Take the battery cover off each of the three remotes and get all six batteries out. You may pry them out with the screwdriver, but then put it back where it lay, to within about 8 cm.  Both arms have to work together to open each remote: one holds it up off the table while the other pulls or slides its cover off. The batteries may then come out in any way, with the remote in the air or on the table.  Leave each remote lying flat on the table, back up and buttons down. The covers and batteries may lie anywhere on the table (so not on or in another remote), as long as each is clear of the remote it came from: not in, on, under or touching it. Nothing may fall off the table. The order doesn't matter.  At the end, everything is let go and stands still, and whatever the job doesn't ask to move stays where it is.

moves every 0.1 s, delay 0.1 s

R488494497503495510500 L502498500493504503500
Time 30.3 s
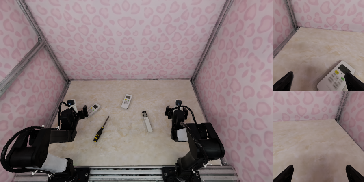C550 R569694376522530593598491480093 L400693374485534593599500516093

R477487494505491520500 L504496501487507507500
R459477489507483536500 L506491503478513512500
R446471486508478548500 L507486505473518515500
R436474484504473556493 L509496501467522515490
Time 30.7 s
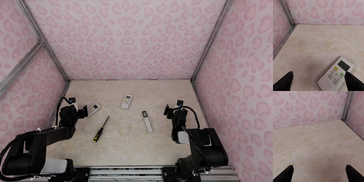C550 R562687374505525597598517491093 L401689376489545588599509508093

R431480481498469559493 L511510493462525515490
R427484479491466559495 L513522486459528512494
R425484477488463558500 L513528484458529510500
R424483476483461556500 L514530483460530507500
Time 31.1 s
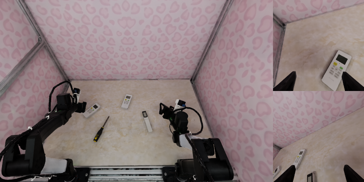C550 R543682370465519592573566514086 L403688379500570571596520480083

R424481476480460554500 L514528482462531504500
R424481475475459549500 L514526481466531501500
R425477476474457546500 L514524481468530498500
R440476479478464536500 L513520480474525497500
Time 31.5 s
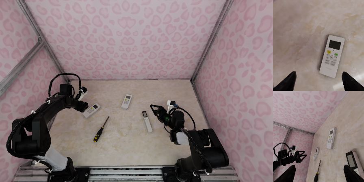C550 R521681364427512567525596511086 L406695379513589543585512449083

R454480481482470527500 L511515481479520496500
R474482485490481517500 L508507482486513496500
R486485490497488510500 L506502486491508496500
R493489494500494505500 L504499489495504497500
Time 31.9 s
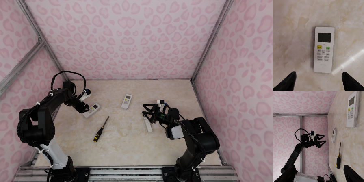C550 R511678361412504548503600497086 L408699376519594527577503436083

R495492497501496503500 L504498492496503497500
R496494498501497502500 L503498494497502498500
R497495499502498501500 L503498494497502498500
R497496499 L502498496498501498500
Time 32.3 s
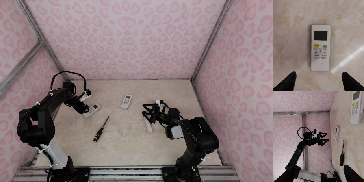C550 R510677360411502546500600497086 L408699375521595525576500435083

R498498500 L501498498
hold
hold
hold
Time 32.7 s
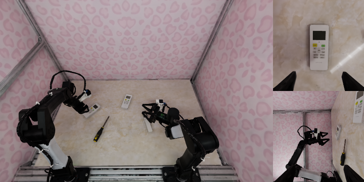C550 R509676360411501545500600499086 L409698375522594524576499434083

hold
hold
L503518505
L507535509501500499500
L510544510
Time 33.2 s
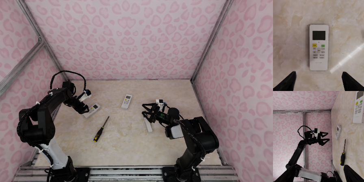C550 R509676360411501545500600499086 L408701376522594525575499434083

L511546509
L512535509
L510525510503499500500
L508519507
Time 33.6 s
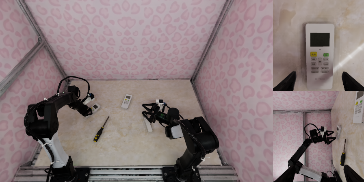C550 R509676360411501545500600499086 L410712378523595523575498434083

L507516505
L506513501
L505510498
L504508496
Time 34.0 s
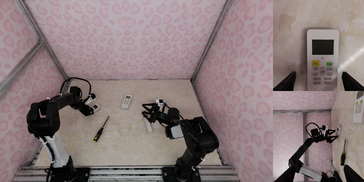C550 R509676360411501545500600499086 L411715380523594526575499434083

L503508495
L503508494
L503507495
L502504498
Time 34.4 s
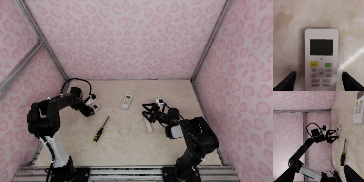C550 R509676360411501545500600499086 L412717379523594525575498434083

hold
hold
L498501499
L498501499
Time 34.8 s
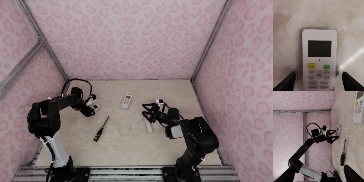C550 R509676360411501545500600499086 L413717379523594525576499435083

hold
hold
hold
L499500499500500500460
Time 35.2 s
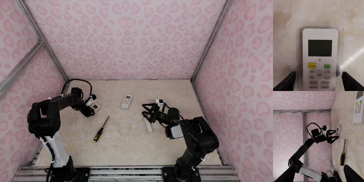C550 R509676360411501545500600499086 L413717379523594525576499435083

L500500499500500500460
L500500499500500500478
L500500500500500500489
L500500500500500500489
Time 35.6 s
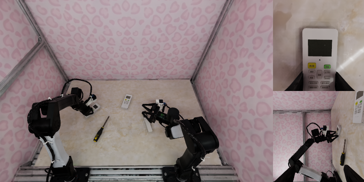C550 R509676360411501545500600499086 L413717379523594525576499435053

L500500500500500500489
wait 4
L500486501501500500490
L499471502502500500490
L501450502505501500490
L502430504508502500490
L517420506521511497490
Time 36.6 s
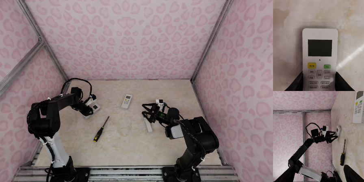C550 R509676360411501545500600499086 L413712377523595523576497435053

L531421507533520494490
L547438501539531491490
L558455500542537490490
L561464506546541490490
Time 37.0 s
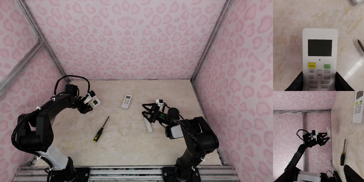C550 R509676360411501545500600499086 L422697375534584542562513422053

L562464511550542490490
L562455514556543491490
L563447515560543491490
L563441514564543492490
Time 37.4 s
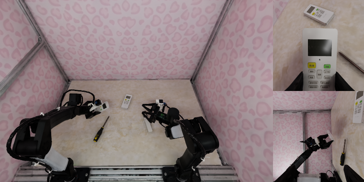C550 R509676360411501545500600499086 L436699373555567549536534413053

L563438511566542492490
L562444507567541493490
L560451502566540493490
R485503498500494500500 L557454498566538494490
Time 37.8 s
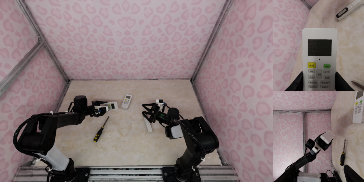C550 R509676360411501545500600499086 L456692375581533548507576436053

R470506495500487500500 L554454494567537494490
R463507495500485500500 L544454494559531494490
R465504494501485501500 L534453496551524494490
R479499495502490501500 L520457497538516495490
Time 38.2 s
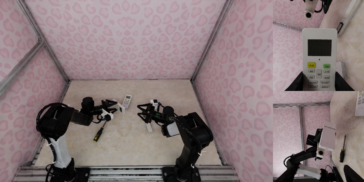C550 R501679359407502535501600496086 L468690374593513533497595470053

R490497496503494501500 L511465497526510496490
R498495497503497501500 L506474498518506497490
R499495498503498501500 L505480500513504498490
R499495498503498501500 L504483501510504498490
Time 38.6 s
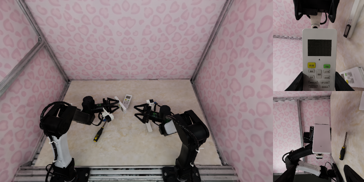C550 R497680358405502530501600496086 L471684373596505527498599490053

R499495499503498501500 L504484501509503499490
R499496499 L503487501507503499490
R500497500 L502491500504501499490
L501494500
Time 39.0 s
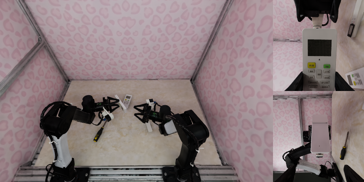C550 R497679358404501528500600499086 L472681374597502524499600497053

L501497500
hold
hold
hold
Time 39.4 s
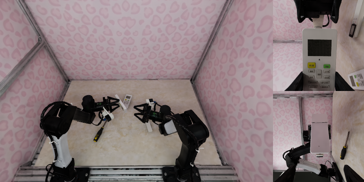C550 R497679358404501528500600499086 L472680374597501524499600499053

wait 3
R488504504499498501500
R476507509499495502500
R467507511499496502500
R465503508499498502500
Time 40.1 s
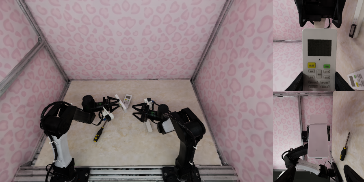C550 R491681360403500523500600499086 L472680374597501524499600498053

R472496506
R478494508
R485495508498503500500
R489498507496503499500
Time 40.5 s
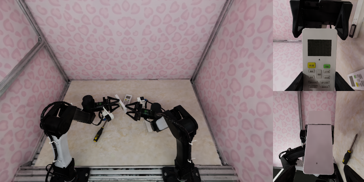C550 R482679361402497521498600502086 L472680374597501524499600498053

R494502505495503499500
R497503504496503499500
R499502503497502499500
R499502502497502500500
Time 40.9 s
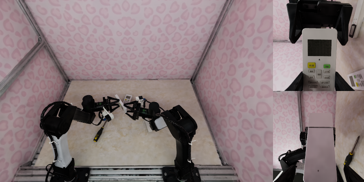C550 R481679362403498522499600501086 L472680374597501524499600498053

R499501501497501500500
R499501501
hold
hold
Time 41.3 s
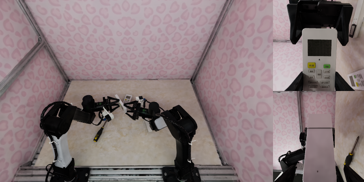C550 R481679362403499523499600499086 L472680374597501524499600498053

R499500501499501500460
R500500500499500500460
R500499500500500500474
R500500500500500499488
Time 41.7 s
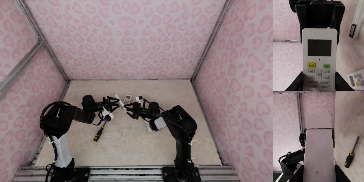C550 R481679363403499524498600499053 L472680374597501524499600498053

R500500500500500499488
R500500500500500500488
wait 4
L499500500501501500522
L499500500501501500522
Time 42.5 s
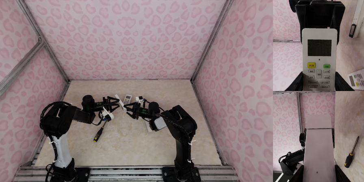C550 R480680363403499524499600498053 L472680374597501524499600498058

L491500498501500500516
R500496500 L483500497
R500494500503500501490 L474501492496500500500
R501495500 L466502489491499499500
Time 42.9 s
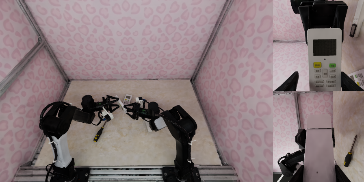C550 R480680362403500523500600496053 L470679373597501524500600498074

R500498495504501499490 L470502484476496497500
R499501490506502496490 L478504480462495496500
R498506482509502492490 L486507478449493494500
R497508475511502490490 L487511480440491493500
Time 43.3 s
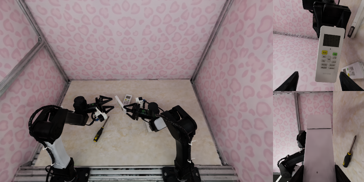C550 R480681361403502524501600498053 L462675369596502529503598481074

R496509473513503488490 L487518482434488493500
R497511473514503486490 L486523483431486494500
R498514474514503484490 L485527482430483495500
R499515476515503483490 L485529480429482495500
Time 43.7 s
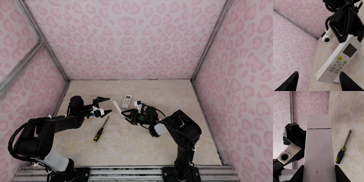C550 R478684352404510526513599508053 L460671364593511534514576436074

R499517476516502482490 L485532478429480496500
R499519476516501480490 L485534477428478496500
R500519475516500479490 L486532477430476497500
R501519475517500478490 L487527478433475498500
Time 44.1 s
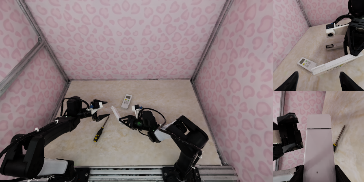C550 R476687344407521529528593522053 L457674358588529539532525409074

R502520475517499478490 L487523478436472500500
R502522475518498477490 L489522475437471501500
R503523476518497476490 L490524473439469503500
R504523476519496475490 L489524472440467504500
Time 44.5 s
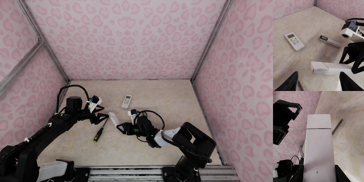C550 R473691334412536531546579541053 L454676351577552538558469425074

R504522475520495475490 L488525471442464507500
R504522476520494474490 L487524470444461509500
R504521477521493474490 L486523470448459511500
R504519479522493474490 L485523469450456514500
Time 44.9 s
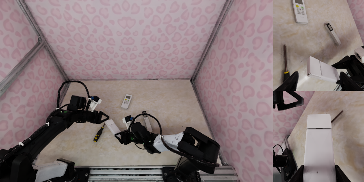C550 R473697324420550532558557558053 L453679344562573529579445472074

R502515480523492475490 L485524469454454517500
R500510481524491476490 L485526469456452519500
R500509483525490477490 L483529469459449523500
R501510483525490476490 L481530469463447526500
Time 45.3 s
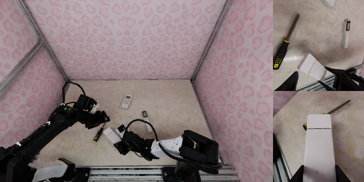C550 R472702316428561533560532573053 L453682338544588521586453520074

R502509488521492479490 L481529469468447529500
R503509493517495482490 L480528468472448531500
R506509501511498488490 L479531474479458527500
R506508504506500492490 L479533479484468522500
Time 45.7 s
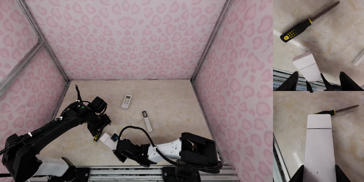C550 R471703310435565539555505583053 L453689330514599507569485570074

R505505504503501495490 L479529485489480516500
R503504503502501497490 L482528486491489512500
R502504502501501497490 L484523487491495510500
R501503502 L487519488492498509500
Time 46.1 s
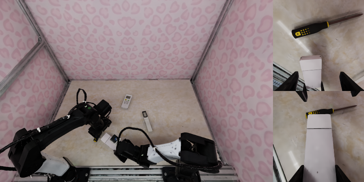C550 R472704311437566541555501583053 L451693329507600505557492582074

R501503501 L488516489493500508500
L488515489493500508500
L487515488492501508500
L487515487492501508500
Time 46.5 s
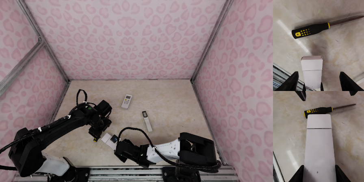C550 R472705311439567541556500583053 L451694329506600505556492583074

L488513488492501507500
L491508490494501505500
L494503494497501503500
L496501496
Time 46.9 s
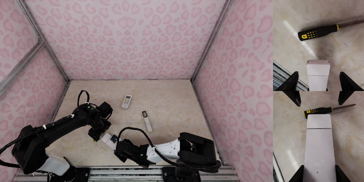C550 R472705311439567542556500583053 L449697327501600500556500583074

L498500498
hold
hold
hold
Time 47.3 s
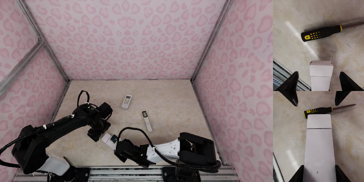C550 R472705311439567542556500583053 L448697326500600499556501583074

hold
L501507503
L501516506502500499500
L501520506
L503520507503500498500
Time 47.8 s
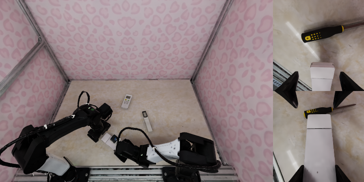C550 R472705311439567542556500583053 L447700325499600498557503582074

L505513509504500498500
L505508509504500498500
L505505508503500498500
L503504507
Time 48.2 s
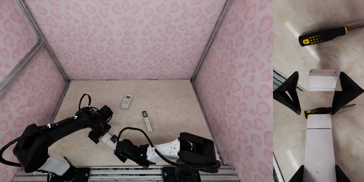C550 R472705311439567542556500583053 L448703326500600499557501582074

L502503506
L502503505
L502503504
L502503504
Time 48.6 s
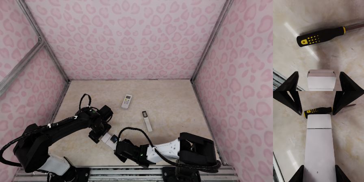C550 R472705311439567541556500583053 L448704327500600500558500582074

L502502503
L501501503
hold
hold
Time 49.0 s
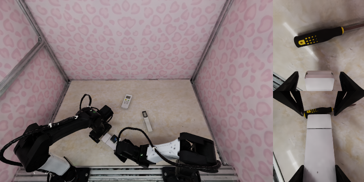C550 R472705311439567542556500583053 L448704327501600501558499582074

hold
hold
hold
L500500499500499500473
L500500499500500500473
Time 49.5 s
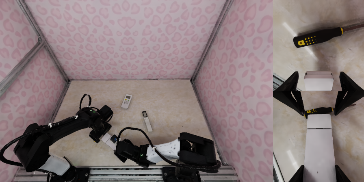C550 R472705311439567542556500583053 L448704328501600501557499582068

L500500500500500500486
hold
hold
hold
L501500500500500500507
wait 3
L498500502
L494500504
L489500507
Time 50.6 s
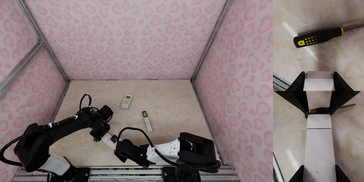C550 R472705311439567542556499583053 L448704328501600501557499582051

L484500511
L475500517
L466500523502500503500
L457500529502500504500
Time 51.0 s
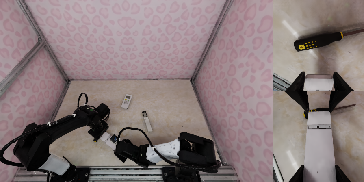C550 R472705311439567542556499583053 L444704330503600499556499583051

L456501529501503503500
L450501535500505502500
L445500541501506501500
R500510498 L449508540502507500500
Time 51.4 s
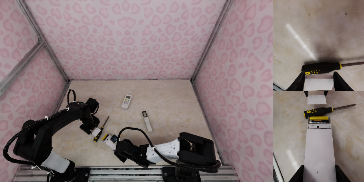C550 R472705311439567542556499583053 L428706339501600497551502586051

R500519497 L455518536502508500500
R500530496 L470525527502509500500
R501537497499501499490 L480526525503508500500
R499527499 L490517521505506500500
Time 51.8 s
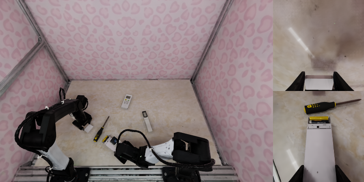C550 R472713309440569540555498584053 L413715347501600494554505584051

R497514501500502503490 L495511516506504500500
R498505501500502503490 L498504511505503500500
R501504501 L499502506503502500500
R502504501 L499501503
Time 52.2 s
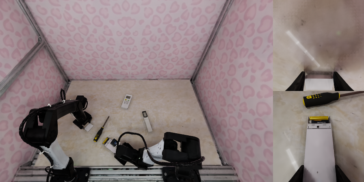C550 R471716309439568540555500584053 L412718351501600498556502583051

R503504501 L499501502
R504505501
R504505501
R503503501
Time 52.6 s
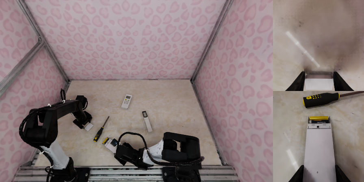C550 R471716309439568540555500583053 L412718351501600498556501583051

R502502501
R502501501
R502501501
R501501501
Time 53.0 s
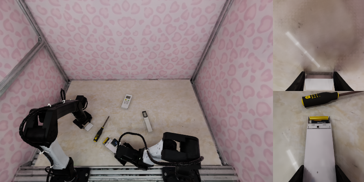C550 R471716310439568541556500583053 L412718351501600499557501582051

R501501500
hold
L500499500500500500514
L500499500500500500511
L500484500500500500506
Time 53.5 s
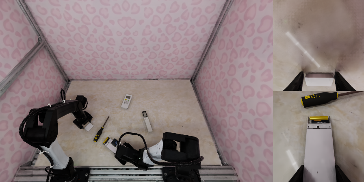C550 R471716310439568541556500583053 L412718351501600499557501582063

L500470500
L513460491500500500489
L527453484502500500489
L549462468502500500494
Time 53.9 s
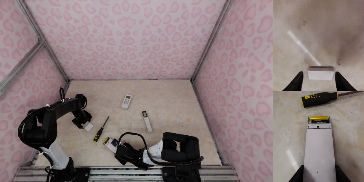C550 R471716310439568541556500583053 L414711349501600498557502582052

L566475455
L571488445498497500500
L569494442497494501500
L558500453499491501500
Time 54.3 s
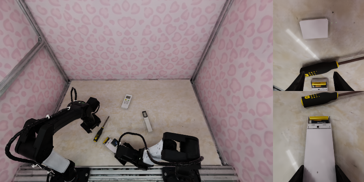C550 R471716310439568541556500583053 L434706337500600498564501577052

L549506461500490500500
L530509475501489500500
L520509487502490499500
L511505497502492499500
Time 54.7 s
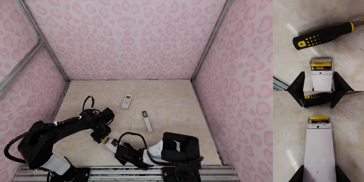C550 R471716310439568541556500583053 L450709324499600497561503579052

L506503499502494499500
L503501500501496500500
L502500499
L503499498
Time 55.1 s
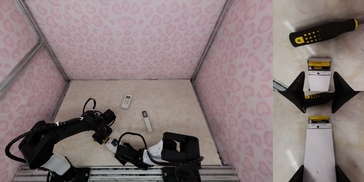C550 R471716310439568541556500583053 L451710324500600498558502582052

L503499498
L502499499
hold
hold
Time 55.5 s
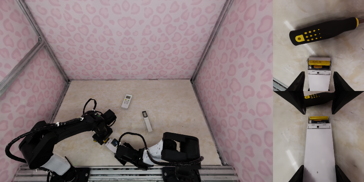C550 R471716310439568541556500583053 L451710324499600498557502582052

hold
L502505500501500499500
L502512499502500499500
L502515499
L501515499
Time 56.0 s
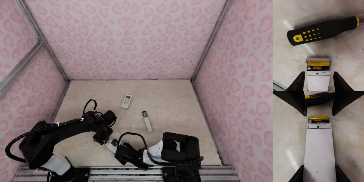C550 R471716310439568541556500583053 L451713323500600499557501582052

L502511502
L502508502
L501507501
L500507500
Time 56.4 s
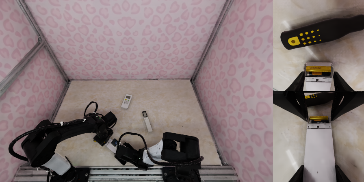C550 R471716310439568541556500583053 L452715324500600500557500582052

L499506499
L499505499
L499503499
L499503499
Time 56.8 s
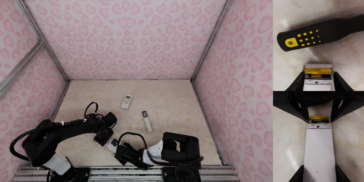C550 R471716310439568541556500583053 L452716324500600500557500583052

L499503499
L499503499
L499503499
L499503499
L499503499500501500488
L499503499500500500489
L499503499500500500492
L500503500
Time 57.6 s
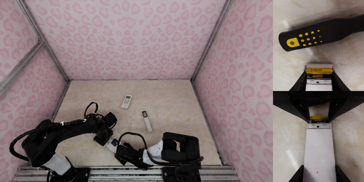C550 R471716310439568541557501582053 L452716324500600499557500582044

L500503500
L500503500
L500503500501500500507
L500503500
L500503500
L500503500
L500503500
L500503500
L500503500
L500503500
L500496500
L500490500
L500482500
L500474500
L500467500
L501461501
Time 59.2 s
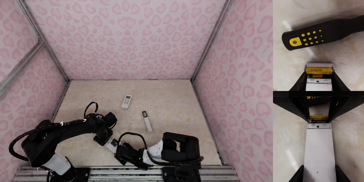C550 R471716310439568541556499583053 L451714323499600499557501582044

L491468508
L478478513499500500500
L462486522
L453487530
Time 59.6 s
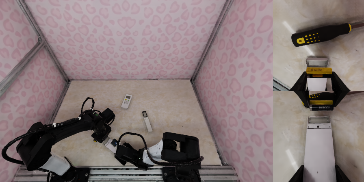C550 R471716310439568541555499583053 L446708327499600499554501584044

L451486534499504499500
L452486535500507498500
L464498528499508498500
L475511519499509499500
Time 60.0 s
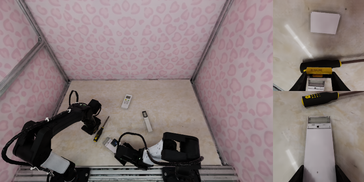C550 R471716310439568541556500583053 L429706339499600499550501586044

L490522510499508498500
L499526508501507498500
L501523505501504498500
L502516506502503497500
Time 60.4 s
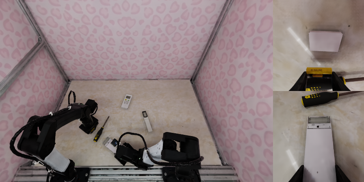C550 R471716310439568541556500583053 L426715339498600496556505583044

L502506508503502497500
L502501507503501497500
L502499506502501497500
L501499505502501497500
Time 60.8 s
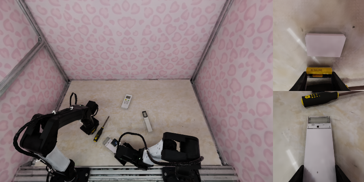C550 R471716310439568541556500583053 L426717340498600498556503583044

L501499503
hold
hold
hold
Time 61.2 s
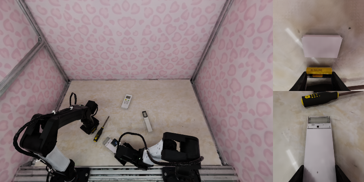C550 R471716310439568541556500583053 L426717341500600498557501582044

hold
hold
hold
hold
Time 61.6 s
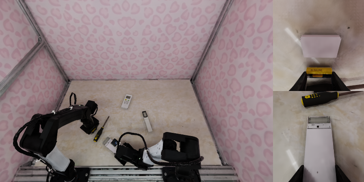C550 R471716310439568541556500583053 L427717341501600498557501582044

hold
R501500500500500500519 L499499500500500501514
R501500500500500500519 L499498500500500501512
R502473498501500505514 L499487500500500501507
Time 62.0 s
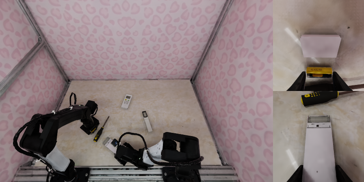C550 R473718309441569541556499583070 L427717341501600498557501582056

R498443497503500512500 L499475500
R506426492502500513500 L506460507502504501500
R510421489502500512500 L513449516504508500500
R521441501492507513500 L531454532507521501500
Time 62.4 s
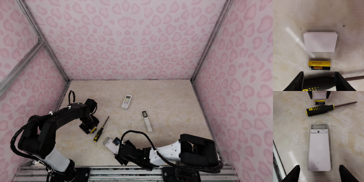C550 R475699307433561542555504583070 L428709343501600500558499581056

R526459515483513515500 L546465542508533503500
R527470532472518523500 L557478550509541505526
R527476539465520530500 L558488554509543507526
R525479541461520538515 L556492556511543508514
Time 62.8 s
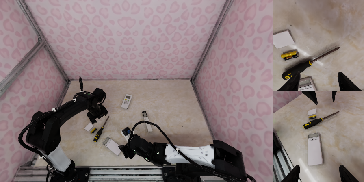C550 R487689318432558544569529567070 L445699359503599510583492555081

R519476540461518544515 L555491558513544508500
R515466544465514552508 L554493557514543508500
R512453549470512558500 L553495555514541508500
R509449547479506556500 L550499552513539508500
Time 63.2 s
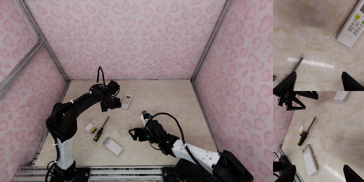C550 R499691333427551545566570528085 L461698375505598520598491520082

R505447541486501551500 L548500550513537509500
R503448534495497544500 L538501539511530508500
R504449531500496538500 L528501529509523507500
R506453530503495532500 L516499515506515505500
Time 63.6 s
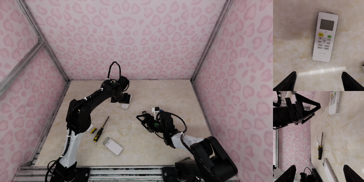C550 R505688348417530547532595497085 L475699389508596527599496486082

R508456530505495528500 L509497509504509503500
R506457525508495523500 L506497506504505502500
R503457520511495518500 L506497506504503501500
R499460510513494512500 L507497507504501501500
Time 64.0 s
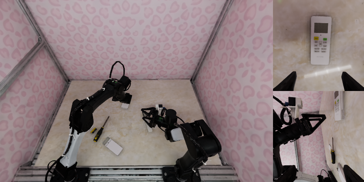C550 R510685358413513548507599487085 L476699390507596528597499476082

R497466505514495508500 L507497507504501500500
R497472502513496505500 L506497506503501500500
R498477502511497503500 L505499504
R498479503510498502500 L503500504
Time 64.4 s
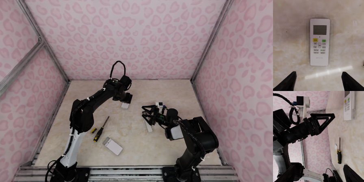C550 R509681359411507546502599490085 L477699391507595529597500475082

R499480503510498502500 L501500502
R499482503510498502500
R500486502508499502500
R500492501504500501500
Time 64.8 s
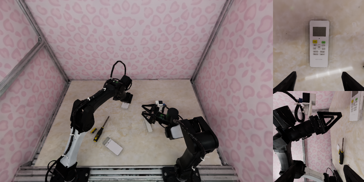C550 R509678359411502545501600496085 L478699392507595530597501475082

R500498501
hold
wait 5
L502517509502500499500
L504534519503500499500
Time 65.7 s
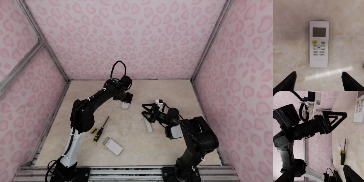C550 R509676359410500544500600499085 L478699392508595531597500475082

L505544521
L503548520
L501539515
L500526514
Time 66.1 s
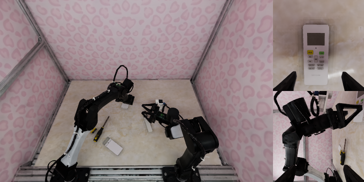C550 R509676359410501544500600499085 L481713397508595531597501474082

L499514513
L498509512
L497505510
L497503508
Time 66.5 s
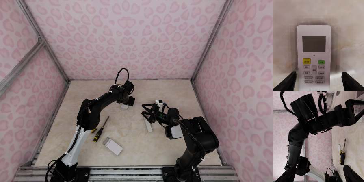C550 R509676359410501544500600498085 L482716398508594532596501474082

L496502507
L496502506
L496502506
L496502506
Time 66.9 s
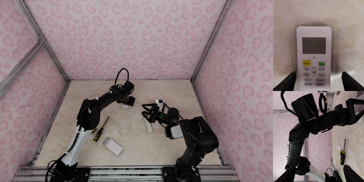C550 R509676359410501544500600498085 L482717399508594532596500474082

L496501505
L498500503
hold
L502499500
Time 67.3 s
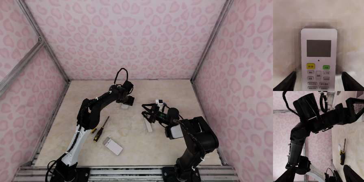C550 R509676359410501545500600498085 L480717400508594533597501475082

hold
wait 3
L500500500500501500460
L500500500500500500460
L500500500500500500478
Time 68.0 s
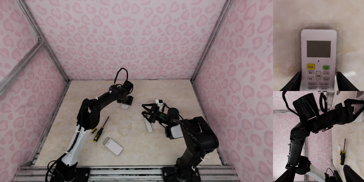C550 R509676359410501545500600498085 L480717400508594533597501475053

L501500499500500499488
L500500500500500499488
L500500500500500500488
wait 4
L500487499
L500474500501500499490
L501449500503501498490
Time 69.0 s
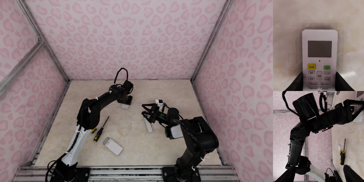C550 R509676359410501545500600498085 L480716400508594533597501475053

L501427501506502496490
L500420496510510492490
L498417491515516489490
L496428487518523487490
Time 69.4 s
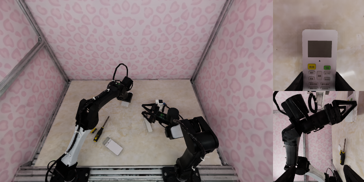C550 R509676359410501545500600498085 L481706399512593535595499470053

L498442492520526486490
L502455496525532486490
L505461495529536486490
L507462491536541487490
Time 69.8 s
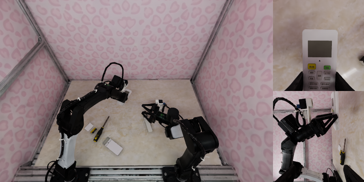C550 R509676359410501545500600498085 L475696392532585541583495445053

L510456492542545486490
L511452494550546487490
L512452495555547487490
L511455492559546490490
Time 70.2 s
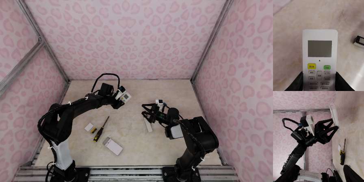C550 R509676359410501545500600498085 L473696386557568545555509417053

L511456490562545491490
L511450488566542493490
L510444486570541493490
L508443484573538495490
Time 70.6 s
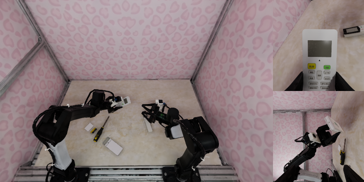C550 R509676359410501545500600498085 L473695383576547546527542413053

L505448481573536496490
R485503497500494500500 L503459477573533498490
R470506495500488500500 L501470474571530500490
R462508495500485500500 L501476475560525501490
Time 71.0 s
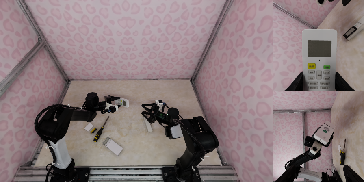C550 R506677360409501542500600498085 L473686379592515537503590456053

R463507493501484500500 L500477477550520500490
R478503493502489500500 L501479482535514500490
R489500494502493500500 L500485486522509499490
R497499494502496500500 L500491490512505499490
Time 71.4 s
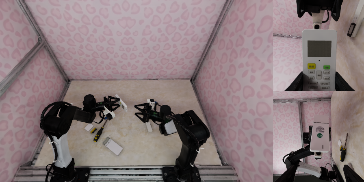C550 R498679359405502532501600497085 L473681376596504527499600490053

R498499495502497500500 L499495493506504499490
R498499496502497500500 L499498494503503500490
R498499496502498500500 L499500495
R498499497 L499500496
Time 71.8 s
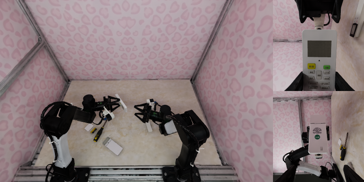C550 R497679359405502530501600497085 L473680374597501524499600498053

R498499498 L499500498
R499500498
hold
hold
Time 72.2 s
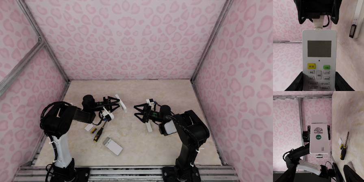C550 R497679358404501529501600498085 L473680374597501523499600499053

hold
hold
R488504504499497502500
R476507508498494503500
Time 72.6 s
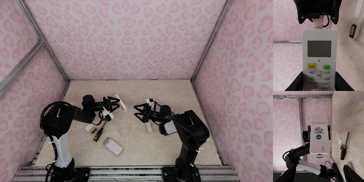C550 R496679358404501529500600499085 L473680374597501523499600499053

R467505511498495503500
R466500510498498503500
R473494509
R479494511499503501500
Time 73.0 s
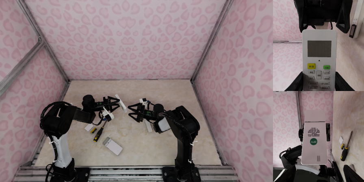C550 R486681359402499521499600499085 L473680373597501523499600499053

R486495512498504501500
R490497511496504500500
R495501509495503499500
R498503507495503499500
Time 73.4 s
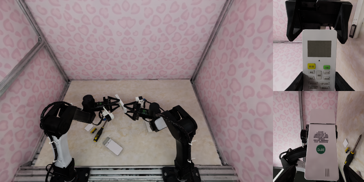C550 R481678361402497521497600502085 L473680373597501523499600499053

R500504506495503499500
R500503506496503499500
R500502505496503500500
R500502505497502500500
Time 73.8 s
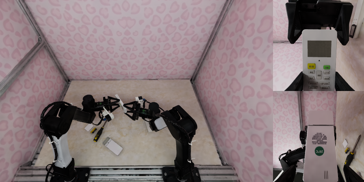C550 R480679361402498522498600500085 L473680373597501523499600499053

R500501504497502500500
R500501503
R500501502
hold
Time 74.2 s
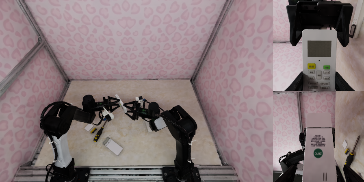C550 R480679362403499524498600498085 L473680373597501523499600498053

hold
R500499500501499500460
R500499499501499500460
R500499499501499500474
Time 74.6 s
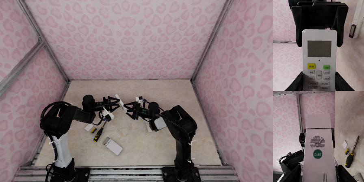C550 R480679363403499524498600497059 L473680374597501523499600498053

R500499499501500500488
R500499500501500500488
R500499500501500500488
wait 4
L499499499500500500522
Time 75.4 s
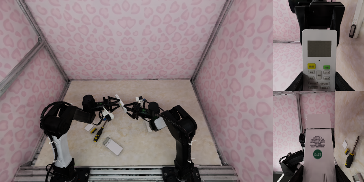C550 R480679363403499524498600497053 L473680374597501523499600498053

L499499499500500500522
L491500497500500500515
L482500495
L473499492495499499500
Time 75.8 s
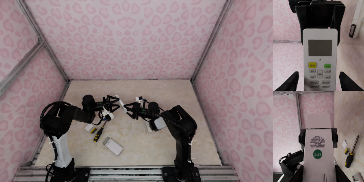C550 R480680363403499524499600497053 L472680374597502524499600498074

L470497488491499498500
R500501496503501498490 L478496485475497496500
R500504492506502495490 L486496483460495494500
R499509486510503491490 L493498484447492492500
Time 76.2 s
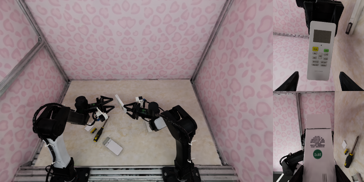C550 R480680362403500524500600499053 L462678371595503530502598481074

R500511482512504488490 L493503486439489492500
R500510481516505486490 L493510488434486492500
R501510482517505485490 L493516488431484492500
R502512483518505483490 L493520488429481493500
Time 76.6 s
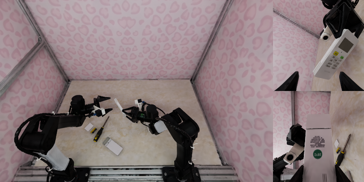C550 R479684357404508527511599509053 L460674368593511535513579441074

R502515484518504482490 L493522486429480493500
R502516484518503480490 L493521486430477494500
R503517483518502479490 L495518486432476495500
R504518482519501478490 L497514487435474496500
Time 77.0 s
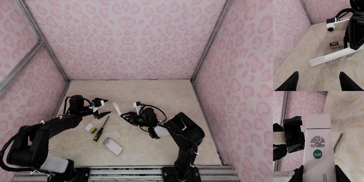C550 R478688351407519531528593526053 L457677364586530541534527410074

R505519482519501477490 L496514486436472497500
R505520483519499476490 L495515484438469499500
R505521483519499475490 L495516483439466501500
R506520483520497474490 L495516481441463503500
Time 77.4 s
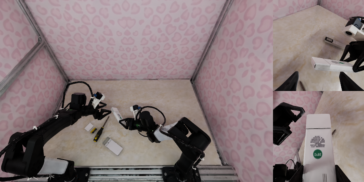C550 R477692345412533534545578543053 L456679361576552539558474423074

R507521482520496473490 L494515481444461505500
R508521482520495473490 L493516480447458508500
R508521483520494472490 L493518481448456510500
R508520484520493472490 L493522480451453513500
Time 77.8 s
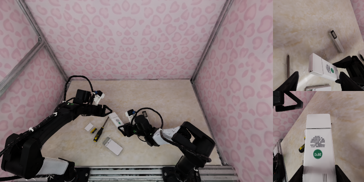C550 R476698337421549536560551562053 L456680356558575531581446477074

R507518485520492472490 L492526479452451516500
R506514486521490472490 L491526477457448520500
R504510488522489473490 L491525478461447523500
R504506492519491478490 L490525477467446527500
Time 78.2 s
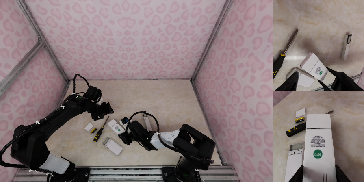C550 R477705330432563538560519577053 L457685352534592517585462537074

R505503496515494482490 L489525477470445529500
R505500501509498489490 L487529479477455526500
R504497504505500494490 L485531482483466522500
R503496504503501498490 L485528484488479515500
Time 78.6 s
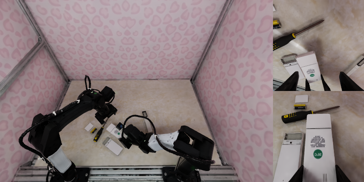C550 R477707329439568540556501583053 L457692349509599505564490576074

R502495503 L489523488492488511500
R501495502 L491517489494495508500
R500495502 L493515489494498507500
R500495501 L494514490494500506500
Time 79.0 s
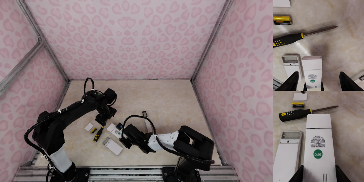C550 R478707329440568541556499583053 L456694348505600503556495583074

R500495501 L495513490494501506500
R499495501 L495513490494501505500
R499497500 L495513490494501505500
L495511490495501505500
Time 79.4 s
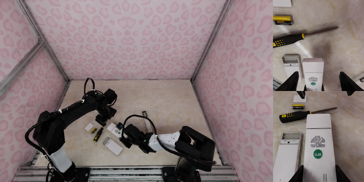C550 R478706329439568542556499583053 L456696348503600502556497583074

L496506492496501504500
L497502494498501502500
L497500497
L498500498
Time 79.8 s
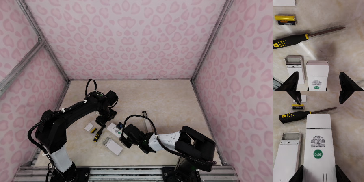C550 R478706329440568542557499582053 L455697346500600499557501582074

hold
hold
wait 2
L499507501
L498516501502500499500
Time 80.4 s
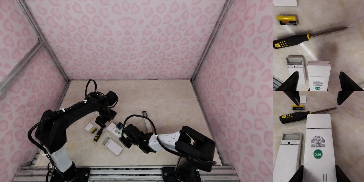C550 R478706329439568542557499582053 L454698345499600498557502582074

L499519502
L502516506504500498500
L505508511505500497500
L505504512505500497500
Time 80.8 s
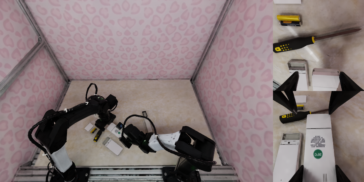C550 R478706329440568542557499582053 L453704343499600497557504582074

L504503510504500498500
L504502508503500498500
L503502506503500498500
L502502506
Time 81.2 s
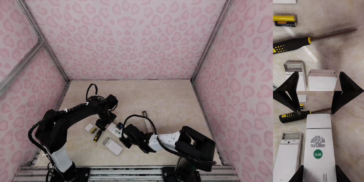C550 R478706329440568542557499582053 L454704344500600499557501582074

L502501506
L503499506
L502499504
L501499503
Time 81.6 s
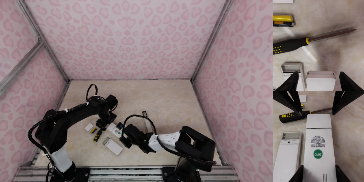C550 R478706329440568542557499582053 L454705345500600500557500582074

L501499502
hold
hold
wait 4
L500499500500500500474
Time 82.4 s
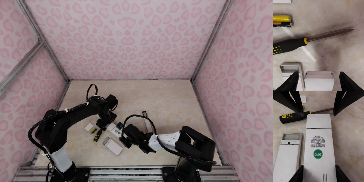C550 R478706329439568542557499582053 L454705345501600501557499582074

L500499500500500500474
L500499500500500500487
hold
hold
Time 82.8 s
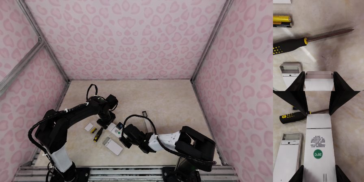C550 R478706329439567542557499582053 L454705345501600501557499582051

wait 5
L497499502
L494499504
L490500507
L485500510
R501502499 L477501516
R502502499 L468502522501500503500
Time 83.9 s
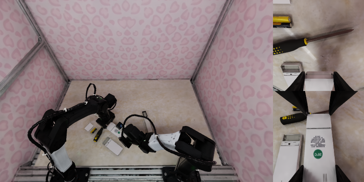C550 R477705330439567543557499582053 L454704346505600498558499582051

R502503499 L455503531502499505500
R502503499 L451505533501500505500
R502503499 L451508533499503504500
R502503499 L448510534498505503500
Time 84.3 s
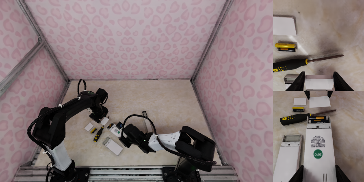C550 R477705330439567543557499582053 L440704356502600501553498585051

R503513499 L451520532498505502500
R503522499 L456529527498506502500
R503533499 L471535518498506501500
R503540499 L482535516500506501500
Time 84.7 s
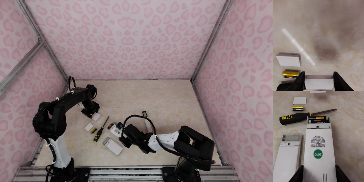C550 R477707329439567543557499582053 L423709366501600498553502585051

R501530500 L493526513502505500500
R499517502 L498519509502504500500
R497505504 L500513505
R500505502 L499511501
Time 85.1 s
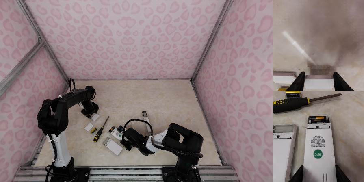C550 R478716329440568542557499582053 L420716369501600498556501583051

R502505501 L499510499
R503507500 L499509499
R504508500 L499509498
R504508499 L499509498
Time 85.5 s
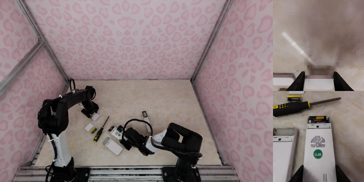C550 R477716329439567543557499582053 L420716370501600499557500582051

R503507499 L499509497
R501504500 L499507497
R501502500 L499504497
R501502499 L500501499
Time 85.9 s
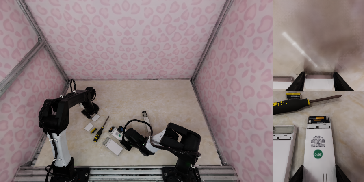C550 R477717329439567543557499582053 L420718369501600498557501582051

R501502499
R502502499
R502502500
R502502499
R501502499
R501502499
R501502499
R501502499
R501502499
R501502499
R502502500
R502502500
R501502499
R501502499
R501502499
R501501500 L500499500500499500511
R501502499 L500498500500499500511
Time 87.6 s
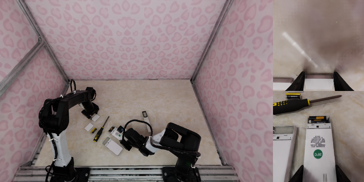C550 R477717329439567543557499582053 L420718369501600498557501582053

R501501499 L500484500500500500507
L500471500
R502502500 L512460493501500500490
R502501500 L525452488503500500490
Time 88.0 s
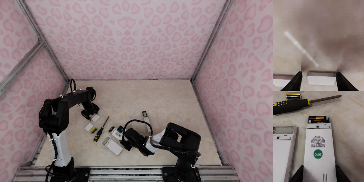C550 R477717329439567543557499582053 L420716368500600495557504582057

R501501499 L546459472504499500494
L562471461503499500500
L569485451
R502501500 L568493449500495500500
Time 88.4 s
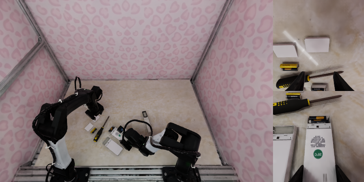C550 R477717329439567543557499582053 L438706357500600498561501579052

L557501458501493500500
L547506467502492500500
L530508483503492499500
L520508493503493499500
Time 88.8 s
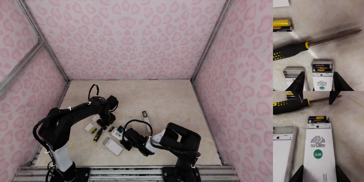C550 R477717329439567543557499582053 L455709343498600496561505579052

L510505501503494498500
L505502503503496499500
L504501502502498499500
L503500501
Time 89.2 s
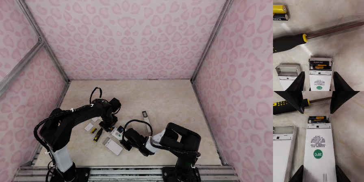C550 R477717329439567543557499582053 L457710343498600498557503582052

L503500501
L503500501
L503500501
L502500500
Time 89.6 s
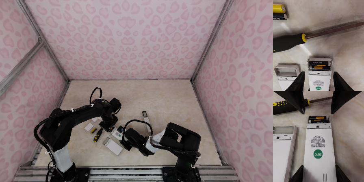C550 R477717329439567543557499582053 L457710343499600499557502582052

hold
hold
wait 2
L500505499501500499500
L501511499502500499500
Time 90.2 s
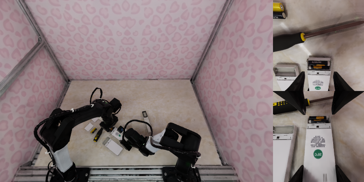C550 R477717329439567543557499582053 L457710343499600499557501582052

L501512499
L503509502
L503507505
L502506504
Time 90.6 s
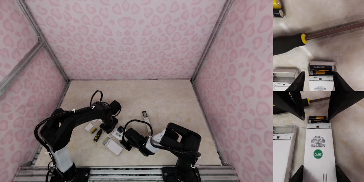C550 R477717329439567542557499582053 L457714342500600500557500582052

L501507503
L501507502
L500506501
L500506500
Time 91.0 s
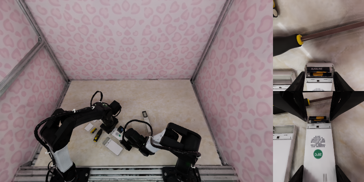C550 R477717329439567542557499582053 L458715343500600502557498582052

L499505500
L499505500
L499505500
L499505500
L499504500
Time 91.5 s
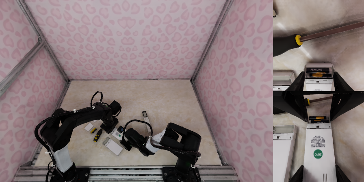C550 R478717329439567542557499582053 L458715343500600502557498582052

L500502500
L500502500
L499502500499500500489
L500502500499500500489
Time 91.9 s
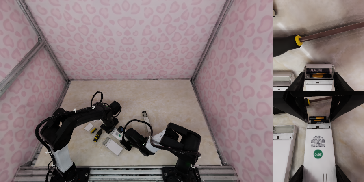C550 R478717329439567542557499582053 L458716342500600501557499582047

L500502501500500500494
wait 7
L500495500
L500490500
L500482500
L500474500
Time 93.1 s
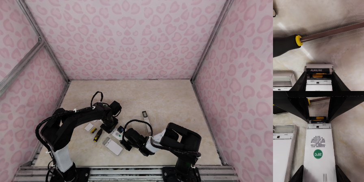C550 R478717329439567542556499583053 L458716343500600501557499582044

L500467500
L500462500
L490468506
L479473512
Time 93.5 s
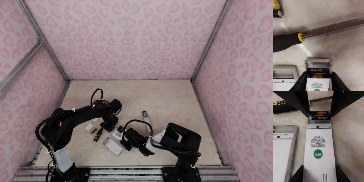C550 R478717329439567542556499583053 L458711343499600499557501582044

L465477522
L456478531501501498500
L453477535501503498500
L455479535501504498500
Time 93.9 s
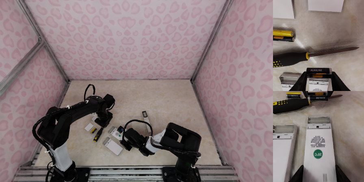C550 R478717329439567542556499583053 L444708352499600499553502585044

L467495524499506498500
L479512513498506499500
L492522503498506499500
L500525502500505498500
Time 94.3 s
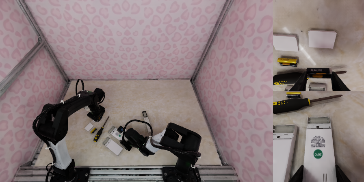C550 R478717329439567542556499583053 L434711359498600497554504584044

L502519502502504497500
L503512504503503497500
L504503505503502497500
L504499505503501497500
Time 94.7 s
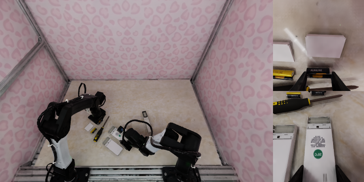C550 R478717329439567542556499583053 L434717358498600496556505583044

L503498504502501497500
L502498501
L503498501
L503498500
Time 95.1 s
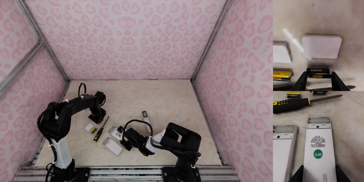C550 R478717329439567542556499583053 L435717359498600498556503583044

L502498500
L502498500
L501498499
L501498499
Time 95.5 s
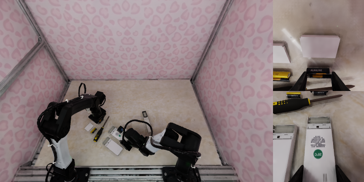C550 R478717329439567542556499583053 L435717359499600498557502582044

hold
hold
R500500500499500499519 L500498499500500500512
R500500499499500499519 L500497499500500500512
R500473499502500504514 L500491499500500500508
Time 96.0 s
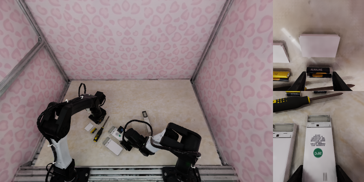C550 R479718329441568542557499582070 L435717358501600497557502582055

R500446498505500509500 L499484502
R507430495505500510500 L500478502
R507418494506500513500 L500472503
R515430497501504514500 L506465504503502501500
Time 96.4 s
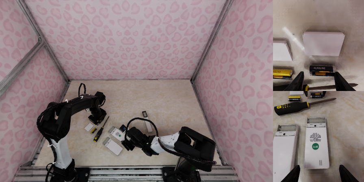C550 R482707327439567543558500582070 L435716358500600496557503582055

R523447500496508514500 L511463503504503502500
R531459509490515520500 L518464501504504504500
R536463516486520526500 L524467498504506506500
R540460521485523533500 L533472497506507508500
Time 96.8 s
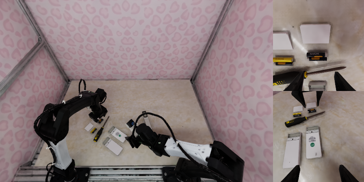C550 R495693328438562548568513572070 L441707358500600499562501579055

R539454524485524538500 L538476496507508510500
R542453527485524542491 L543479497509509511500
R544454529485524545491 L545482498510509511500
R548457531485523548495 L546487499510508512500
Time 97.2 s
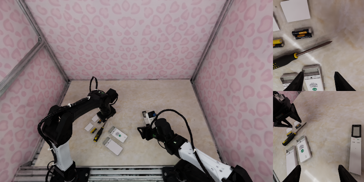C550 R515687338438552560578549538062 L457701356495600507572499569055

R550456533487522550500 L545493499510508513500
R551449535494519550500 L547495499511508513500
R550441536502516549500 L548494499513509512500
R545440533508511543500 L550494500514509512500
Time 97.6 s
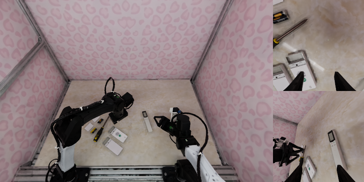C550 R535684348443540571558581501062 L473700353489598515580500559055

R541442530512507537500 L552494501515510511500
R537443528515504529500 L553496501516510510500
R537443526517504523500 L552497501517510510500
R537444525518503518500 L551497501517510509500
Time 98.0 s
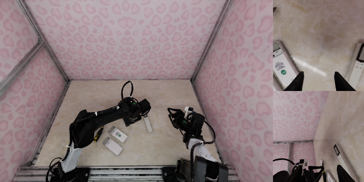C550 R554680359447523581516597483062 L496700351486594531589498545055

R538444526519503514500 L552498502517510508500
R530445523519502508500 L549499502517510507500
R522448518519500503500 L548500502517510507500
R510452510519498498500 L536499502515508507500
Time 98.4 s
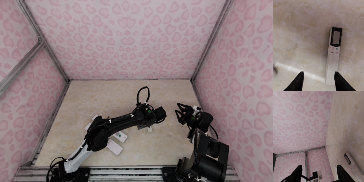C550 R566676366451512586495599484062 L515701350489589544594495533055

R504459506517498496500 L526498502513507506500
R500464504516498494500 L509497503510504506500
R500467503515498493500 L500495506508502505500
R500469503514498492500 L498495507507500504500
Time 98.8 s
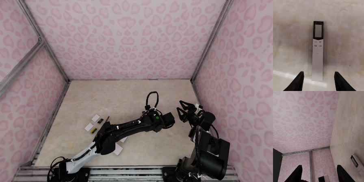C550 R567673367450508586492599487062 L522702348490586551596495526055

R500471503514498492500 L498495506506500504500
R500473503513499493500 L499496506506500503500
R500478501511499494500 L499496506506500503500
R500485500507500495500 L499498504504500503500
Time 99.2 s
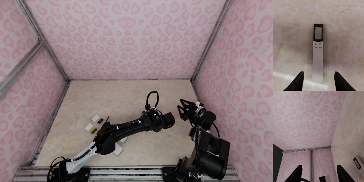C550 R567668367449503586497600495062 L521701350489584553596496526055

R500490500505500497500 L500499502503500502500
R500494500503500498500
R501498500
hold
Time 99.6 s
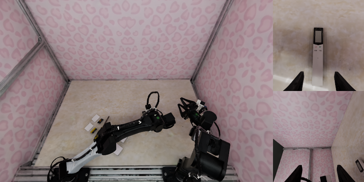C550 R567665367449500586499600499062 L522701350488582555596497526055

hold
hold
hold
hold
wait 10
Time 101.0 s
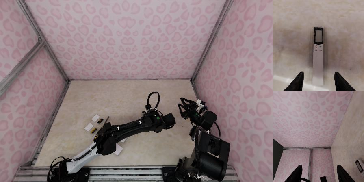C550 R567665367449500586499600499062 L521701350487582555597497526055

hold
L498512507495500498500
L495524514491501496500
L496531518492502496500
L499527524495501494500
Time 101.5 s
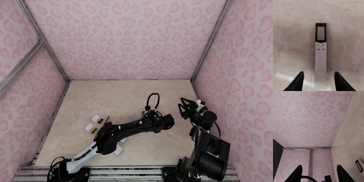C550 R567666367449500586499600499062 L518711351484586549597503526055

L508512523499501492500
L513507518501502492500
L509510512500502494500
L507512509499501496500
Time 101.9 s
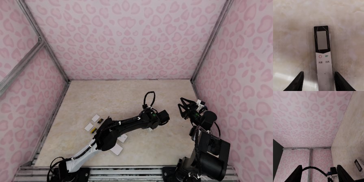C550 R567666367449501586499600499062 L518713357488586549596499526055

L505510506499501497500
L505505506500501497500
L505505505
L503505504
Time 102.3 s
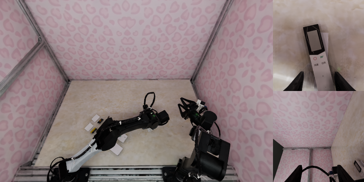C550 R567666367449501586499600499062 L519715357489586549597498525055

L503503504
L502503504
L502503503
L501503502
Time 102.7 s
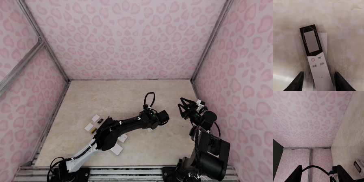C550 R567666367449501586499600499062 L519715358491586549597496525055

L501503501
L501503500
L500503499
hold
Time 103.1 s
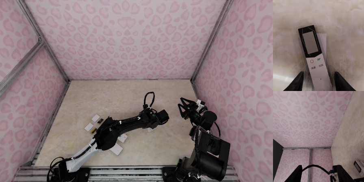C550 R567666367449501586499600499062 L519716358491587549597496525055

hold
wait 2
L502482490
L503465481
L503455477
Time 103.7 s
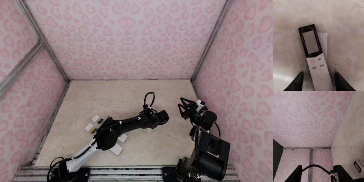C550 R567666367449501586499600499062 L518716357489587548597498525055

L506446474
L504455480
L499465488
L496474495501497499500
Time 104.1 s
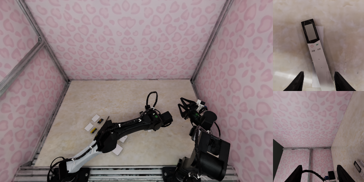C550 R567666367449501586499600499062 L521708351490587548597499523055

L496476498502497498500
L499476499502498497500
L498481499502498498500
L499481499502499497500
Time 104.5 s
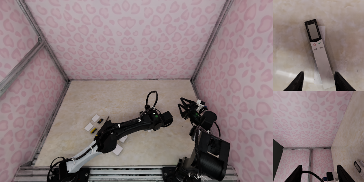C550 R567666367449501586499600499062 L520707351489587547597499524055

L501481500502499497500
L502483501502500497500
L501491501
hold
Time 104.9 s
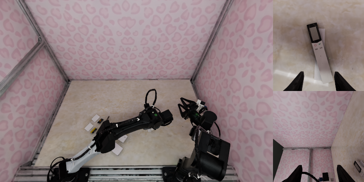C550 R567666367449501586499600499062 L520702351491587548597496526055

L500503500
L500503500
L500503500
L500503500
L500503500
L500503500
L500503500
L501503499
L500503500
L500503500
L500503500
L500503500
L500503500
L500503500
L499503502498495497500
L499502504497491493500
L498502506494484487500
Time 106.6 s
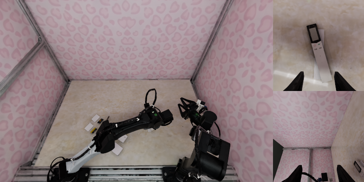C550 R567666367449501586499600499062 L521702351491587549596495527055

L498502508491479482500
L498501508491479482500
L498497507492482483500
L502501506494488487500
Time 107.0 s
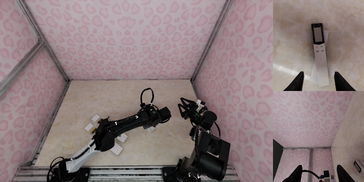C550 R567666367449501586499600499062 L519704354493590543589486544055

L504507506496493490500
L506514510497496492500
L504522512497498494500
L504521514498498494500
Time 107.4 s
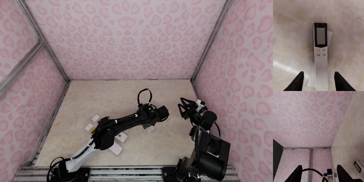C550 R567666367449501586499600499062 L519708355495591541586483548055

L503523513498498495500
L503521510497499496500
L504519507497500497500
L503517504497501498500
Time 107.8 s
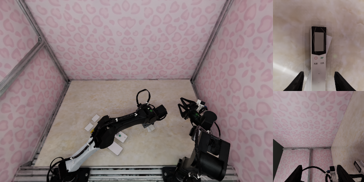C550 R567666367449501586499600499062 L520711359498591542584479550055

L501518502496501500500
L499517500496501501500
L499515500496500500500
L499514501496500500500
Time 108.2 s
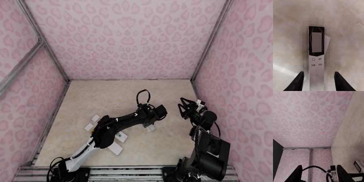C550 R567666367449501586499600499062 L520712359498591542584478550055

L499514500496500500500
L499513500496500501500
L499509500497500500500
L501502500
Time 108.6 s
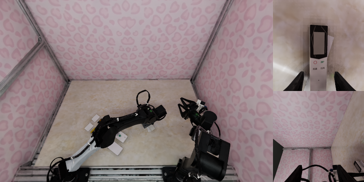C550 R567666367449501586499600499062 L519717359497592539584481551055

L502495500
L502495500
L502495500500500499460
L502495500500500499460
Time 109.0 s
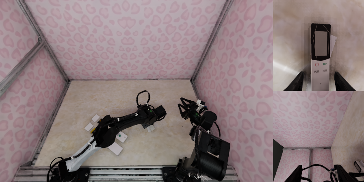C550 R567666367449501586499600499062 L519717359498592538584481551037

L502495501501500499479
L500496501501500500487
L499497501501500500487
L499497501501500500487
L499497501
L499497501
L499497501
L499497501
L499497501
L499497501
L499497501
L500497501
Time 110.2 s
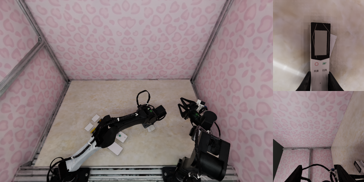C550 R567666367449501586499600499062 L520717359498593538584481550030

L500497502
L500496502
L500496501
L500496501
L501496501
L501497501
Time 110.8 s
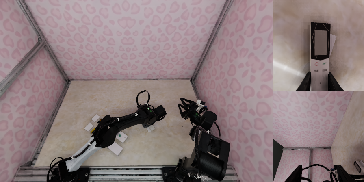C550 R567666367449501586499600499062 L519717359498592538584481550030

L501497501
L501497501
L501498501
hold
hold
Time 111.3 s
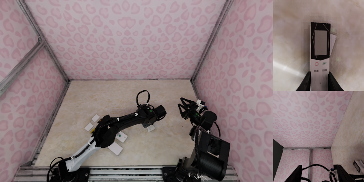C550 R567666367449501586499600499062 L520716359499592539584480550030

hold
L501490500
L501480500
L501455500501501498490
L501436501502501496490
L493435500502508495490
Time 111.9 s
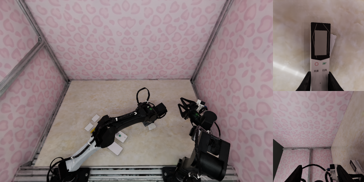C550 R567666367449501586499600499062 L521706360501591540584477550030

L487439499503514493490
L482463498501521495490
L489483502500525494490
L498497505501529493490
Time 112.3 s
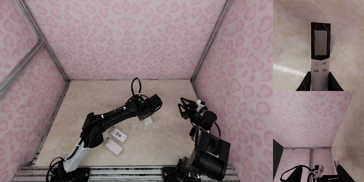C550 R567666367449501586499600499062 L514689360509590543588472540030

L501503503502532493490
L501496502507537491490
L502483504512541488490
L502477507519546486490
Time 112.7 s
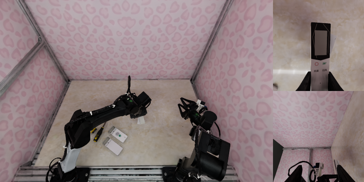C550 R567666367449501586499600499062 L506690361522590538595471515030

L502476510524549485490
L502482511530552487490
L503486511535553488490
L505487511541552489490
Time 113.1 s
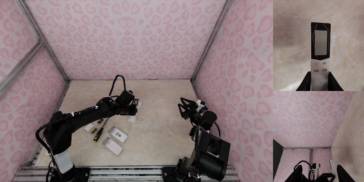C550 R567666367449501586499600499062 L496687363544580539589465471030

L506484510545552490490
R486503498500496500500 L506479510550549490490
R472505495500492500500 L506475510554548490490
R452510491500485500500 L504472509557545491490
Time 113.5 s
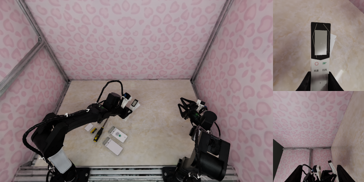C550 R565666367447500585499600499062 L488691366566564540562484424030

R437514486500481500500 L503469508560543492490
R431516484500479500500 L501467506564540494490
R431516484500479500500 L500467504566538495490
R433515484501479499500 L498470502567535497490
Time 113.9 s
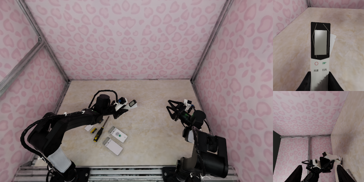C550 R543670363428501569499600497062 L483687369580542542534527410030

R434514484501480499500 L497475501567533498490
R434514484502481499500 L495483499566531501490
R435513486503481500500 L493487496566529503490
R435511488503481500500 L492488494567527504490
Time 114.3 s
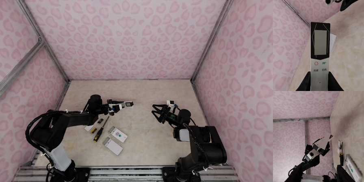C550 R519676357412503548500600494062 L478683373589521540512575435030

R436506490505481500500 L491490492568525504490
R449500493506486500500 L494494490557522503490
R463500494506490501500 L497496488546518503490
R481500498504496501500 L502496487530515501490
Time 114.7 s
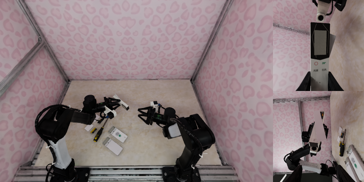C550 R500679354404502529501600496062 L473681375594506533500598482030

R492499500503499500500 L505497489519512500490
R497497500 L505502491510509500490
R498496500503500500500 L504506494505507500490
R498496499 L504508495503506500490
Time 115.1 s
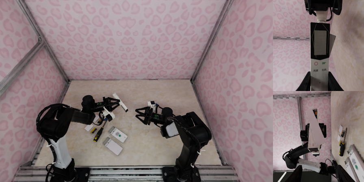C550 R499680354404502528501600496062 L473678373596502529499600496030

R498496499 L504508495502506499490
R498497499 L503506496501505499490
R499497499 L502502498501504499490
R500497500 L502498499
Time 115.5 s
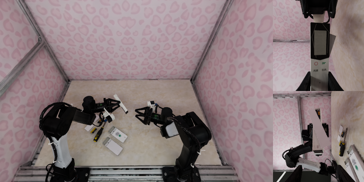C550 R499680354404502528501600497062 L474680372597502525499600498030

R500497500 L501498500
R500497500
R500497500 L500503500497499500490
R500498500 L500503501497499500490
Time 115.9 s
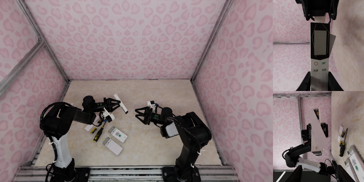C550 R499679354404502528501600498062 L474679372597500523500600501030

L500503501
L500503501
L500502501
L500502500
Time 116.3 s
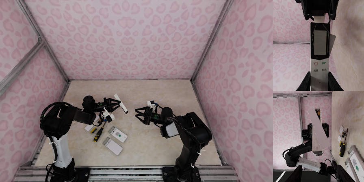C550 R499679354404501528501600498062 L474679372597500523500600499030

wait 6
R486499502502501496529
R473499503505501492529
R465501506504501492515
R467509511501503494500
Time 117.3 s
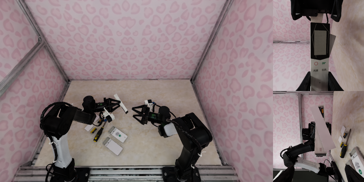C550 R491675354403502526503600506090 L474680372597501523500600498030

R476516514496504495500
R481519513494504495500
R487516511494503496500
R490512508495503497500
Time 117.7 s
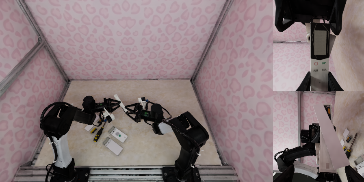C550 R483675357404504528506600506090 L474680372597501524500600498030

R494512506496502497500
R498513505496502497500
R500512505496502497500
R500512504497502498500
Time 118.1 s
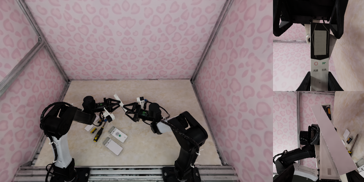C550 R482675357404505528506600505090 L474680372597501525500600498030

R500511504497501498500
R500511503497501498500
R500509503497501498500
R500507502
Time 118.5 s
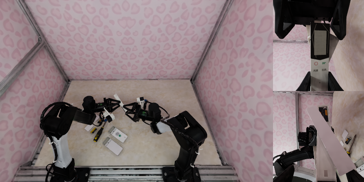C550 R482677358405506529508600504090 L474680372597501524500600498030

R500504501
R500503500
hold
hold
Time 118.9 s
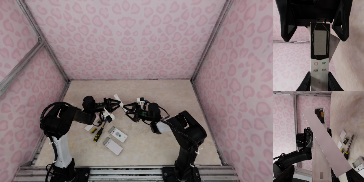C550 R482678358405507530508600502090 L474680372597501524500600498030

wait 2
R502503499
R503505499
R503508501
R503508502
R500505503
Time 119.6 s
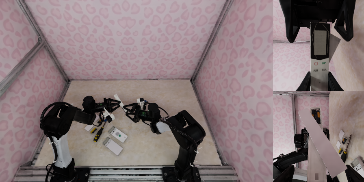C550 R481681359405509530510600500090 L474680372597501524500600498030

R498499505503499502500
R497493505504499502500
R498489504504499502500
R499490502503499502500
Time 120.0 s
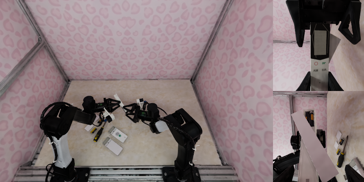C550 R481683360405509530510600500090 L474680372597501524500600498030

R500492500503499502500
R500493499502499502500
R501494499
R501494499
R501494499
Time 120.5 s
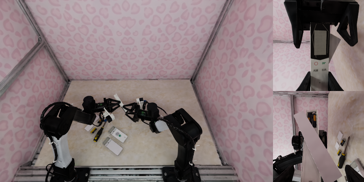C550 R481682361405509530509600501090 L474680372597501524500600498030

R501495500
R501497500
R500498500
hold
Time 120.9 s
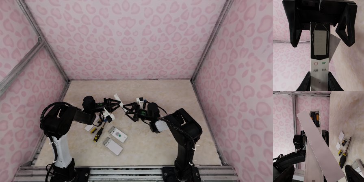C550 R481681361405507529508600503090 L474680372597501524500600498030

hold
hold
R500499500500500500488
R500498500500500500488
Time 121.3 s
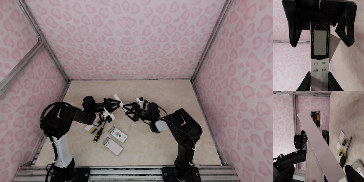C550 R481681361405507529508600503088 L474680372597501524500600498030

R500497500500500500479
R500496499500500500486
R501495499500500499481
R502494498500500499487
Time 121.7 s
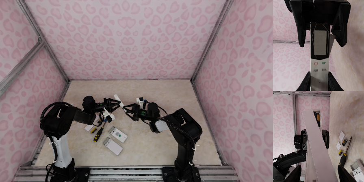C550 R481681360405507529508600503062 L474680372597501524500600498030

R502494497500500500483
R503494496500500500489
R504497495500500499490
R505498494500500499495
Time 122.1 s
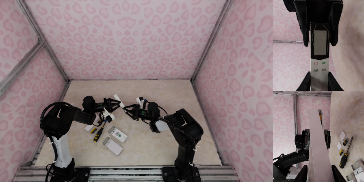C550 R481679360405506529508600503041 L474680372597501524500600498030

R505499494
R505502494
R504503495
R503503496
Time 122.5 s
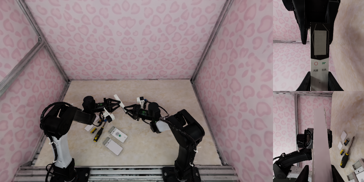C550 R482678360405506529507600504039 L474680372597501524500600498030

R503503496
R503502496
R502502497
R501502498
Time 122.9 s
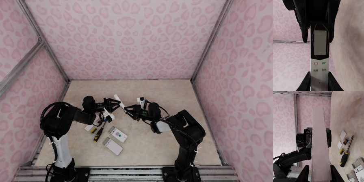C550 R482678359405507529508600503039 L474680372597501524500600498030

R501502499
R500502499
hold
hold
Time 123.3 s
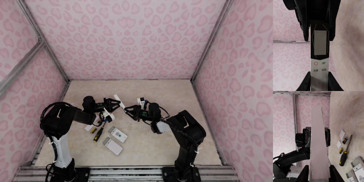C550 R482679359405508529509600502039 L474680372597501524500600498030

hold
R500499500500500501476
R500499500500500501476
R500499500500500500487
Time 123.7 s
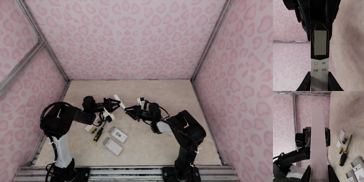C550 R482679359405508529509600503028 L474680372597501524500600498030

R500499500500500500488
R500499500500500501488
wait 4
L499500500500500500515
L499500500500500500515
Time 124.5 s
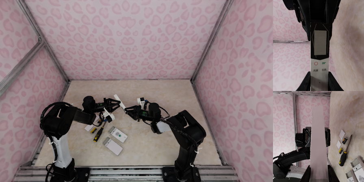C550 R482679359405508529509600502028 L474680372597501524500600498032

L491500498500500500512
R499498501 L482500496
R499498501 L473500493495499500500
L469499490490499499500
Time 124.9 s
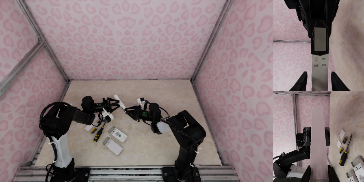C550 R482679358405507529508600502028 L470680372597501526500600498044

R500503500504500497490 L478498489473497497500
R500506498506501494490 L487499490457494494500
R501511495511502490490 L494503491443491493500
R502516493514503486490 L495507494435488492500
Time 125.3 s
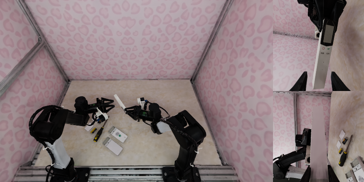C550 R483679358405508530510599505028 L464676370596503529503598479044

R503517493517503483490 L495513496430485492500
R501516492519503482490 L495519496427483493500
R501517492520502481490 L497522495426481493500
R503520492520502480490 L498521495427480494500
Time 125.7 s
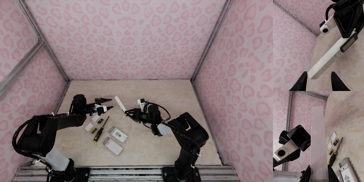C550 R483684356407516534525594522028 L462675368591518538519563425044

R504521492520501479490 L498517496430477494484
R504521493520501478490 L497515495431475495484
R504520492520499477490 L497516493433472497491
R504520492520498476490 L497516492434470498500
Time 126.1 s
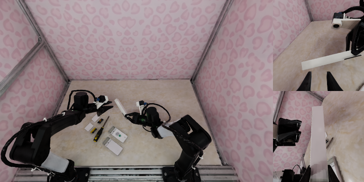C550 R484689353411526538541583538028 L461677367583537540541508409028

R505521491520497476490 L497517491436467500500
R505522491519497475490 L497517490437464501500
R506523490519496474490 L496517489440461503500
R506523490518495474490 L496518488441459505500
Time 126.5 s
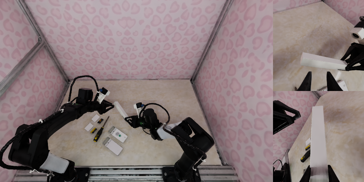C550 R484694351416537540554564554028 L462678366572559537566461435028

R507522490519494474490 L495523488443456508500
R507523490518493473490 L494528487444454511500
R507522490518492472490 L494531485447451514500
R507522490518491472490 L493530484450449517500
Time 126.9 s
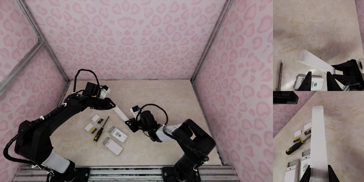C550 R485699348423548542562540568028 L464680366554580528584447490028

R507520491518490472490 L493529483455446521500
R507518492518489472490 L492528483459445524500
R506513495515491477490 L490529481464444527500
R504507497513492481490 L488530480467444530500
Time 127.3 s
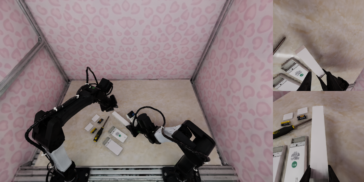C550 R486706344432560543561513578028 L468684365528595515582468548028

R502501501509495488490 L485534479474454527500
R501497502506497493490 L483536479480465523500
R500495502504499496490 L481532479485477517500
R499495501502499497490 L484525485490486512500
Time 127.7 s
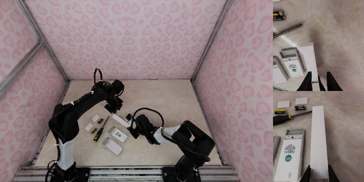C550 R487708344436563544558503581028 L467692363508600505561492578028

R499495501 L488518488492493509500
R498494500 L489516487493496508500
R498495500 L490515487493498507500
R499497500 L490515487492499507500
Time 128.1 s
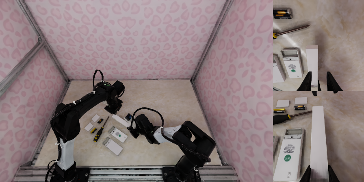C550 R487707344436563544558501582028 L467693363506600505557493582028

L491514488493500507500
L491513488493500507500
L492512489493500506500
L494509490494500505500
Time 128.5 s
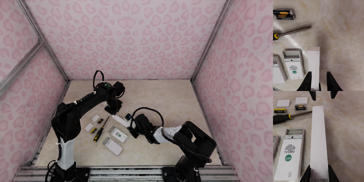C550 R487706344437564544558501582028 L465696362502600502557497582028

L496505493496500503500
L498501496
L499500498
hold
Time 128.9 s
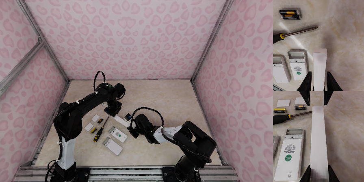C550 R487706344437564544558501582028 L464697360500600498557502582028

hold
hold
L503509503498500501500
R500500500 L505519506496500502500
L505522506496500502500
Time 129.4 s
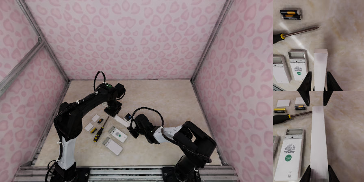C550 R487706344437564544558501582028 L464699360498600495557505582028

L505518506
L504507505
R499498501 L504502505502500498500
R499498501 L503502503502500498500
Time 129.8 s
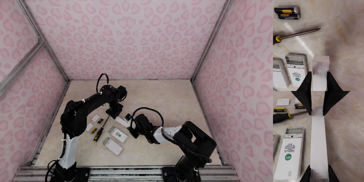C550 R488707344437564544558501582028 L464704360496600492557509582028

R499498501 L501502501
R499498501 L500502499
R498497502 L498500498
R497496502 L497497498
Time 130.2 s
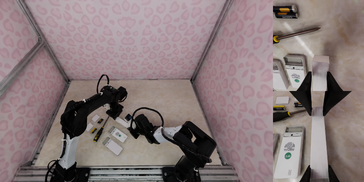C550 R488708344438566543558501582028 L465706359496600492557509582028

R497496503 L497495498
R498496503 L498495499504500497500
R498496504 L498496500505500496500
R498496504 L499496501507500494500
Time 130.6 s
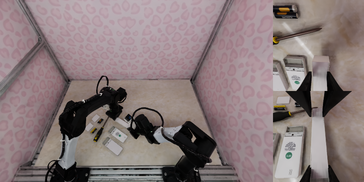C550 R488708343437565542557502582028 L464707358497600494557506582028

R498496504 L501496504509500493500
R498496503 L502495504507500494500
R498497503 L502495504504500496500
R499497503 L502496503502500497500
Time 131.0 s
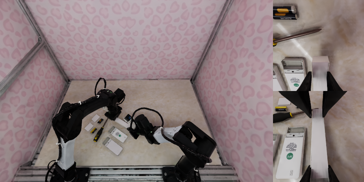C550 R487707343437564543557501582028 L464706359500600501557499582028

R499498502 L502497502501500497500
R499499501 L502496501501500497500
L501497500
R498499500 L502497500
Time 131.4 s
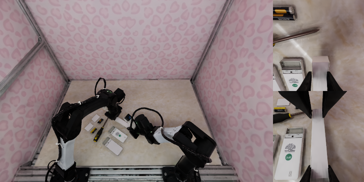C550 R487707344437564544557500582028 L464706359501600502557498582028

L502498500
L502499499
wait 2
L502491501
L503482502
L503477503
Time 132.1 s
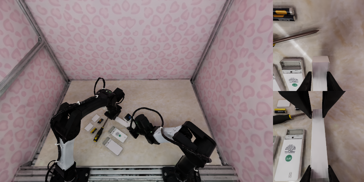C550 R487706344436563544557500582028 L464705360502600502557497582028

R501502499 L504474503
R503506496497500497490 L502482502
R506511494495500495490 L500488502
R507513492494500494490 L499492503
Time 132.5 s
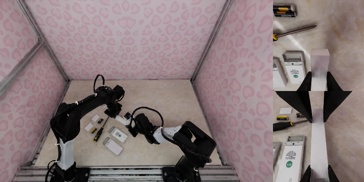C550 R485703346434558547557499582028 L465700359504600500557497582028

R508514493495500494490 L499492504
R507512493495500495490 L499492505503500501500
R506509495496500496490 L500494506503500500500
R504507496498500498490 L499496505
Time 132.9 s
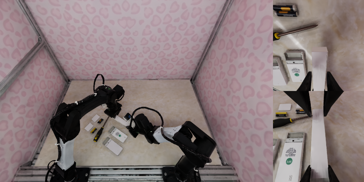C550 R486705345436562545557500582028 L465699359504600500557498582028

R502503498 L499496504
L499497503
L499498502
L499498502
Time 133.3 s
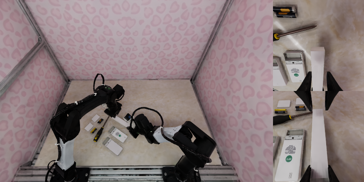C550 R487706344437563544557500582027 L465699360504600501557497582028

L500498501
hold
hold
hold
hold
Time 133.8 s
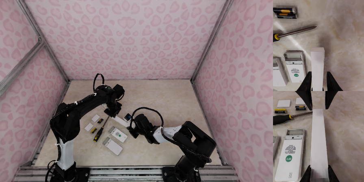C550 R487706344437564544557500582027 L465699360504600502557497582028

hold
hold
hold
hold
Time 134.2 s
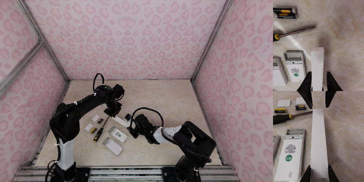C550 R487706344437563544557500582027 L465698360504600502557496582028

hold
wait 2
L500512502493500502500
R500501500 L500522503485500503500
L501527501485500503500
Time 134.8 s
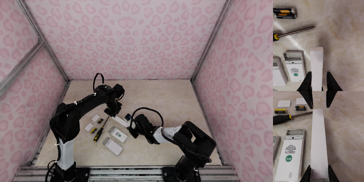C550 R487706344436563544557500582027 L466697362504600502557496582028

L498534494486500503500
L494527486489500503500
L496519487491500502500
L495517486492500502500
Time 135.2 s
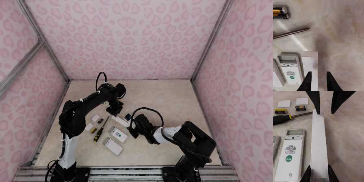C550 R487706344436563544557500582027 L466702363503600496557502582028

L494516486493500502500
L493516485493500502500
L494513486495500501500
L495509489496500501500
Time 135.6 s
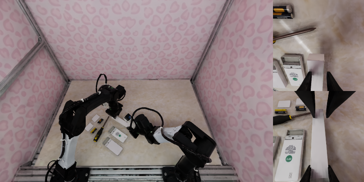C550 R487706344436563544557500582027 L465705361501600492557506582028

L496506490497499500500
L498504493499499499500
L498505494501499497500
L499506496503499496500
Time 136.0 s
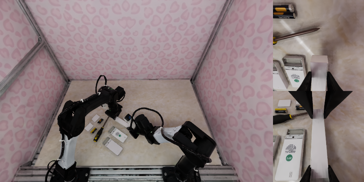C550 R487707344436563544557501582027 L464706359502600493558505582028

L501505498505499495500
L501505498503499496500
L501505498501499497500
L501505498
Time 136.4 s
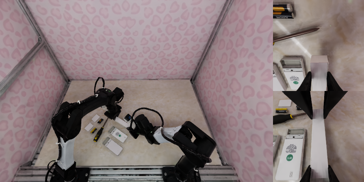C550 R487707344436563544557501582027 L464706359505600499558498582028

L501505498
L500505497
L500504497
L500504497
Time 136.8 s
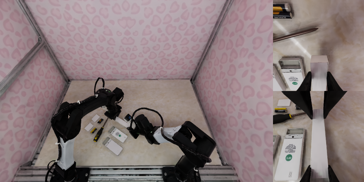C550 R487707344437564544557500582027 L464707359506600499558497582028

R499498501 L499502498
R499498501 L499502498
R499498501 L499502498
R499498501 L499502498
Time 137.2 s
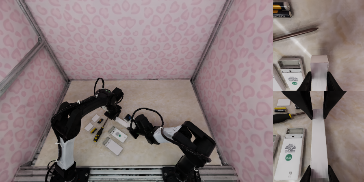C550 R487707344437564544557500582027 L464707359507600498557497582028

R499498501 L499502498
R499497501 L499502498
R499497501 L499501498
R499497501 L499501498
R499497501 L499501498
R499498501 L499501498
R499498501 L499501498
R499498501 L499501498
R499498501 L499501498
R499498501 L499501498
R499498501 L499501498
R499498501
R499498501
R499498501
R500498501 L499500499499500501494
R500498501 L499500499499500501494
R500498502 L499500499499500501495
R499498501
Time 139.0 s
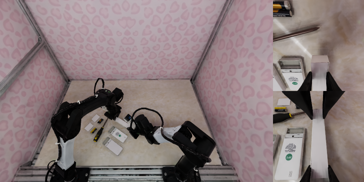C550 R487707344437564543557501582027 L464707359507600498557498582026

R499498501
R499498501
R500498502 L500500500500500500507
R500498502
R500498501
R499498501
R499498501
R499498501
R499498501
R499498501
R499498501
R499498501
R499498501
R500498501
R500498501
R499498501
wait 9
R500500500 L500495500
R500501500 L499490500
R500503500 L499482501
R500506500 L499475500
R502509499 L499475499
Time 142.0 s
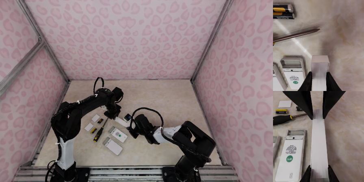C550 R486705345435561545557501582027 L463704360505600498556499583026

R504513497498500498490 L500478497
R506517494496500496490 L502483496
R506519494496500495490 L503486495
R507520493495500495490 L503488495
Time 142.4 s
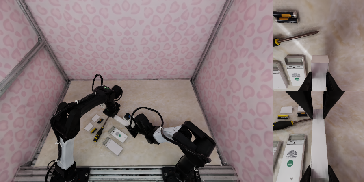C550 R485704345433559546556500583027 L462702361504600498556499583025

R508520493495500495490 L504489495
R508520494495500495490 L504489495
R508520494495501495490 L504489495
R508519494495501495490 L505489496499501497500
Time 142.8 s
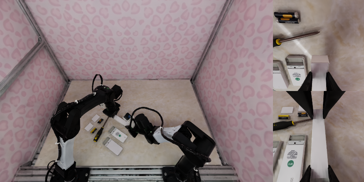C550 R484704345433559545556500583027 L462702361504600498556500583025

R509518494495501495490 L505490496499501497500
R508516494496501495490 L505492497
R508512494497500496490 L503497500
R507510494497500497490 L501501501
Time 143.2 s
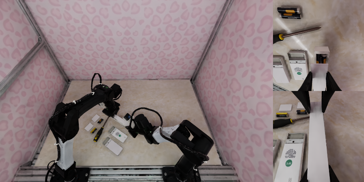C550 R485706345434560545557500582027 L463698359507600497556499583025

R507510494497500497490 L500502502
R505508495497500497490 L499502503
R504505497 L498502504
R502503498 L498502504
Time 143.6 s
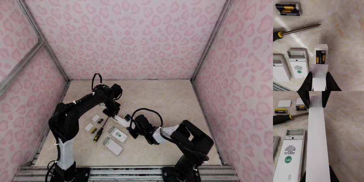C550 R486708344436563544557500582027 L464698358508600496556499583025

L498502504
L498503504
L498503504
R499498500 L498503503
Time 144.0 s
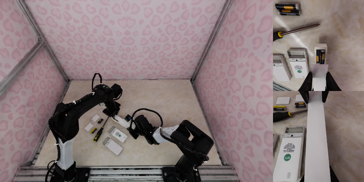C550 R487709344437564544558500582027 L464698358508600496557499582025

R497497499 L499503504
R496496499 L499502503
R496496499 L500502503
R496496499 L500502503
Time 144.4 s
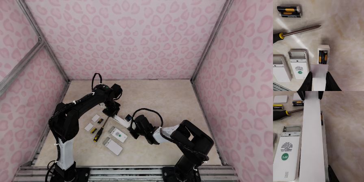C550 R488709344438565544558500581027 L463698359506600496557499582025

R496496499 L501502502
R497496500 L501502502
R498504501502500504490 L503506512501499501500
R498511500503500506490 L504510522501499503500
R498518500503499506490 L506516535501500505500
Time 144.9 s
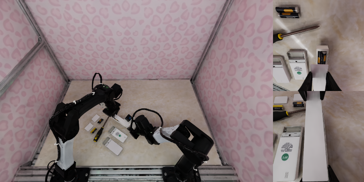C550 R488710344437564545558500582027 L464698361506600498557498582025

R497521500502499506490 L505521541500500507500
R494511503503500506490 L499531530499500506500
R496508503502500504490 L495538517498500506500
R499505501 L492539503497500504500
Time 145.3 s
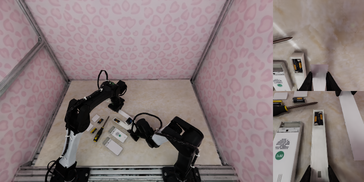C550 R487716344434560546557500582027 L467707374502600500557499582025

R500504500 L495539501498500503500
R501503500 L496533499
R501503500 L496525499
R501503500 L497516500
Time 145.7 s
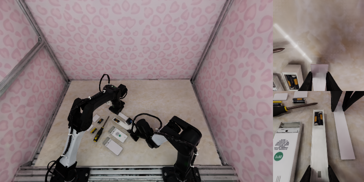C550 R487716344434559546557500582027 L467715374500600499557501582025

R500503500 L497511499
R500503500 L496509498
R501502500 L496509497
R501502499 L495509496
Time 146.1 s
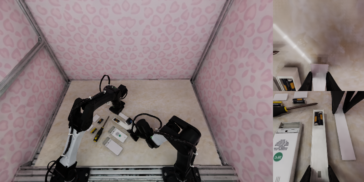C550 R487716344433559546557500582027 L467716375501600500557499582025

R501502499 L495509496
R501502499 L495509496
L496508496
R501502499 L497505498
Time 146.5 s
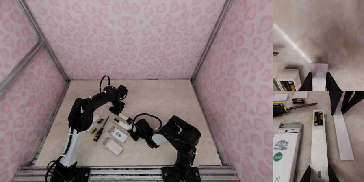C550 R487716344433559546557501582027 L466717374500600499557501582025

L498502499
R501502499
hold
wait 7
L500499499500500500514
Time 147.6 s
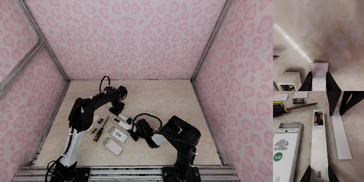C550 R487716344433558546557501582027 L466718374500600498557502582025

L500499500500500500511
L500487499500500500506
L500475499
L501468496500511499507
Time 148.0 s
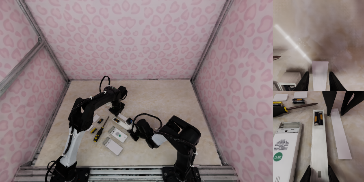C550 R487716344433558546557501582027 L465718373498600497557503582037

L503463496502522497507
L503469490502538496500
L505472486503549495500
L506477482503558494500
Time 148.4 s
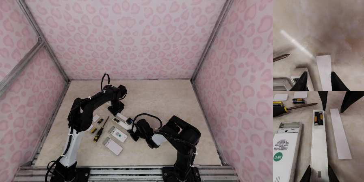C550 R487716344433558546557501582027 L464714370497600495577506564043

L507482483503562493500
L512485485503565492500
L515485486504566491500
L516484487504566490500
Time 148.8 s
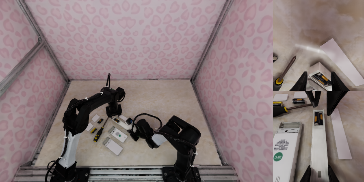C550 R487716344433558546557501582027 L461714363496600492599505510043

L516484487504566489500
L515483491505555490500
L515484495505545490500
L515484500505529491500
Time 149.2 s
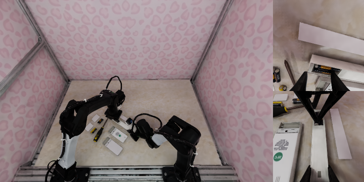C550 R487716344433558546557501582027 L461714358496600491590500457043

L515484503505518492500
L515484503505510493500
L515484503505506493500
L515484503505504493500
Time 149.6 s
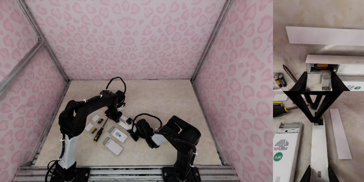C550 R487716344433558546557501582027 L462714358497600492584498446043

L514484503505502493500
L512486503505501494500
L508491502503501496500
L504497501
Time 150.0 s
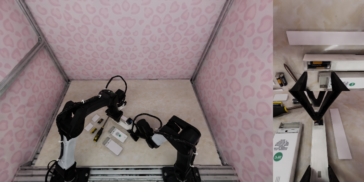C550 R487716344433558546557501582027 L465709359502600497583496444043

L501502500
L500503500
L500502500
L499503500
L500502500
L500502500
L499502500
L500502500
L500502500
L500502500
L500502500
hold
L500502500
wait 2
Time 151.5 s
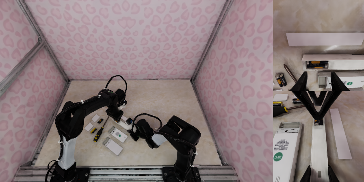C550 R487716344433558546557501582027 L465709359503600496582496443043

hold
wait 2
L500503500
L500506500501500499500
L501509500
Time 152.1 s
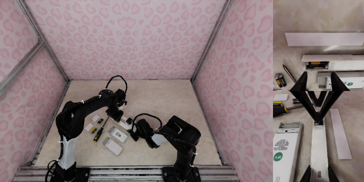C550 R487716344433558546557501582027 L465710359503600496582496443043

L500512499
L499512498
L499513498
L499512498
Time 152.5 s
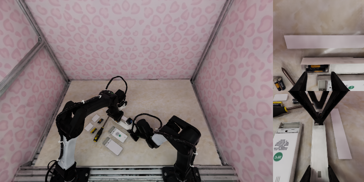C550 R487716344433558546557501582027 L466712359503600497582496443043

L499512497
L499509497
L499507497
L499506497
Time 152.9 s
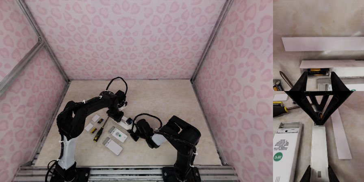C550 R487716344433558546557501582027 L466713359503600498582496443043

L498506497
L498506497
L498505497
L499503498
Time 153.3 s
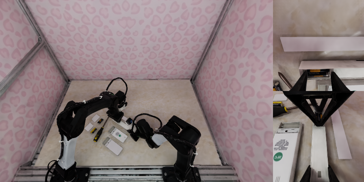C550 R487716344433558546557501582027 L466714359503600497582496443043

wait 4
L496511494497500502500
L492520489494500504500
L488529484491500507500
L484538479488500509500
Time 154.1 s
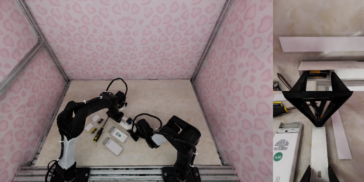C550 R487717344433559546557501582027 L466715359503600498582496443043

L484538479488500509500
L485537479488500509500
L485537479488500508500
L485537479488500508500
L485537479488500508500
L485537479488500508500
L485537479488500508500
L485537479488500508500
L485537479488500508495
L485537479488500508495
L485537479488500508494
L485537479487500508495
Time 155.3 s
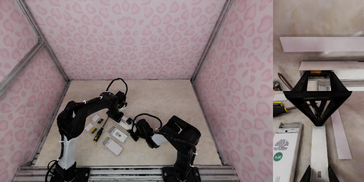C550 R487717344433559546557501582027 L465715359502600498582497443039

L486537478487500508500
L486537478487500508500
L485536479488500508500
L485536479488500508500
L468536491492498514500
L450536502496496520500
L451536503493496515500
L452536505491496511500
L451536507489496506500
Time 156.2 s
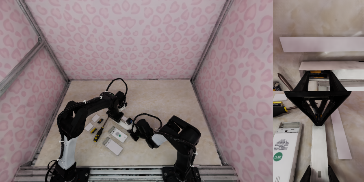C550 R487717344433559546557501582027 L465715359504600496582494443037

L451537509488496504500
L452538510488497503500
L453540512489497503500
L464535504490498504500
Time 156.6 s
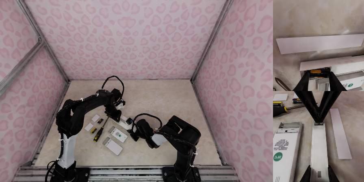C550 R487717344433559546557501582027 L465713359521597485580474445037

L476531497492500505500
L487526490493501505500
L500521485492502503500
L511515478491502499500
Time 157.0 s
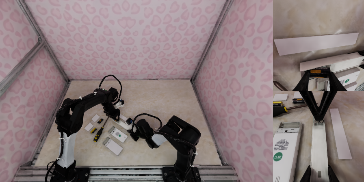C550 R487717344433559546557501582027 L465713359526595482578468447037

L521510473489503495500
L520510473489502496500
L518511474490502496500
L515511476490502497500
L513510478490502497500
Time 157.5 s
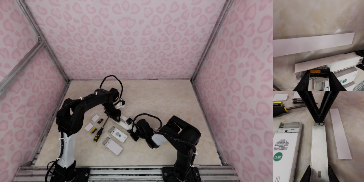C550 R487717344433558546557501582027 L467713358527594481577467446036

L510511480491502498500
L507511482491501499500
L506511482491501499500
L506511482492501499500
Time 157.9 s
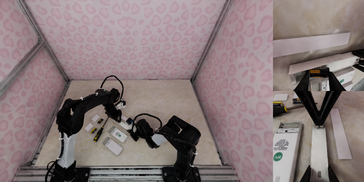C550 R487716344433558546557501582027 L468713357528594480577465446035

L504504487494501500500
L501497492496500500500
L499491497498500501500
L497485501500499502500
L497485501501499503522
L497485502502499504522
L499486503504500504512
L498486503505500505500
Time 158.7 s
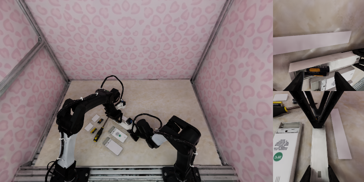C550 R487716344433558546557501582027 L468712357526594479578467446057

L498486503504499504500
L498485503503499502500
L498485503503499501500
L498484503
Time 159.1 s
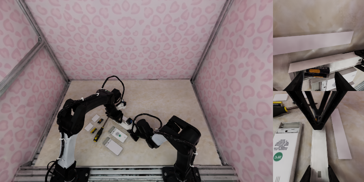C550 R487716344433558546557501582027 L468713357523595481578470446057

L498485503
L498485503
L499486503
L501490504
L502495503
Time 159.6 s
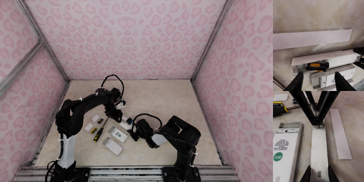C550 R487716344433558546557501582027 L467710357522596482579472446057

L501499502
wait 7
L501504500
L501506500
L501510500
L500513500
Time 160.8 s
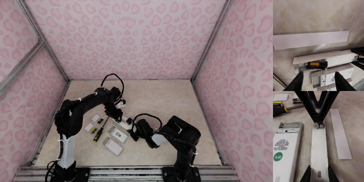C550 R487716344433558546557501582027 L467709358523596484579472445057

L500515499
L499518496
L498518495
L497518494497500501500
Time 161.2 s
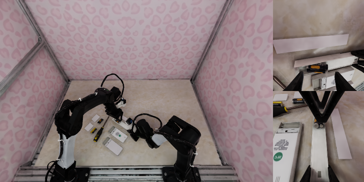C550 R487716344433558546557501582027 L468710359524596486579472445057

L497516495497500501500
L497516494497500501500
L498515494497500502500
L498514494497500502500
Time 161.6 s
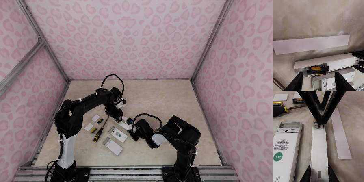C550 R487716344433558546557501582027 L468710359524596486578472445057

L497514494497500502500
L497514494497500502500
L497513494497500502500
L498511496497500501500
L499507498
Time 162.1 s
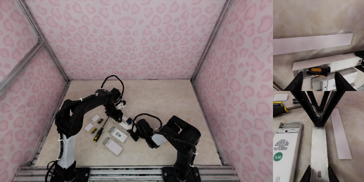C550 R487716344433558546557501582027 L467712358523596484579472445057

L499503499
hold
hold
hold
L500499499500500500482
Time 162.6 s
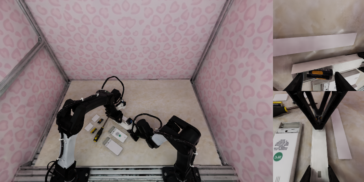C550 R487716344433558546557501582027 L467714357522596483579472445057

L501499499500500500482
L501499499500500500491
L500499500
hold
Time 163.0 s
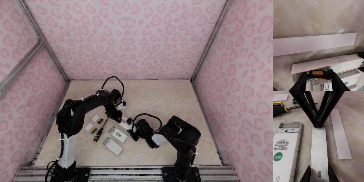C550 R487717344433558546557501582027 L467714357522596483579472445044

hold
L500499500500500500506
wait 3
L500494500
L500489500
L499482500
L500475500
L500471500
L500469500
L490475509503500502500
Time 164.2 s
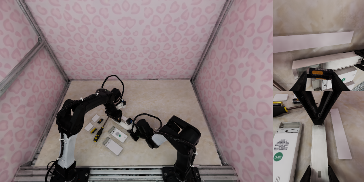C550 R487716344433558546557501582027 L467711357522596482579472446044

L480480518505500504500
L465485531509500508500
L451491540511501511500
L444496545511502514500
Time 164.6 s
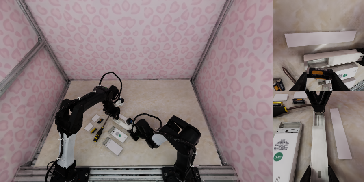C550 R487716344433558546557501582027 L461708362518597485581476446044

L443500546511503515500
L446507543510503516500
L448511539508504516500
L464519528506504512500
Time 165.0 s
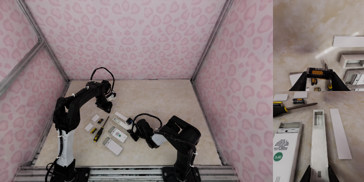C550 R487716344433558546557501582027 L443709375505600495584493446044

L480526521505504508500
L492524512504504505500
L496522508503503503500
L498514506503503502500
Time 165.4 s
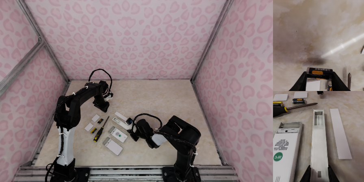C550 R487716344433558546557501582027 L438715379500600497584498445044

L498507507503502502500
L498504506502502502500
L498503505502502502500
L498503504502502502500
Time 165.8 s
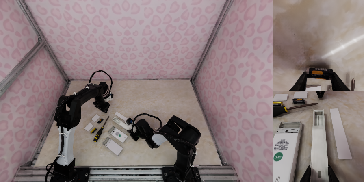C550 R487717344433558546557501582027 L438717380500600498583498445044

L498503504501502502500
L498503503
L499503501
L499501501
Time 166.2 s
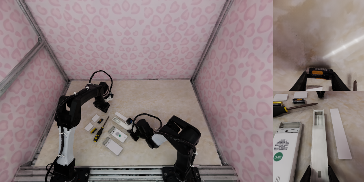C550 R487717344433558546557501582027 L438717380499600499583500444044

L499501501
hold
hold
hold
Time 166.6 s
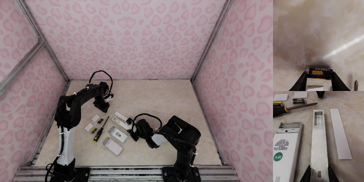C550 R487717344433558546557501582027 L437717380499600499582501443044

R500500500500500500519 L500501500500500500514
R501499500500500500519 L501500500500500500512
R508485495501500501514 L501486500500500500507
R516472492 L502469501
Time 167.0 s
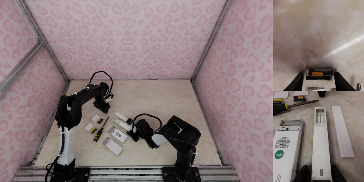C550 R487717343433560544556502583045 L437718380498600498582501443056

R529455482503501502500 L502446502
R533438480505500504500 L501431499
R524436486508499507500 L500434495
R516448490508497507500 L499444489
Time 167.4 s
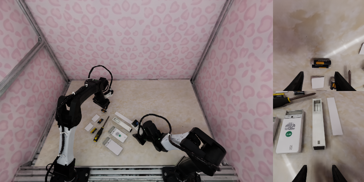C550 R499709336438564545560503580045 L438707384498600500582502443056

R505473493505495504500 L498462486
R498485496504495503500 L498473486
R491483502507495505500 L499479490
R487476507510495508500 L500480493
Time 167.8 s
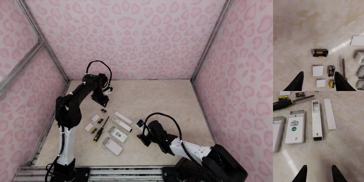C550 R506705332440567543561504579045 L437700382497600497582501443056

R485473510511495509500 L500480495
R484471511512495509500 L501480497503500498500
R485471512512496509500 L501481498503500498500
R486472512511497509500 L501485499503500499500
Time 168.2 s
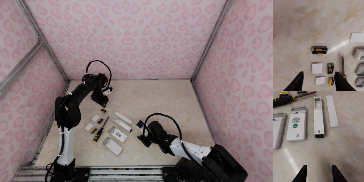C550 R505705331438567541559504581045 L437697381497600497582501443056

R488475512510499508500 L501492499
R490480510508500507500
R493485509506500505500 L501502500
R495490506504500503500 L501503500
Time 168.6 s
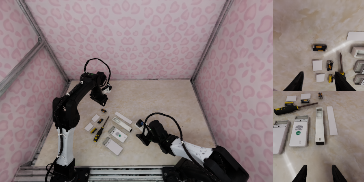C550 R503701332434561544557502582045 L437694381498600499582501443056

R497494504 L501503500
R498496502 L500503501
R499499501 L500502501
L500502501
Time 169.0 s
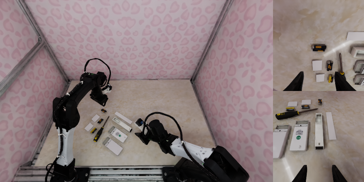C550 R502699334433558546557501582045 L437694381498600499582501443056

L500502501
L500502501
L500502501
L500502501
L500502500
L500503500
L500503500
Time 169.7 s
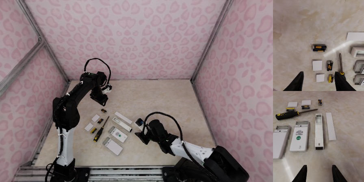C550 R502699334433558546557501582045 L437694381498600500582502443056

L500503500
L500503500
L500503500
L500503500
L500503500
L500503500
L500502500
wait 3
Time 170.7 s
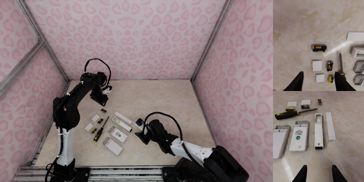C550 R502699334433558546557501582045 L437695381498600499582501443056

hold
hold
hold
hold
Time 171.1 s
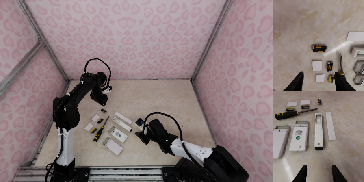C550 R502699334433558546557501582045 L437695381498600499582501443056

done
